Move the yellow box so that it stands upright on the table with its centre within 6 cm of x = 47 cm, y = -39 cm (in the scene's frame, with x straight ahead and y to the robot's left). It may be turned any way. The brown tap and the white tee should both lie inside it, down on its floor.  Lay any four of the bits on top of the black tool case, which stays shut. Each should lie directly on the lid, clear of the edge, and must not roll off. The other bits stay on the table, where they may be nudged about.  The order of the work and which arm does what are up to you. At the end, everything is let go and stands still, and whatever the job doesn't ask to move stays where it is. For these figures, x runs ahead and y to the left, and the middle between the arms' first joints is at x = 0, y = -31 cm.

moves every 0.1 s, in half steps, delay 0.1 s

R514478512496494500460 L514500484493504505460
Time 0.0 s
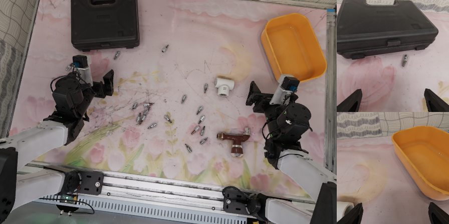C581 R584674300503544590599508493090 L442679313517551584599490486091

R529456527490488501460 L526500469483510508460
R528450529492488499462 L526498469483510508460
R531444537490482499483 L525492471483508510479
R526466531482478502491 L523496471481508512488
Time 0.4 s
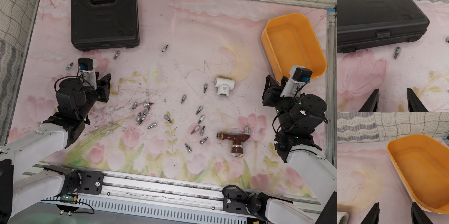C581 R590666305502544590600507495035 L446679308520558579598491481032

R535470538476474503500 L528498464477510513500
R523486525480480504500 L515496476485506510500
R521506524476476505500 L515496476483504512500
R525522527474474505500 L517498472481506512500
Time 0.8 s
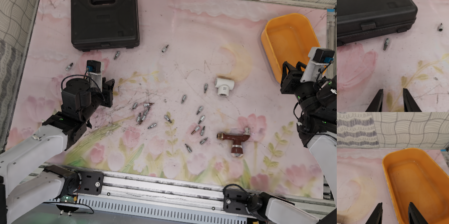C581 R596659312495549587600506502035 L451680303522566571597494476030

R543514543474474505500 L526492467480508515500
R532504530482480504500 L516488478487504510500
R525506527484478504500 L513490474485504510500
R528514531481476506500 L515494470483504510500
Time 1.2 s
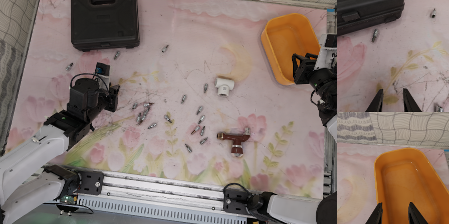C581 R605658319488556582599507509035 L455680298522574564595497470030

R546514547481474506500 L522490467481506512500
R534514530483480506500 L517486478487504508500
R527516523483480506500 L513488474485502508500
R525516525481476506500 L515492470483502510500
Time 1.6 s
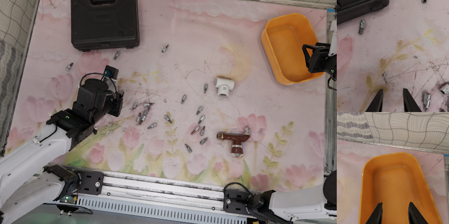C581 R613659327483562577598508516035 L459680294522580556594498465030

R542512545481474506500 L524488465481504512500
R531516524483482508500 L517488476487502508500
R526526515479480511500 L513494474483500510500
R518532512477480511500 L509500471481500512500
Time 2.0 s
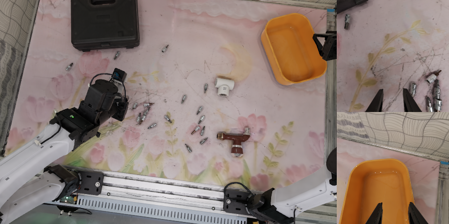C581 R622659336477566572597508524035 L464679289522585549592499461030

R525526527479478511500 L513498470481502512500
R522532514479482511500 L515498472483502510500
R505532493479486513500 L504500481487500510500
R492540481482490514500 L502502484489500509500
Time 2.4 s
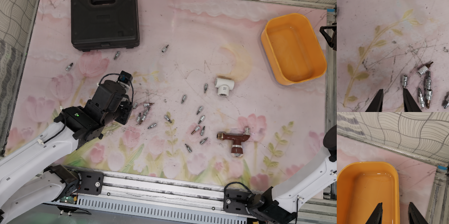C581 R629660343474569567595507530035 L467678285520589541590499457030

R485542480486492514500 L504500485489500507500
R488540487491494513500 L508498485489500507500
R491538493493496511500 L509496487491500505500
R493536495495496511500 L507496487493498505500
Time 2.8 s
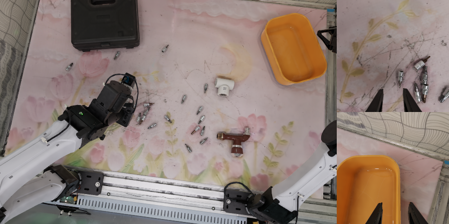C581 R628663342471572563594510532035 L468679283518591537590500455030

R496536497497496508500 L505496487493498505500
R496540497497496508500 L505496489493500505500
R498542498497496508500 L505496491493500505500
R498538496497496510500 L503496494495498505500
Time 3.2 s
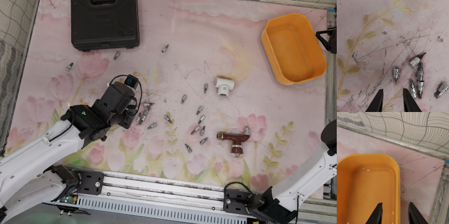C581 R628665342471572563594510532035 L469679281517592534589500454030

R496532497497498510500 L503496496494498503500
R495524495497498508500 L502496498
R494518497497498508500 L500496500
R493516495497498508500 L500496500
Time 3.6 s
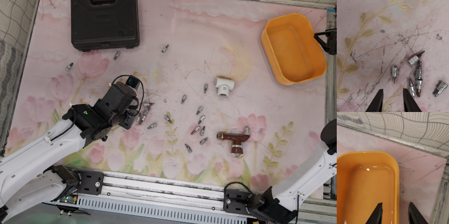C581 R629667342470572563594511532035 L469679281517593533589500454030

R493516495497498508500 L500496500
R493516495497498508500 L500496500
R495514495497498506500
R497510494
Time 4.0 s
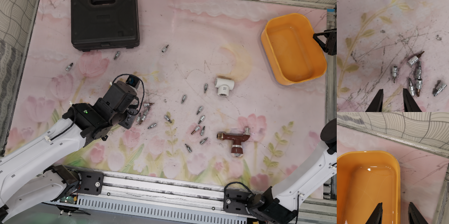C581 R628669342468572562594514533035 L469678281516593532589500455030

R498504496
R498496500
R500492502
R500492502
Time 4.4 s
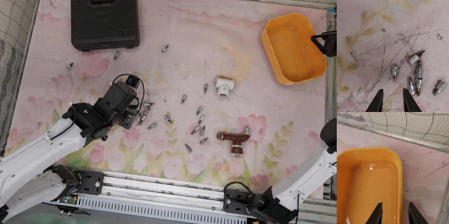C581 R628670341467572561593516533035 L469678280516594532589500455030

R500494502
hold
hold
R504508500502504500500 L510516513502504500500
R506518497502508500500 L515528520502506500500
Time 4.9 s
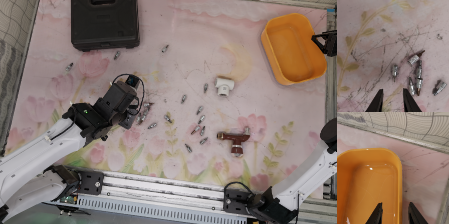C581 R628670342467572561593515533035 L469679280516594532589500455030

R507524495502510500500 L519534526502508500500
R508498499504510498500 L519520522504508498500
R513476509509508493500 L515514520506506497500
R516466512511506491500 L512510519505506495500
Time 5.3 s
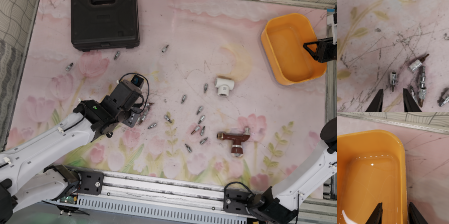C581 R627679340465573559593519531035 L471684282515594530588501453030

R513476509509506491500 L510514515506504497500
R511482505507506493500 L505516511504504498500
R510486503505506493500 L503518510504504498500
R510482503505506493500 L501520506
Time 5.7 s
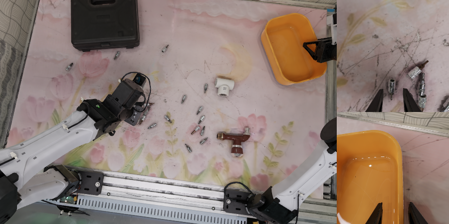C581 R627681340466572561593518531035 L473685284516594531588500453030

R510484503505506493500 L498524504
R508488501503506496500 L496524500
R508488499502506496500 L494520499
R506488497502506496500 L492514497
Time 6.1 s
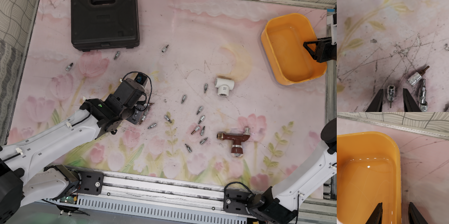C581 R628681341467571562594516531034 L474687285517593532588500453030

R506488497500506498500 L492512497
R505488495500506498500 L491512495
R505488495 L491510495
R505490495 L496506498
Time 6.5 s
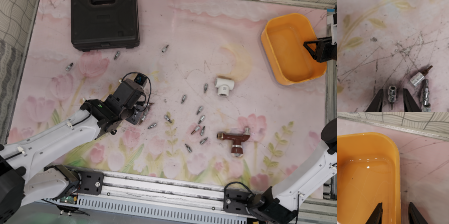C581 R628681341468571563594515531034 L473688285517593532588501452030

R503490496
R505490495
R506490499
R504490502
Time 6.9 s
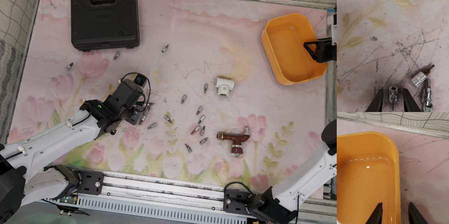C581 R628681341469572563594516529034 L473689285517593532587501451030

R502490502
R502488502
R500490502
R500492502
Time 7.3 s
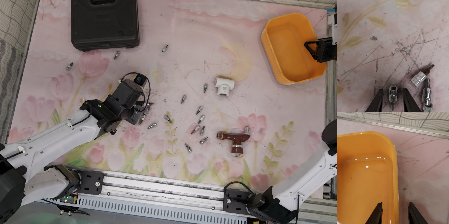C581 R629680341470572563595515528034 L473689285517593532587501451030

R500496500
hold
hold
R500498500500498500466 L500500500500500500470
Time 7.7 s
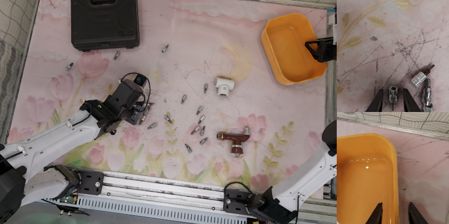C581 R629680341470572563595515528034 L473689285517593532587501451030

R498498500500498500466 L500500500500500500470
R498498502502498500487 L500500500500500500489
R500496504 L500500500500500500491
R500496504 L500500500500500500491
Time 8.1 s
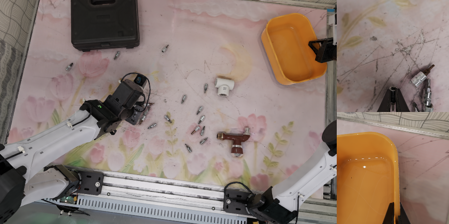C581 R629680340470572563595515528003 L473689285517593532587501451010

R498498504 L500500500500500500491
R500480504 L500474500
R500464502 L500448500
R500448502 L500418500
R498440502 L505392505
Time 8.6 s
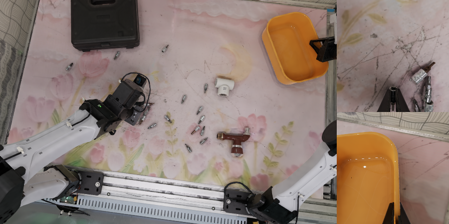C581 R629677341470572563595515529003 L472686284516594530587501451010

R498454498 L505400505
R498470498 L500426498
R496486497 L495454489
R498492498 L495464489
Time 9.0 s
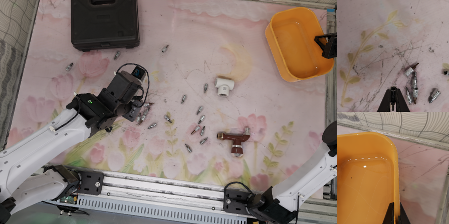C581 R629673341470572563595515529003 L473675285517593531587501451010

R498492500 L500458496
R498492500 L504454500
R500492502 L506450503505500495491
R500492502 L506458503505500495491
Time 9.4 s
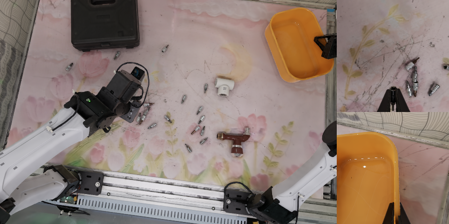C581 R629673341470572562595515529003 L472673284515594530587501451010

R500492502 L506466503505500495491
R500492502 L506474501505500495491
R498492502 L506474503505500495491
R498494502 L508474503505500495491
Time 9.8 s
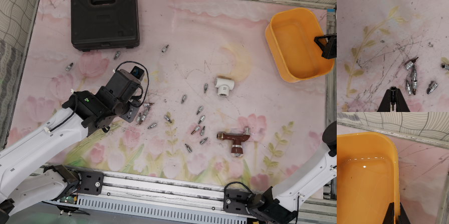C581 R629673341470572563595515529003 L472672284515594530587501451010

R498494502 L508474501505500495491
R498496502 L508474503505500495491
L506474503505500495491
L506476503503500496491
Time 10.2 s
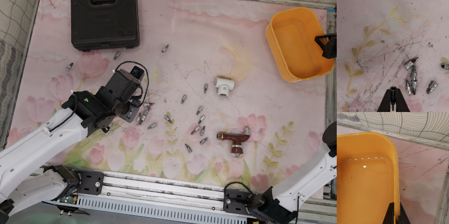C581 R629672341470572563595515529003 L472671284516594530587501451010

L504482503
L502490502
hold
hold
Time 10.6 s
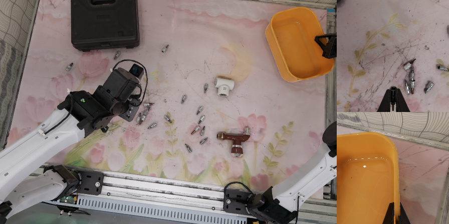C581 R629672341469571563595515529003 L472669285517593531587501451010

hold
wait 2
R475488493498508500498 L487496524502494500491
R448474486500516500498 L471492548500488500491
R454476485498516500498 L475494543500490500491
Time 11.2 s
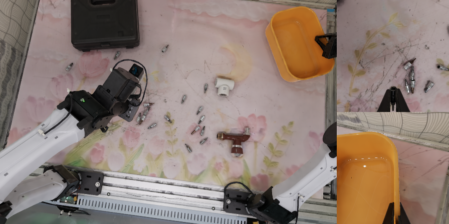C581 R627671338470571563595516527003 L471667287517593532589499454010

R443476497502520496498 L469500548498490502491
R442494503502526496498 L467512544497492506491
R430522484496534498498 L458512557495488507491
R449522492496532498498 L465512546497492506491
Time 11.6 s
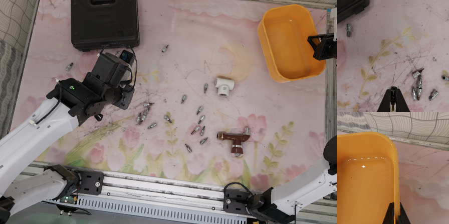C581 R614667335474571566597516521003 L466665296515592535592499462010

R453512497500534496498 L467510546497492504491
R456504501501538494498 L465510546495492505491
R444506490499542494498 L459510559495488505491
R459504497501536494498 L467512546495492505491
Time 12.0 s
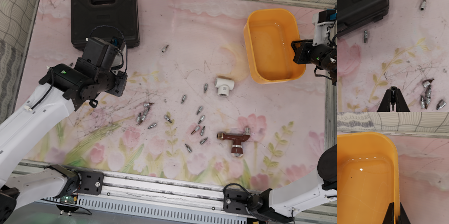C581 R602668333482572567598516509003 L461663305513592536595499470010

R457504497502536496498 L467516544495494505491
R459506495502540496498 L465518546495492505491
R448512486500544496498 L457516560495490505491
R461508491502538496498 L467518544495492505491
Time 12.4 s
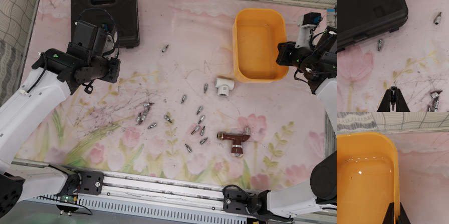C581 R591667330491573568599516497003 L456662313509592537597499477010

R457506493503538496498 L467520544495492505491
R461506491503542494498 L465522546493492505491
R452508484503546494498 L457522560493488505491
R462506488503538494498 L463524545493492505491
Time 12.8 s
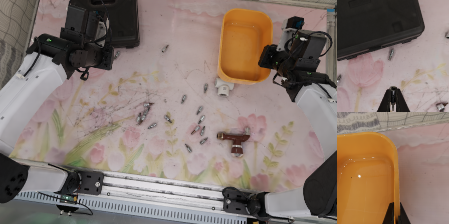C581 R579668328499573568598515486003 L451662322507592538599500484010

R462506488503540496498 L465526542492492503491
R464508488503544494498 L465526544492490503491
R455512481503550494498 L456526558494488503491
R466512484503540494498 L465530542492490503491
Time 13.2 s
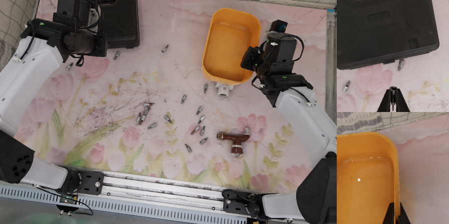C581 R567667326507573569596515475003 L445661330504592539600499490010

R465516478501542494498 L463530541492490503491
R467522476499546492498 L463530545492488503491
R460524472499550490498 L456530558492484503491
R467522480501542490498 L463532545492486503491
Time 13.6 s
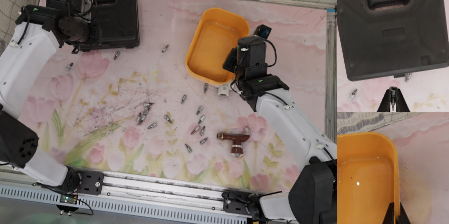C581 R556668322514573567592516463003 L441661339502592540600499496010

R466526484501542490498 L463536541490486503491
R474532483499544488498 L462538539490486503491
R474534485499546488498 L461536545490486503491
R474532483498542486498 L458540539490486503491
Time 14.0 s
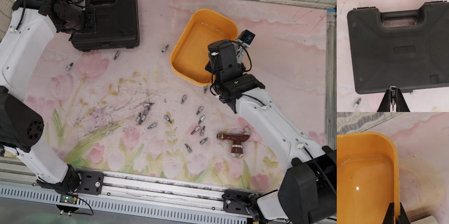C581 R545668320521573565586517452003 L436661347500592540600499503010

R492530485500534486498 L468540520490488503491
R513536488500530484498 L477548507490492503491
R523542491500524484498 L482552502490494503491
R522546495502520482498 L484556504491496505491
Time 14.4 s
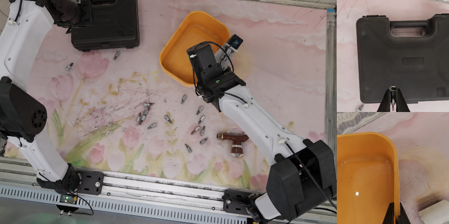C581 R541671319526574562582518445003 L434662350499592539600498506010

R518544496502516482498 L485560506491496505491
R514540496502514484498 L485558506493496505491
R514540498502514484498 L483554508495496505491
R514542498504514483498 L483552508495496505491
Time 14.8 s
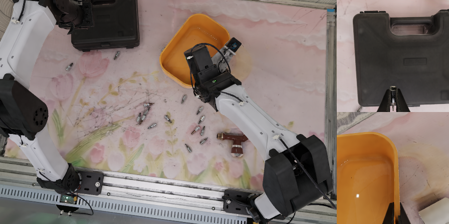C581 R540674318527574561580517443003 L434665351499593538600498507010

R514544498504514483498 L481556506495496505491
R514538498504512483498 L482558504493496505491
R518534498502512484498 L484554502493496505491
R522530497502512482498 L486552502493498505491
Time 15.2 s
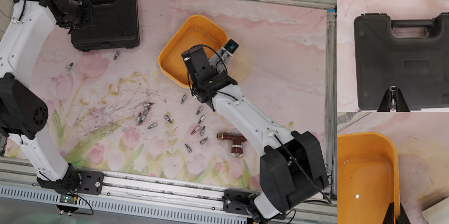C581 R539676318528574561580518442003 L433666351499592538600498507010

R524530497502512482498 L486548500493498505491
R522528497502510482498 L486548500493498505491
R522528495502510482498 L486548500493498505491
R522524495502510484498 L486544498493498505491
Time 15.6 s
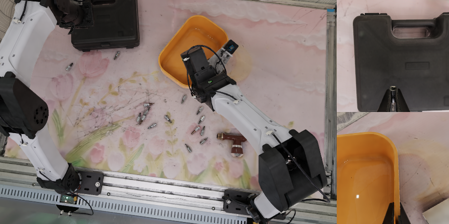C581 R539678318530574561579516441003 L433668352498593538600499508010

R520512496502508486498 L490528499494498503491
R516500498505506489498 L494508501
R512498499503504494498 L498496502
R508498499 L500496502
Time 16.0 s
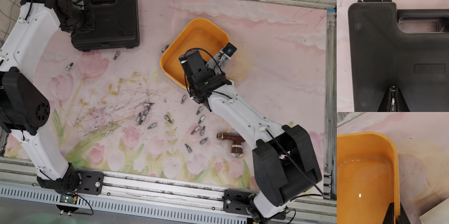C581 R541679318535571561578513439003 L431672351497594535600500509010

R504498500 L500496502
L500496502
L502496500
L502496502
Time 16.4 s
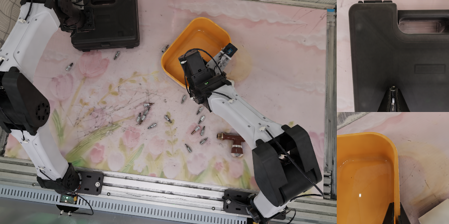C581 R541679318536571561578513439003 L431672351497594535600500509010

L500496502
L500496500
L500496500
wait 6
R500500498498500500524 L502498500500500500521
R502500498498500500524 L502498500500500500521
R502500498498500500517 L502500500500500500517
hold
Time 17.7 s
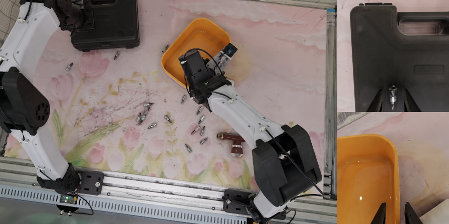C581 R541679318536571561578513439026 L431672352497593536600500509030

hold
hold
R500476500 L497474490500502500500
R498450502 L492448483
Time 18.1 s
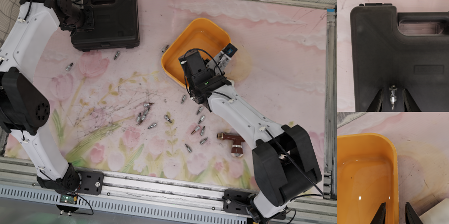C581 R542679317537571560578511439026 L431672351497594535600500509030

R501428494500494500500 L477444458502520500500
R503410490502488502500 L463442440506534499500
R511414475498476502500 L453454423508548497500
R514434462492466501500 L455460427514554496500
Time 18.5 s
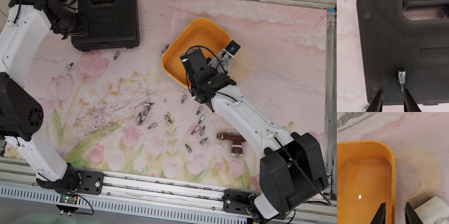C581 R543669316535570562580511442026 L425668342499595532600501500030

R510472467488470499500 L479472460515544494500
R510490465486468498500 L487486461515548494500
R509498461484462498500 L487494459515554494500
R506498467488468499500 L494494463513544494500
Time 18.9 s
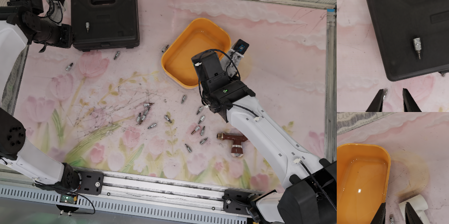C581 R547666309529574560588504453026 L419669333507594532598499479030

R503498473490466503500 L483494462515546494506
R499508478492464503500 L485498461517550494506
R498516480492468503500 L494500466515542494500
R496516484495468505540 L492504467515542494500
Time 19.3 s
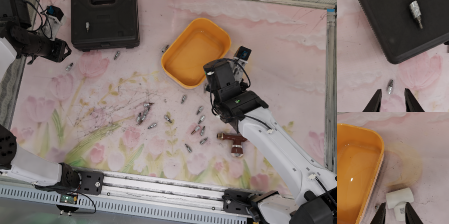C581 R550668302523578558593498465026 L413672325515594531593498463035

R489510493497470506540 L499504474515542494500
R491510491499470506540 L499506472515540494500
R490504497501474508523 L500502480515532494500
R488502499501478508513 L504498483515530494500
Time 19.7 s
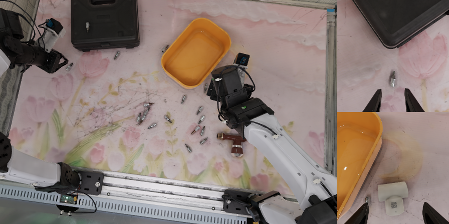C581 R552672299517581556597496476085 L410676320520593529586497449035

R486498504503480508500 L507494487515528494500
R486498502503482508500 L507492487513524494500
R490498501503482508500 L507492487511520495500
R490496501503484508500 L509492489511518495500
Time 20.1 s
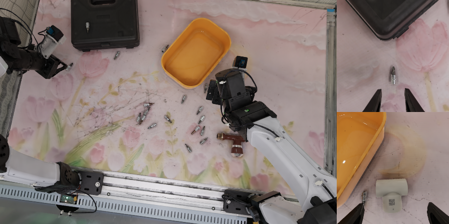C581 R552674298514582555598495482087 L409678318524593529581498441035

R490496503503486508500 L509492489511518495500
R488496503503486508500 L507494487511518495500
R488496503505488507500 L507492489509514493500
R489492505505490509500 L509488493509512493500
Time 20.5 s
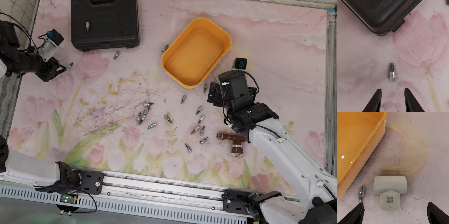C581 R553676296512583554599495487087 L408680316525593528577499436035

R487488510507492509500 L514486496509508493500
R485486512507494509500 L516486496507506493500
R487486512507494509500 L516486496507506493500
R487486510507494509500 L516486498507506493500
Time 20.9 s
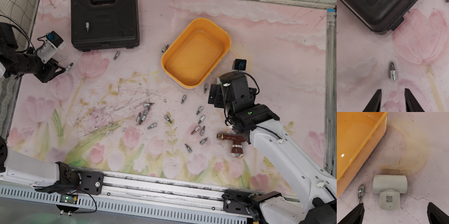C581 R552676296510583554599496488087 L408680316526592529576499435035

R489488509505496507500 L512486499507504495500
R493494505504498503500 L508488501505502495500
R494498503 L504494502
hold
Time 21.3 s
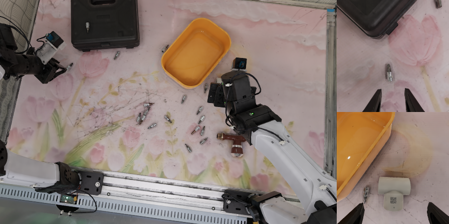C581 R551674298507582557599499490087 L409678315529590531575499433035

hold
hold
hold
R503516522498504500500 L501518510498496502500
R503528538498506500500 L504530518498492502500
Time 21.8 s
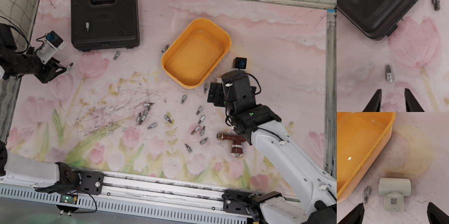C581 R551674298507582557599499490087 L409678316530590532575499433035

R502538552498506500500 L505540522498490502500
R501528546500506500500 L504544516494490501500
R500522534 L503548510492492501500
R497520525 L503546506492494501500
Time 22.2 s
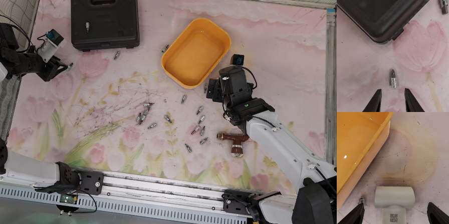C581 R552680302508583555599498488087 L409680319529589535576500436035

R496524521 L500546502492494503500
R500530514 L502544502492494503500
R501532508 L502542500492496503500
R502534504 L502538502492496503500
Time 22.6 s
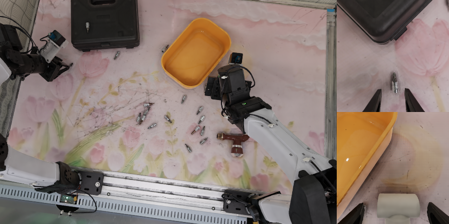C581 R551682305508582557599499488087 L409683319529589535577500436035

R504536500 L500538500492496503500
R504538500 L502540500492496503500
R504534500 L502538498490496503500
R504528500 L502534496490496503500
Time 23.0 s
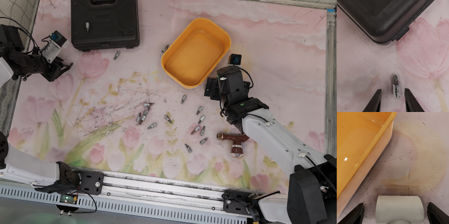C581 R551685305508581557599499488087 L409685320529589536577501437035

R504522500 L502530496490496503500
R504518500 L502528496492496503500
R504520498 L502528496490496503500
R506520497 L501528494490496503500
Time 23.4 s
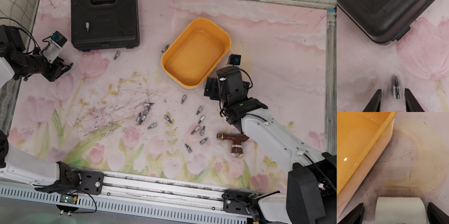C581 R551685305508581558599499488087 L409686320528589535578501437035

R506518497 L501522494492498501500
R504510498 L500512496
R502504500 L498504498
hold
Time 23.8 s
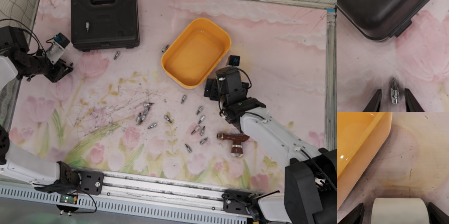C581 R551687305508582556599499488087 L410688319527590533578499438035

hold
R502500500500502500460 L500502500500500500465
R502500500500502500460 L500500500500500500465
R502498500500500500460 L500500500500500500486
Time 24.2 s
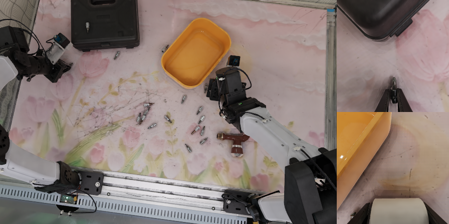C581 R551687305508582556599499487061 L410689319527591533578499438010

R502498500500500500460 L500500500500500500492
R500498500500500500460 L500500500500500500492
R500498500500500500460 L500500500500500500492
R500470500 L500474500
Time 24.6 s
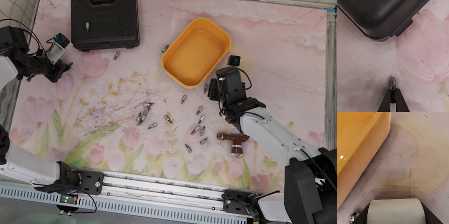C581 R551687305508582556599499487061 L410689319527591533578499438010

R500442500 L500448500
R500410500 L500418500
R499378506 L499390506
R497366510506500501490 L499376506506500501492
R498374504 L500374502506500501492
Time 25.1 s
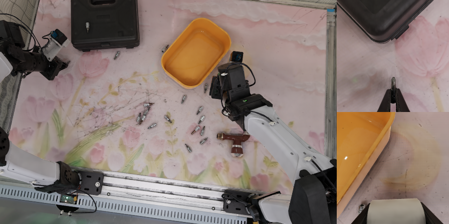C581 R551675306508582556599499487061 L409679320527591531578498438010

R501420494 L503412494
R505460487 L505448487
R505482487 L507472487
R501482494 L505474491
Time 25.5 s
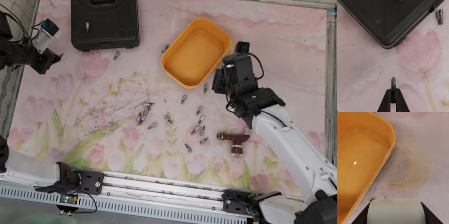C581 R551668305509583555599498487061 L409672320527591531578498438010

R500478500 L503474496
R498476502 L502472498
R498476502 L502472498
R498476504 L502472500
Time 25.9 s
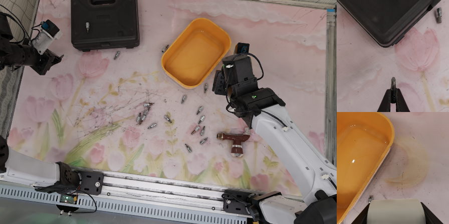C581 R551669304509584554599498487061 L409672320528591531578497438010

R498476504506500501490 L502474500
R499476506506500501490 L500478502
R499478506506500501490 L500486504
R499486506 L500494504
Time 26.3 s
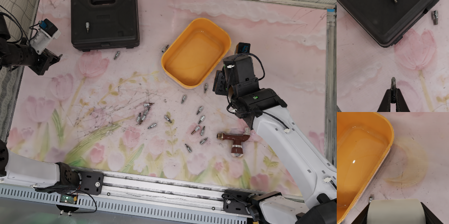C581 R551666305509583555599499487061 L410669319527591532578499438010

R498494502 L500498504
L500498504
hold
hold
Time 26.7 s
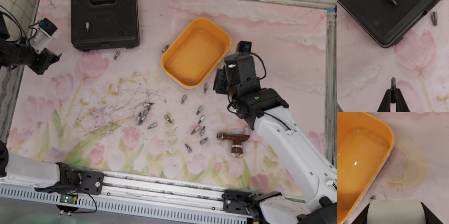C581 R551665305509582556599499487061 L410668320527591533578499438010

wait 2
R490498521500498500490 L516494518500486500492
R479492541 L533484536500474500492
R467492564500494500490 L544478551500464500492
R462506573496492498490 L541474558502456502492
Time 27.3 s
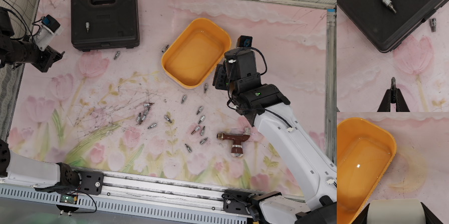C581 R549660311508580559599501487061 L415666323525591534582499443010

R468520552492492497490 L524484548500458502492
R464526551490490497490 L518494548498456502492
R458528553490488497490 L520500552498454500492
R458528551490486497490 L516508548498460500492
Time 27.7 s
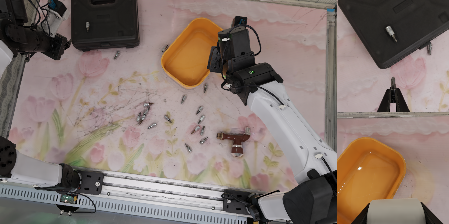C581 R545659323507580560599500487061 L422661330518590539591500459010

R456546550490486497490 L524518550496458500492
R455564546488484497490 L526522553496456502492
R460566539490486497490 L520522550496460502492
R459576541490484499490 L524528551498458502492
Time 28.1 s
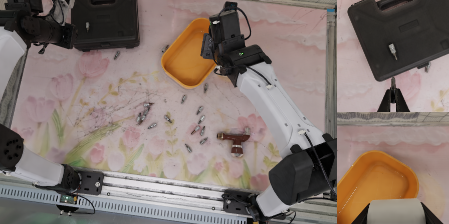C581 R540662332506580560600499490061 L429660337512590541597499474010

R457578545492484499490 L523530554498456502492
R457568545494486501490 L518530548498460504492
R462576535494486501490 L518534546498460504492
R468578522496488500490 L515536539497462504492
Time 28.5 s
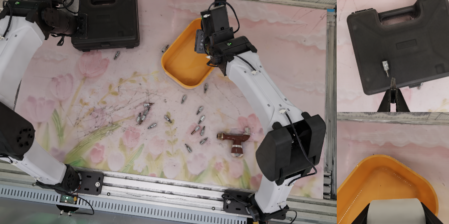C581 R537670339505581558600498493061 L435661344506590543599498490010

R470576520496488502490 L511536539497464504492
R472570519498490502490 L506538532497468504492
R473562513498490502490 L498544518495476505492
R477552509498490502490 L493548511495484505492
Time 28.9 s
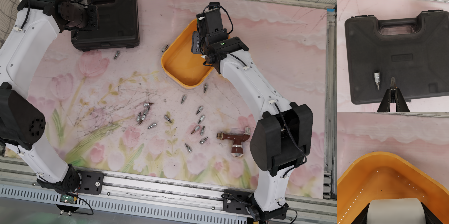C581 R535678341505582557600498495061 L439663349501590543600498503010

R479546507498490502490 L489548509495488507492
R480546502498492502490 L491546509497492506492
R482554498496492502490 L493546511497494506492
R483558496494492501490 L495546513499494506492
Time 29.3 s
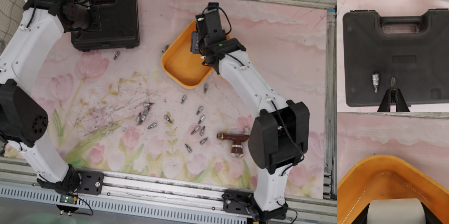C581 R535678343504580559600499495061 L439666349499591542600498507010

R485564492492492501490 L493550513499494506492
R485566490492492499490 L493548511499496506492
R486562488492492499490 L491544507497496506492
R486556488492492499490 L490542503497496506492
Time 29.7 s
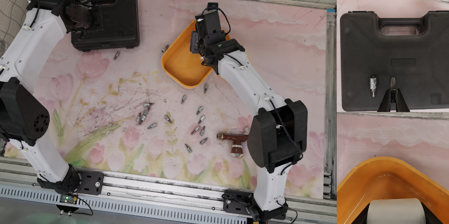C581 R534680343504580560600499495061 L440667350499590543600497508010

R486552488492492499490 L490542503497496506492
R486550488492492499490 L490542503497498506492
R486552488492492499490 L490542501495498507492
R488548487492492499490 L492538501495498507492
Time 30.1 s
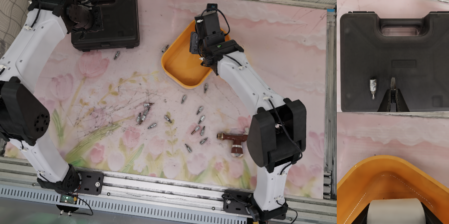C581 R534682343503581559600499496061 L439669351498590543600499509010

R491532491494494501490 L494524501
R496510498 L496508500
hold
hold
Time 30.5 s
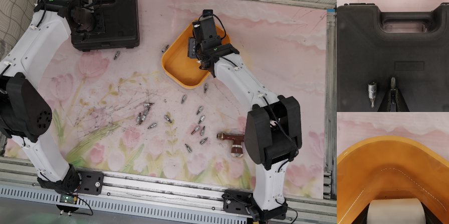C581 R532686342501582557600499499061 L438672351495591542600501509010

hold
hold
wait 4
R502498500500502500514 L500500498500500500521
R502498500500502500512 L500500498500500500521
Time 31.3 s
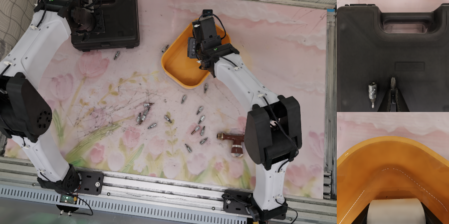C581 R532686342501582557600499499061 L438672351495591542600501509013

R502498500500502500511 L502500498500500498517
L500494502
L500492502
L502492502
R502466496 L504470500
R501432494 L505448495
R507410477498490498500 L519442470502510500500
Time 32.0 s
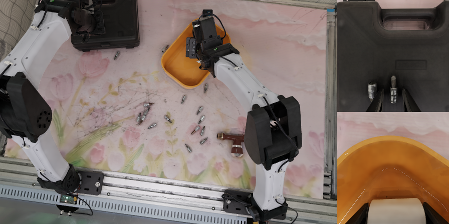C581 R532686341502583556600499499072 L438673350495592540600501509030

R510386465500478498500 L534442446502518500500
R508390463502474500500 L535450439502522500500
R510408446500466498500 L540458433504526500500
R515436436496460497500 L540470433504530498500
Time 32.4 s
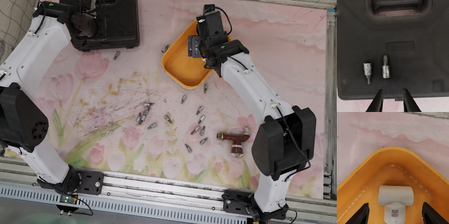C581 R533671337496582558600498509072 L443668341497592539600502501030

R516462434491462495500 L535480437504528498500
R514462430492458497500 L541478441505530495506
R511456426496454497500 L545476442507532495506
R510458428496458498500 L542474449507528495500
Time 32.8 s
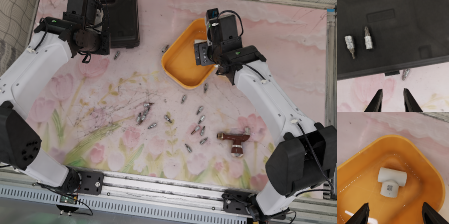C581 R537668327490585552597496526072 L447669329501593536599503488035

R509462426498456498479 L546474446507530495500
R509468422498454498479 L547476442507530495500
R509480424496458498489 L542478445507528495500
R509482422496456498500 L543478440505530495500
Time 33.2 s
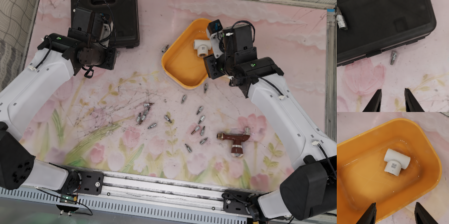C581 R540665316482586547590495543052 L453669318506593535597503474035

R509482420496452500500 L545476438507532495500
R509486424496456500500 L542480443505528495500
R508486418496454500500 L543482438505530495500
R508488414496452500500 L545484436505530493500
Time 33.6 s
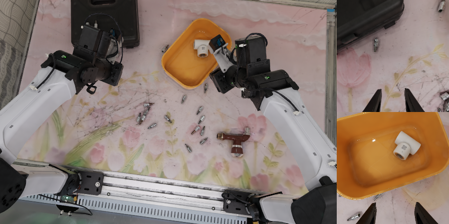C581 R543665306475587542581494559052 L459668308511593534592503461035

R506492419496456500500 L539486441503528496500
R508494416494454501500 L543490436503528494500
R508498412494452501500 L543494436503530494500
R506502419494456501500 L537500437502526496500
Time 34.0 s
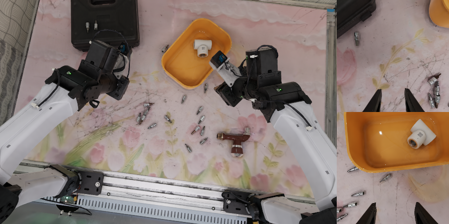C581 R546665296470589535568494573052 L465669297516593532586503449035

R506506413494454501500 L541502437502528496500
R505508411494452501500 L543504436503530494500
R506508415492456503500 L538504443503526494500
R506510413492454503500 L539506441501528494500
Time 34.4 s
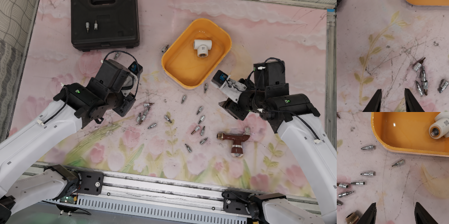C581 R549668285467590526553495585052 L470673286519594528578502437035

R505514411492452503500 L545506440503528494500
R504514415492456503500 L542506443503526492500
R504512415492456503500 L540506443501526492500
R504510419492458503500 L537502451501524492500
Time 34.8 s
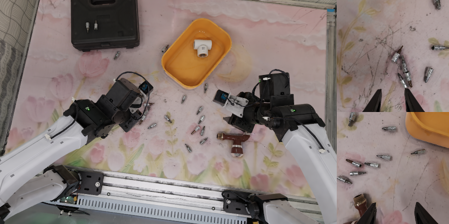C581 R551671275464592518536495593052 L475676276523594524568502427035

R503508423493462505500 L537502453503522492500
R500506432493468505500 L531500460501518492500
R499504438493472507500 L524496469501514492500
R497502444493476507500 L522492481501510492500
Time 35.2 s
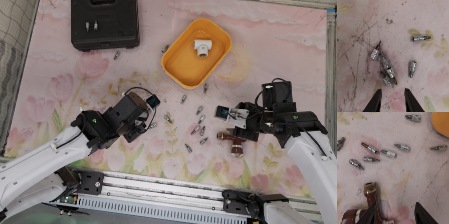C581 R553674268464593512521496598052 L479678269525594521561502421035

R498500448491478507500 L518494484501508492500
R494498452491480507500 L516494484501508494500
R495498454491484507500 L514494484501508494500
R494500452491486507500 L514492486501508494500
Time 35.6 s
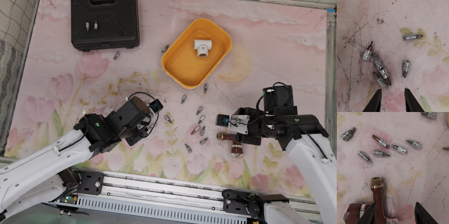C581 R554675264464593508513496599052 L480679267526594520558501419035

R494498452491486507500 L514492486501506494500
R495498456491486507500 L512492486501506494500
R494494463491490507500 L511492491501504494500
R492494467491494507500 L507490495501502494500
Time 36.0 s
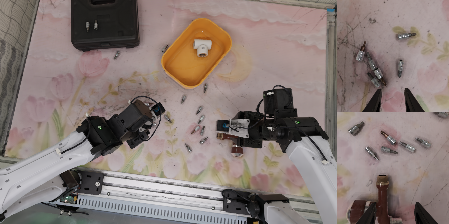C581 R555676262464593506508497600052 L481679265526594519556501417035

R490492469491496509500 L508488499501502494500
R490492471491496509500 L508488499501502494500
R490492471491496509500 L508488499501502494500
R490492471491498509500 L506490499501502494500
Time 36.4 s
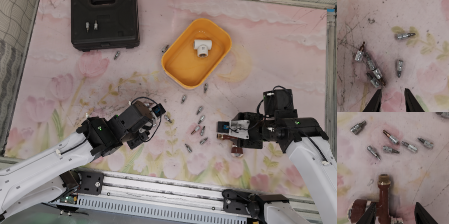C581 R555676261464593505507497600052 L482679265527594520556501417035

R491494475493498507500 L506494497
R494496481495498505500 L504498498
R497498490
R498500496
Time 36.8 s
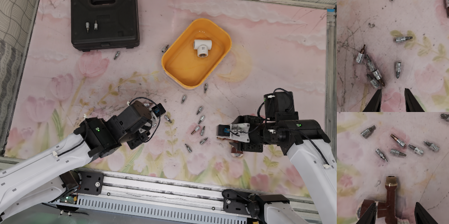C581 R554675258461592502506500600052 L482678265530593520555500417035

hold
hold
hold
R486520500500504500500 L515516504
R473534497500506500500 L527526509
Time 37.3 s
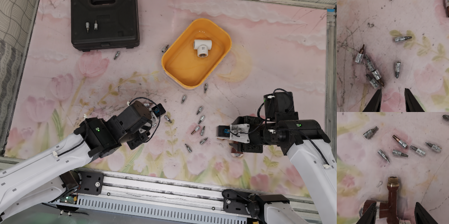C581 R554675258460592502506501600052 L483678265530593520555500417035

R468542498500508500500 L533534510
R473528507504508500500 L527528511
R486524520506510499500 L522522514
R494526521506508499500 L518518514
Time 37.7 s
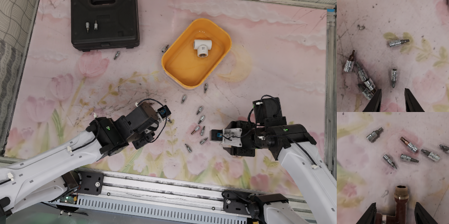C581 R550680255460592501507503600052 L486683265529594519553500415035

R496530517506506497500 L514520512
R498530514504504498500 L509524509
R498526514 L507524507
R498522516 L505526505
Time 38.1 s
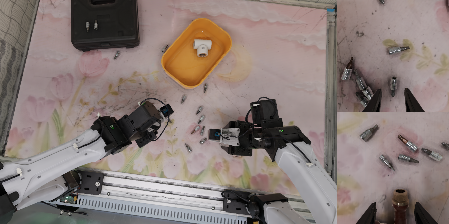C581 R549684255460592502509502600052 L488685266531593520553500415035

R500524514 L503526506
R499524512 L502524504
R499518510 L500520504
R499512512 L500514504
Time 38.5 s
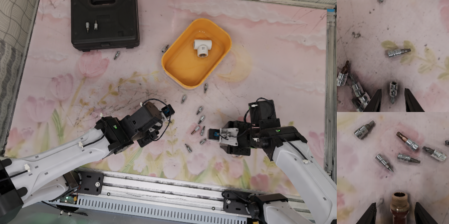C581 R549687255460592502509502600052 L489687267531593520553500415035

R499506512 L498512504
R499506510 L496512502
R499506508 L496512502
R499506508 L494512501
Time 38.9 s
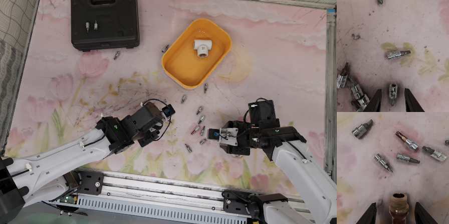C581 R549687256460592503509501600052 L490687267531593520553500415035

R501506508 L496510500
R503504506 L498506500
R502502504
hold
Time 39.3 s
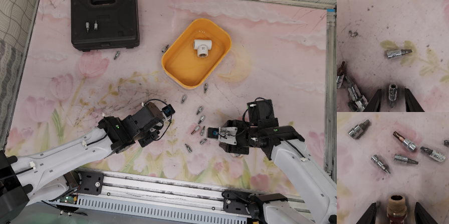C581 R549688257460592503510501600052 L489689266530593519555499416035

hold
hold
hold
R500500500500500500460 L498500502500502500465
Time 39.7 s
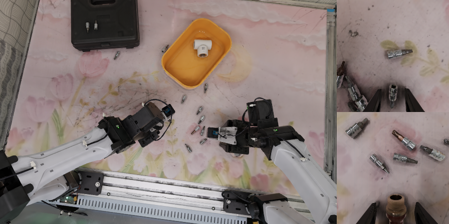C581 R549688257461592504510500599052 L489689267530593519555500416035

R500500500500500500460 L498500502500502500465
R500500500500500500467 L500500500500502500486
R500500500500500500475 L500500500500502500491
R500500500500500500475 L500500500500502500491
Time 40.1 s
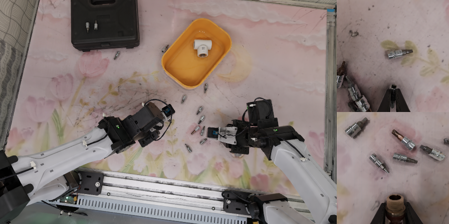C581 R549688257461592504510500599026 L489689267530593519555500416010

R500500500500500500475 L500500500500502500491
R500470500 L500474498
R498442500 L502448498
R498410500 L500418498
R498388504 L504392502
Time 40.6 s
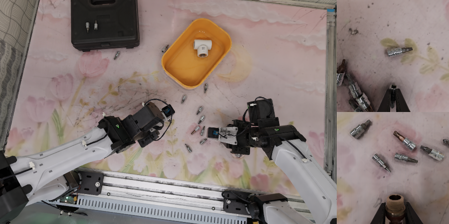C581 R549683257461592504510500600026 L489686266529594518554500416010

R500390496 L502386502
R502400484494500501490 L495396495
R503438477490500501490 L489436489
R503468477492500501490 L486468488
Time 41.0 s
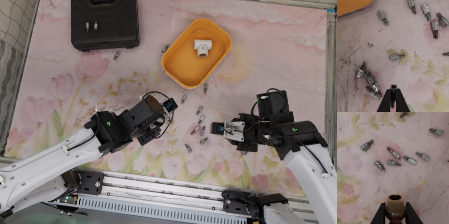C581 R549667259461592506510498599026 L491671268531593520554500416010

R502488482494500501490 L489484489
R501490490 L493484493
R499488494 L497482494
R500488496 L500482496
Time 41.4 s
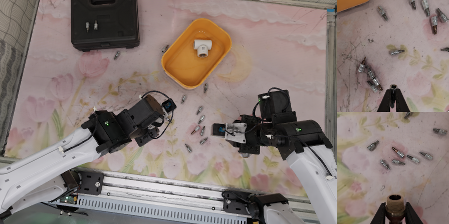C581 R549667258462592503510501600026 L489671267529594518554500416010

R500488496 L502482498
R500488498 L502482500
R500490500 L504482502
R498492502 L504486502
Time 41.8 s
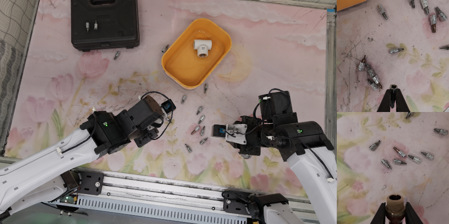C581 R549667257462592503510501600026 L489670266529594519554500416010

R498494504 L504492502
R497496504
R498496504
hold
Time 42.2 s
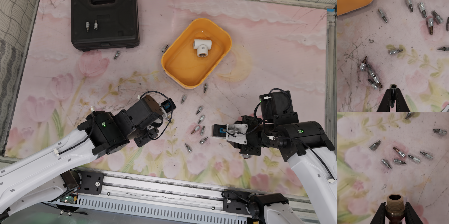C581 R549666257461592503510501600026 L489669266530593519554500416010

hold
hold
hold
hold
R487492526500504500490 L487498528500488500491
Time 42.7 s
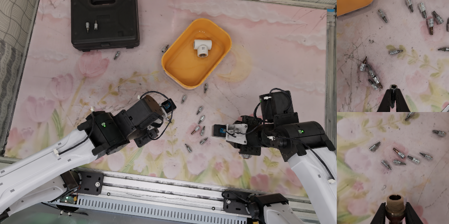C581 R549666257461592503510500600026 L489669267530593519554500416010

R476484551500508500490 L474494555500480500491
R476486555500510498490 L473494558500478500491
R471490562496514498490 L468498568498474502491
R471492564496518497490 L466506567497474504491
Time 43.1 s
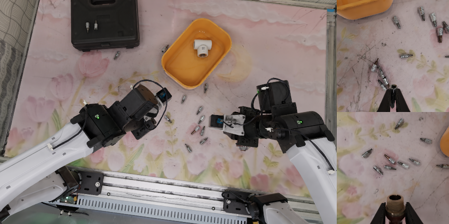C581 R545662265460591506512499599026 L487665274530592524562500421010

R467488576496518497490 L459508579495470505491
R477496557498516496490 L465510559495476505491
R479498559497518494490 L467508558497476504491
R477500563497518494490 L465508563495474505491
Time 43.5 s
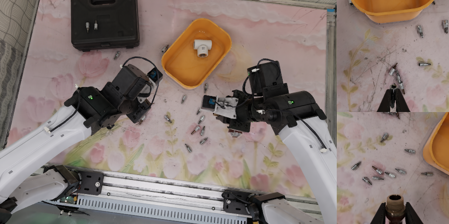C581 R540659274459591508518500598026 L482664285527593527571500430010

R469496580497518494490 L459508577494468503491
R479502561497516494490 L463510563496472502491
R479506561497516492490 L463512559497474504491
R477510563497518492490 L463512563495472505491
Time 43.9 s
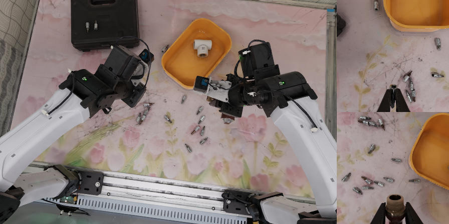C581 R535656284459591510524500597026 L477663296523593530580500440010

R469508580497518492490 L457512580494466503491
R479514561497516492490 L461514563497472504491
R479516561497518492490 L458518557495472505491
R478518565497518492490 L459518561495470505491
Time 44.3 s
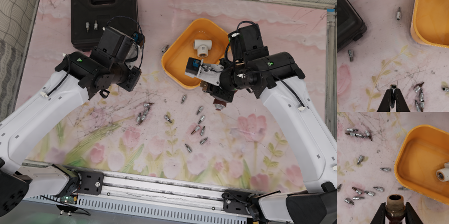C581 R530655295460591512529500596026 L473662307519593533587500451010

R469518580497518494490 L455518580494464503491
R477522563497516494490 L459522561495470505491
R481532557495516493490 L458524557495470505491
R477538561495518493490 L459524559493470505491
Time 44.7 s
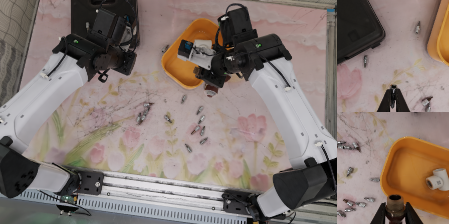C581 R525655305461591514535501594026 L469662318515592535593499463010

R469542578497518492490 L453522578494466503491
R477544559497516492490 L455524562494470503491
R482558550497516492490 L454526556493470505491
R484566548497518492490 L455526558493468505491
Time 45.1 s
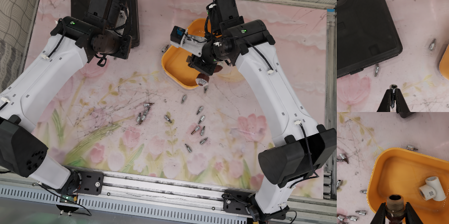C581 R520659314462591515540502592026 L464662329510592537597499476010

R478574565501518494490 L452524574494464503491
R481564557501516494490 L454530556493470505491
R484572552503516494490 L452534552491470505491
R487572546503514496490 L454534550491470505491
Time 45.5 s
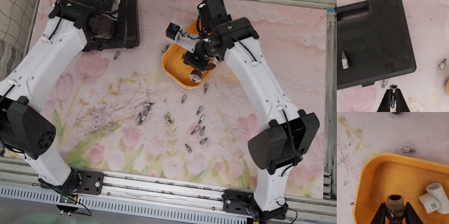C581 R517668320464592515545504589026 L459662340505592538599499489010

R486572548505514495490 L454530556490470503491
R485572546505512495490 L454534550491470505491
R488556538505510495490 L461536529489476505491
R493548529507508495490 L469546512489482505491
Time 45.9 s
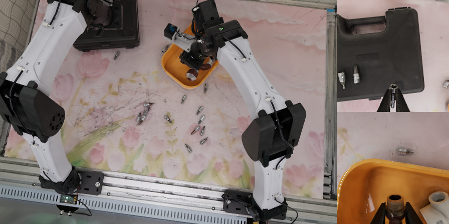C581 R515677324465592515549504587026 L456662350501592540600498501010

R495540525508506497490 L474554503489488505491
R497544523507506495490 L474556505491488505491
R500552514503504496490 L475556509493490505491
R501556510501504494490 L475554511493490505491
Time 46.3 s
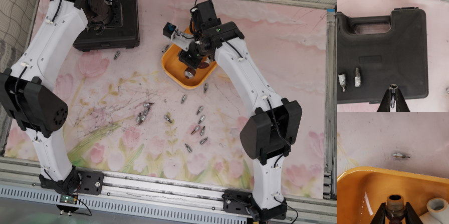C581 R514678326464591519550502587026 L455664350500593537600499504010

R503558508499504494490 L477552513495490505491
R503560508499504494490 L478552515497490504491
R503560506499504494490 L480548517496490502491
R503556506499504494490 L480542515498492502491
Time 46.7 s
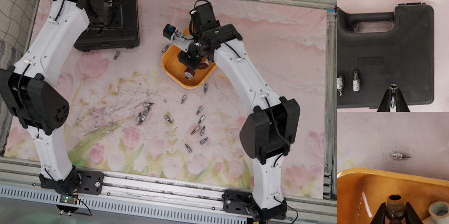C581 R514681326464591519550502587026 L454667351499593537600499505010

R503548506499504494490 L481540510496492502491
R503542508501504494490 L483536508497494504491
R503540506501504494490 L485536506497494504491
R502540504499504494490 L485536506497494504491
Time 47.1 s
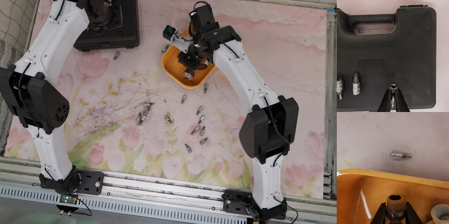C581 R514682327464591519550502587026 L453668352499593537600499506010

R504538503499504494490 L485536506497494504491
R504532503499504494490 L484534502494494503491
R502524502 L486526500494496503491
R500510502 L492514497
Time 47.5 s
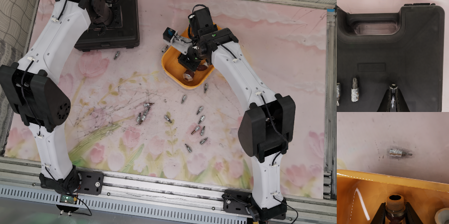C581 R515687327466592519551501586026 L452672353497593536600500508010

L498504496
L502500496
L502500496
L504498498
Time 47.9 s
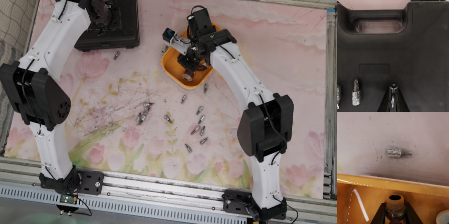C581 R515687327467592520551500586026 L451672353496594535600501509010

L504498498
hold
L502498498
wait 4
R500500498500500500514 L500498498500500500521
R500500498500500500513 L500498498500500500521
R500500498500500500511 L500498498500500500517
hold
hold
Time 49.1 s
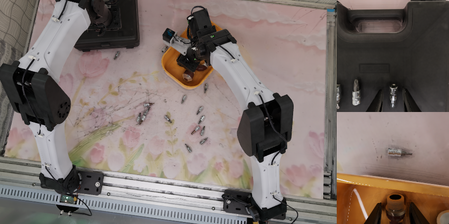C581 R515687327467592519551500586037 L451673353496594535600501509030

hold
R500470502 L507470489
R502442504 L514440480500498500500
R518422500500504500500 L527440458502492500500
R532410500502506502500 L542442445506488499500
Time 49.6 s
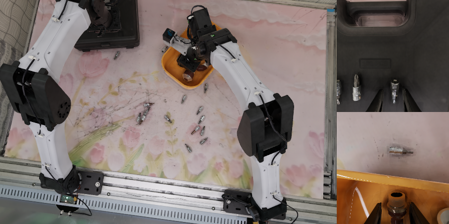C581 R515684327467592519551501586037 L452671350495595532599502510030

R547412492502508500500 L552454429508484499500
R542422495502508502500 L537462453510486497500
R554426496504510502500 L534468462512484497500
R563438490504512502500 L535472460514480496500
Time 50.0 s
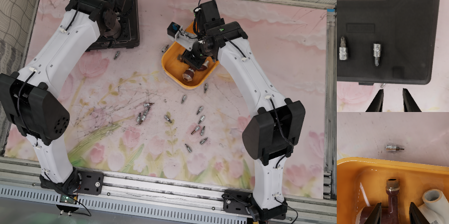C581 R520676326468592520554501584037 L460669338493595530599503513030

R575444485502514500500 L538476445512478499500
R557450491502512502500 L534470464514484496500
R556446497504512502500 L540466465514484496506
R559448491504512502500 L538470461514480496506
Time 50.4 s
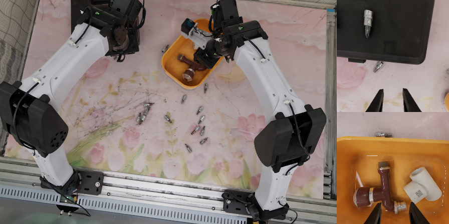C581 R530671325469593522560501580037 L466669329491595530598503519032

R569446484502514500500 L540476445512478499500
R555450489502510502500 L529476458512482497500
R548448494504508502500 L535474458512482497500
R541456491504508502500 L533472454512480497500
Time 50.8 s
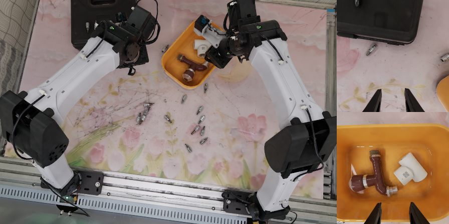C581 R538667324471593524565501576037 L473669319488595530597504526035

R543454487502508500500 L537476441510476499500
R535458488 L527476455508482499500
R523464493 L530478450508482497500
R513472494 L526482445506480499500
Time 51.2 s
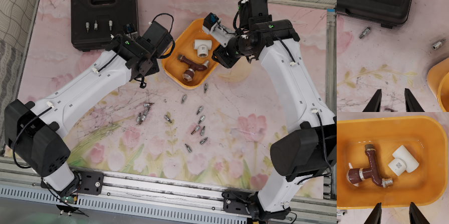C581 R543665323472593524567501574037 L480669312487594532595502532035

R507478495 L530484432506476501500
R507478495 L524482449506482501500
R507480495 L524488445506482499500
R507478495 L519496443504480500500
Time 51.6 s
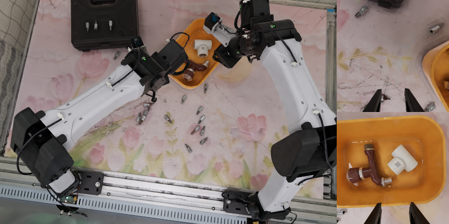C581 R543665323472593524567501574037 L487669302486594531592502538035

R507478495 L524500433504476502500
R508476497 L520494449504482502500
R508476497 L522500447504482502500
R508478497 L522508445504480503500
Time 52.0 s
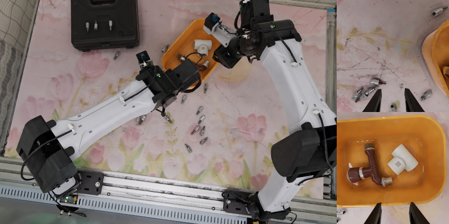C581 R543664323472593525567501574037 L492670293485594531590500544035

R506484497 L525516437502478504500
R504492498 L516518448501482506500
L518526446499482508500
R500506498 L516528448499482508500
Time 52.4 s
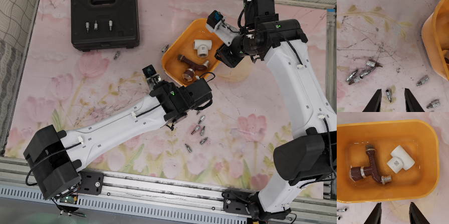C581 R544661323472592526568500574037 L498672284484594531586498551035

R500506500 L518528448499482508500
R500504500 L522520451501484506500
L514510468503486506500
L509506477503488506500
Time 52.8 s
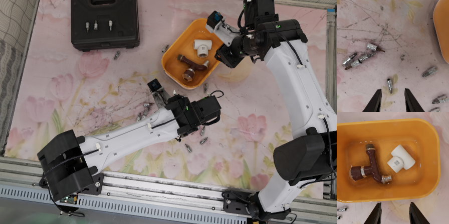C581 R544661322472592526567500574037 L502676276481594530583499556035

L504506479501490506500
L504506479501490506500
L504508479499492506500
L504506481499494506500
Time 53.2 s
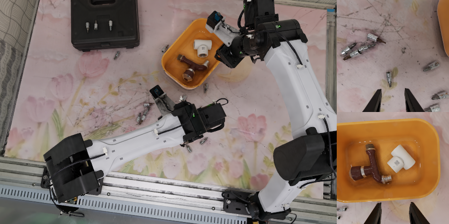C581 R544661322472592526567500574037 L504677273480593529580498560035

L504506483499494508500
L504506481499496508500
L504508481499496508500
L498506484499496508500
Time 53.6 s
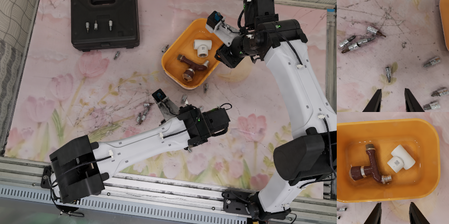C581 R544661322472592526567500574037 L506677271479593529579498561035

L495504491499498506500
L493502495499498506500
L492502497499500506500
L492502497499500506500
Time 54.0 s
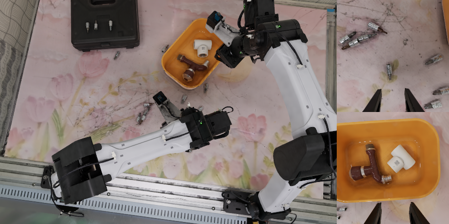C581 R544661322472592526567500574037 L506678270479593529578498562035

L492502497499500506500
L492502497499500506500
L494502497499500506500
hold
hold
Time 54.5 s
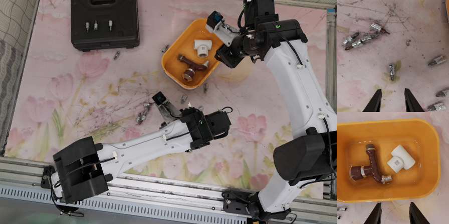C581 R544661322472592526567500574037 L505678270476593528578501562035

hold
hold
hold
hold
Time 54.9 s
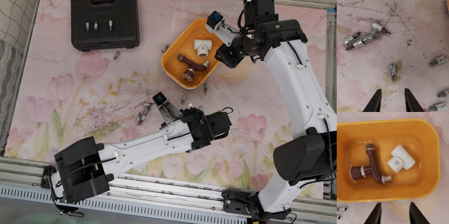C581 R544661322472592526567500574037 L505678270476593528578501562035

hold
L493514511500498500500
L486526518
L481536522500494500500
L482536520
L488534520
L494532515
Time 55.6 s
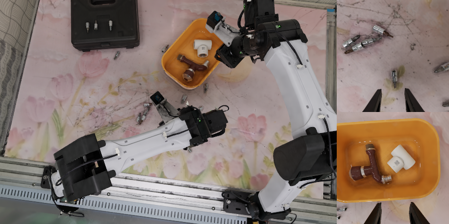C581 R544661322472592526567500574037 L503682271475593528577502564035

L495532511
L493532511
L493530513
L493530513
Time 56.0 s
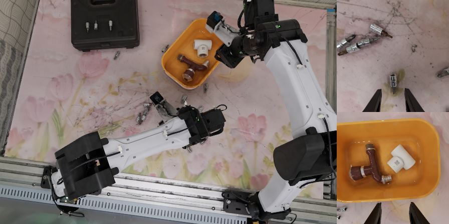C581 R544662322472592526567500574037 L502685272475593528576501565035

L493530511
L493524509
L493520509
L495514509
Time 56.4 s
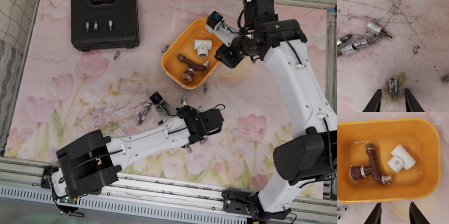C581 R544662322472592526567500574037 L502687272475593528576501565035

L495512509
L493512507
L493512507
L493510505
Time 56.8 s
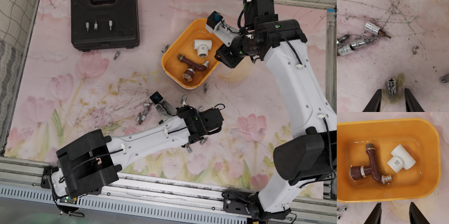C581 R544662322472592526567500574037 L502688273475593528576501565035

L496508502
hold
hold
hold
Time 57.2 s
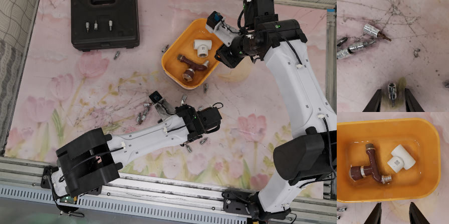C581 R544662322472592526567500574037 L502689273475593528577501564035

hold
hold
L498498500500498500465
L500498500500498500465
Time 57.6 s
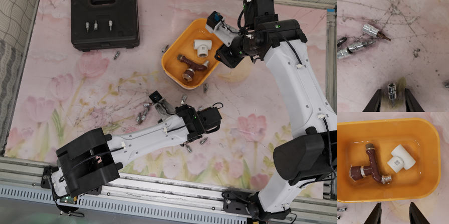C581 R544662322472592526567500574037 L502689273475593528577501564015

L500500500500498500486
L500500500500498500492
L500498500500500500492
L500498500500500500492
L500472500
L500446500
L502416502
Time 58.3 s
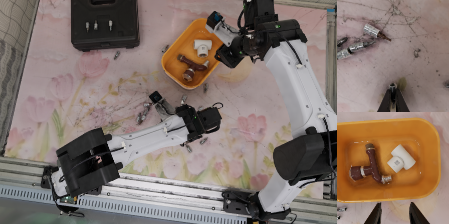C581 R544662322472592526567500574037 L501688273474593528577502564009

L502396502
L498386498
L491384495
L489408495
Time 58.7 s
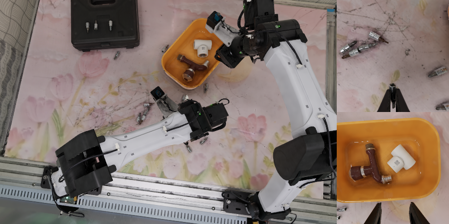C581 R544662322472592526567500574037 L503677274474593527577503564009

L489438493
L489460493
L493468495
L498468496
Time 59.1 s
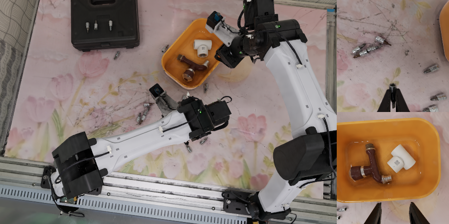C581 R544662322472592526567500574037 L502673274473592527577504564009

L498468498503500494492
L500468498503500494492
L500470498503500494492
L500472498503500494492
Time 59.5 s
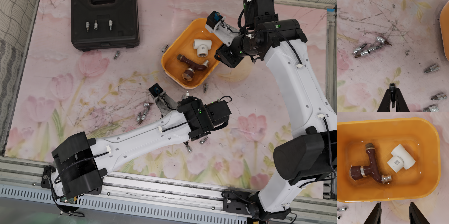C581 R544662322472592526567500574037 L502671274473592527577503564009

L500478498
L500488498
hold
L500504500
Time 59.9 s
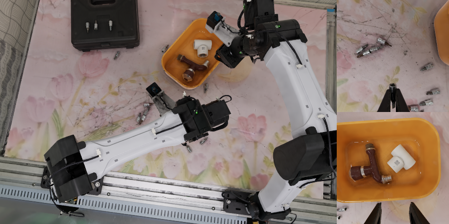C581 R544662322472592526567500574037 L502668274476593528577501564009

L502506500
L502504500
L500504502
L500504502
L500504502
L502504500
L502504500
L502504500
L500504500
L500504500
L500504500
L502504500
L500504500
L500504500
L487500528500506500492
L474496553500512500492
L472494554500512500492
L468486566500516498492
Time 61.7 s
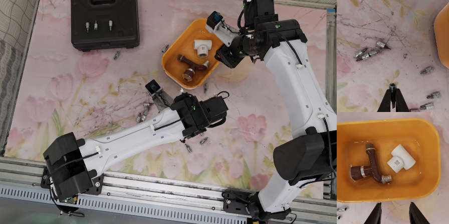C581 R544662322472592526567500574037 L498670279474593527577503563009

L470476570502522496492
L469472576502526496492
L477470559503522494492
L477470561503524494492
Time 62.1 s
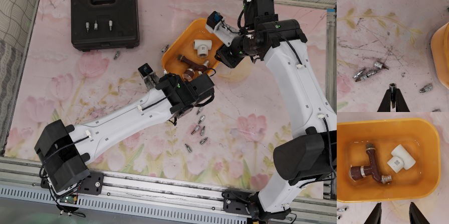C581 R544662322472592526567500574037 L492669290475593528581504559009

L476472565503526496492
L471470578503528496492
L477472561505520493492
L479470563505522493492
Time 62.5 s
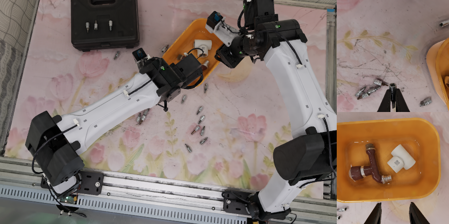C581 R544662322472592526567500574037 L486669299477593528585506552009

L482468569505526491492
L477468579505528491492
L486468566507522489492
L490470570507522487492
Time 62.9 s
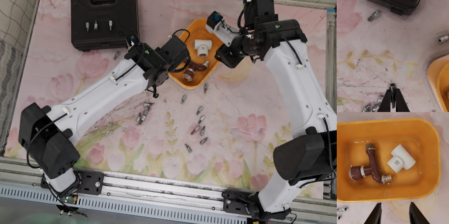C581 R544662322472592526567500574037 L480668309478593530589507546009

L492474571505526487492
L490474584505528487492
L494480567505522489492
L492492569501522492492
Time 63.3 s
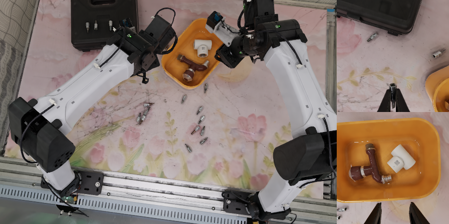C581 R544662322472592526567500574037 L475664319482593533592504539009

L492504571499526494492
L488506584499528492492
L490504566501524492492
L488498568501524492492
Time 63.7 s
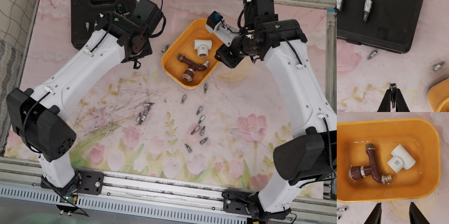C581 R544662322472592526567500574037 L470666328484593532595505532009

L493496573503526492492
L488496588503528492492
L492502565501524492492
L485504564499524494492
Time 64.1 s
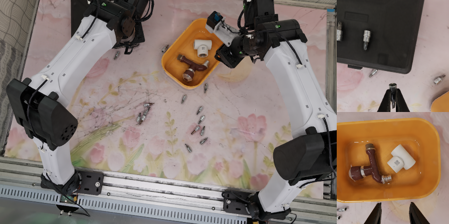C581 R544662322472592526567500574037 L466666339488593534597504524009

L489504560499524494492
L492500565501526492492
L489504558501522492492
L493502541499518494492
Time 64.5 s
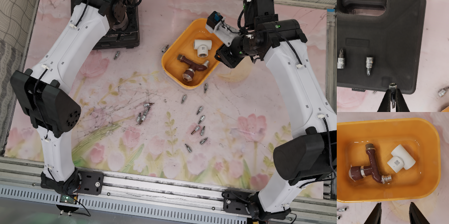C581 R544662322472592526567500574037 L462666348491593535598504517009

L502510530499516494492
L511516521501514494492
L512522517501512492492
L508524519501510492492
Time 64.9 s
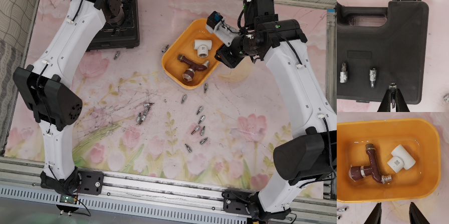C581 R544662322472592526567500574037 L460668350491594534599504513009

L507524521503508492492
L507526523503508492492
L509526523503508492492
L509524525503508492492
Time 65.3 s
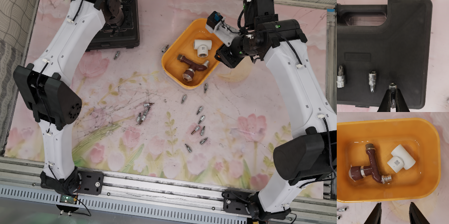C581 R544662322472592526567500574037 L460670351492594533599504512009

L511520521503506494492
L510514519503506494492
L512508519505506491492
L512504519505506491492
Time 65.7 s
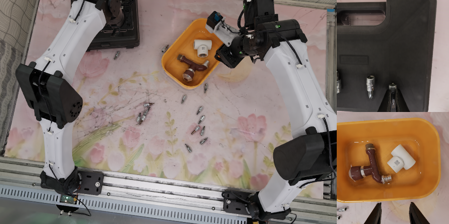C581 R544662322472592526567500574037 L459672351492594533599505511009

L512504519505506491492
L512504517505506491492
L510504515505504493492
L507506511503502496492
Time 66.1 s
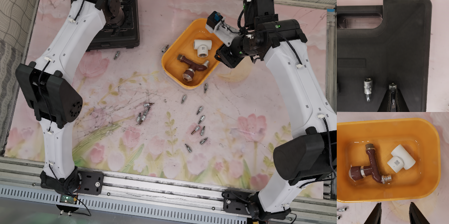C581 R544662322472592526567500574037 L460672353495594535600502510009

L505506505
L502504500
L500502498
hold
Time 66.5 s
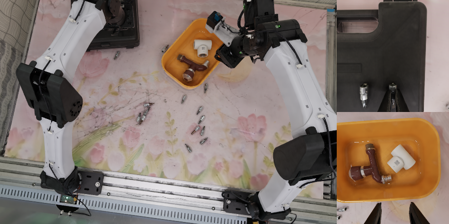C581 R544662322472592526567500574037 L461672354496593536600500509009

hold
L498502496
L498502496
L498500496
L498500496
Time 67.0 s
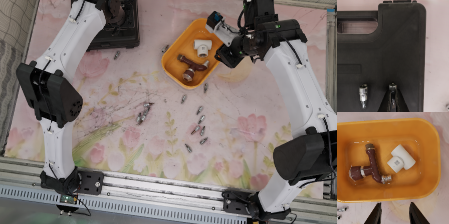C581 R544662322472592526567500574037 L461672354497593536600500509009

L497500494
L497500494498500500522
L498500496498500500522
L498500496498500500517
L500492502
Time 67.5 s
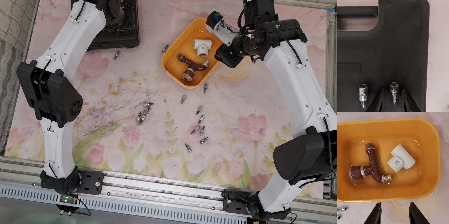C581 R544662322472592526567500574037 L461674353496594535600501509030

L500492502
L500492502
L500468500
L502444502
L496420484
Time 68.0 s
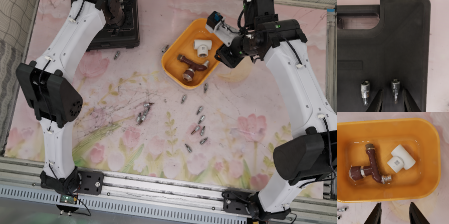C581 R544662322472592526567500574037 L461670353496594535600501509030

L489416461
L485432439
L485416439
L494424463510500497500
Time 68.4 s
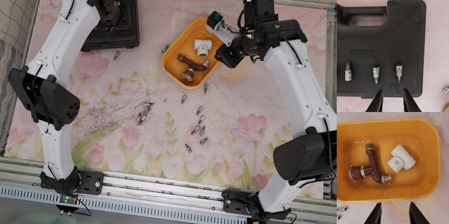C581 R544662322472592526567500574037 L458662346495595531600502509030

L500446482512500497500
L503472496510500497500
L507484505508500497500
L509480507510500497500
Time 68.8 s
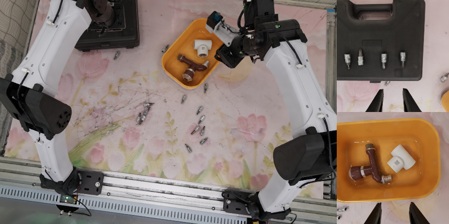C581 R544662322472592526567500574037 L457658343495595532600502509030

L509478509510500497500
L509478509510500497500
L509478509510500497500
L507478507510500497500
L505480505508500497500
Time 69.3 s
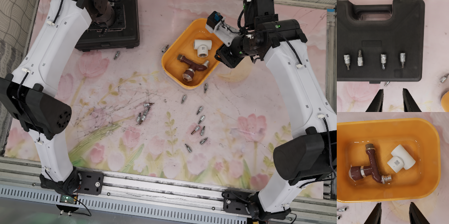C581 R544662322472592526567500574037 L457658344496594533600501509030

L502482504506498499500
L500488502
L500494500
hold
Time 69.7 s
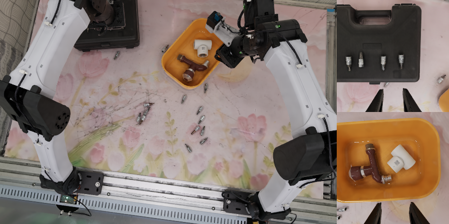C581 R544662322472592526567500574037 L458656344496594535600501509030

hold
hold
hold
hold
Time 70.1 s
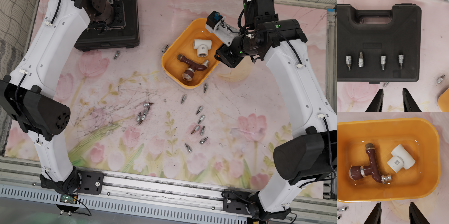C581 R544662322472592526567500574037 L458656344496594535600500510030

hold
hold
hold
hold
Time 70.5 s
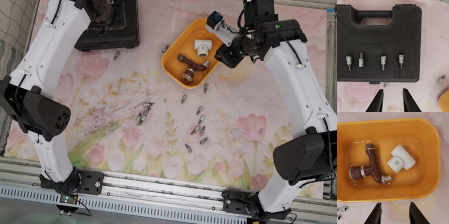C581 R544662322472592526567500574037 L458656345496593536599501510030

hold
hold
hold
hold
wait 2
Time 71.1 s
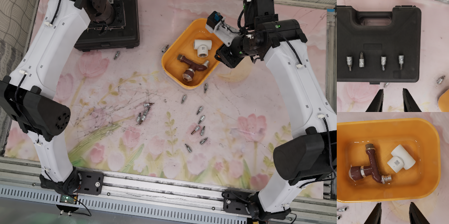C581 R544662322472592526567500574037 L458656345496593536599501510030

hold
hold
hold
hold
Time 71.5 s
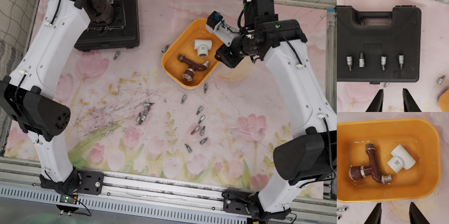C581 R544662322472592526567500574037 L458655345496593536599501510030

done
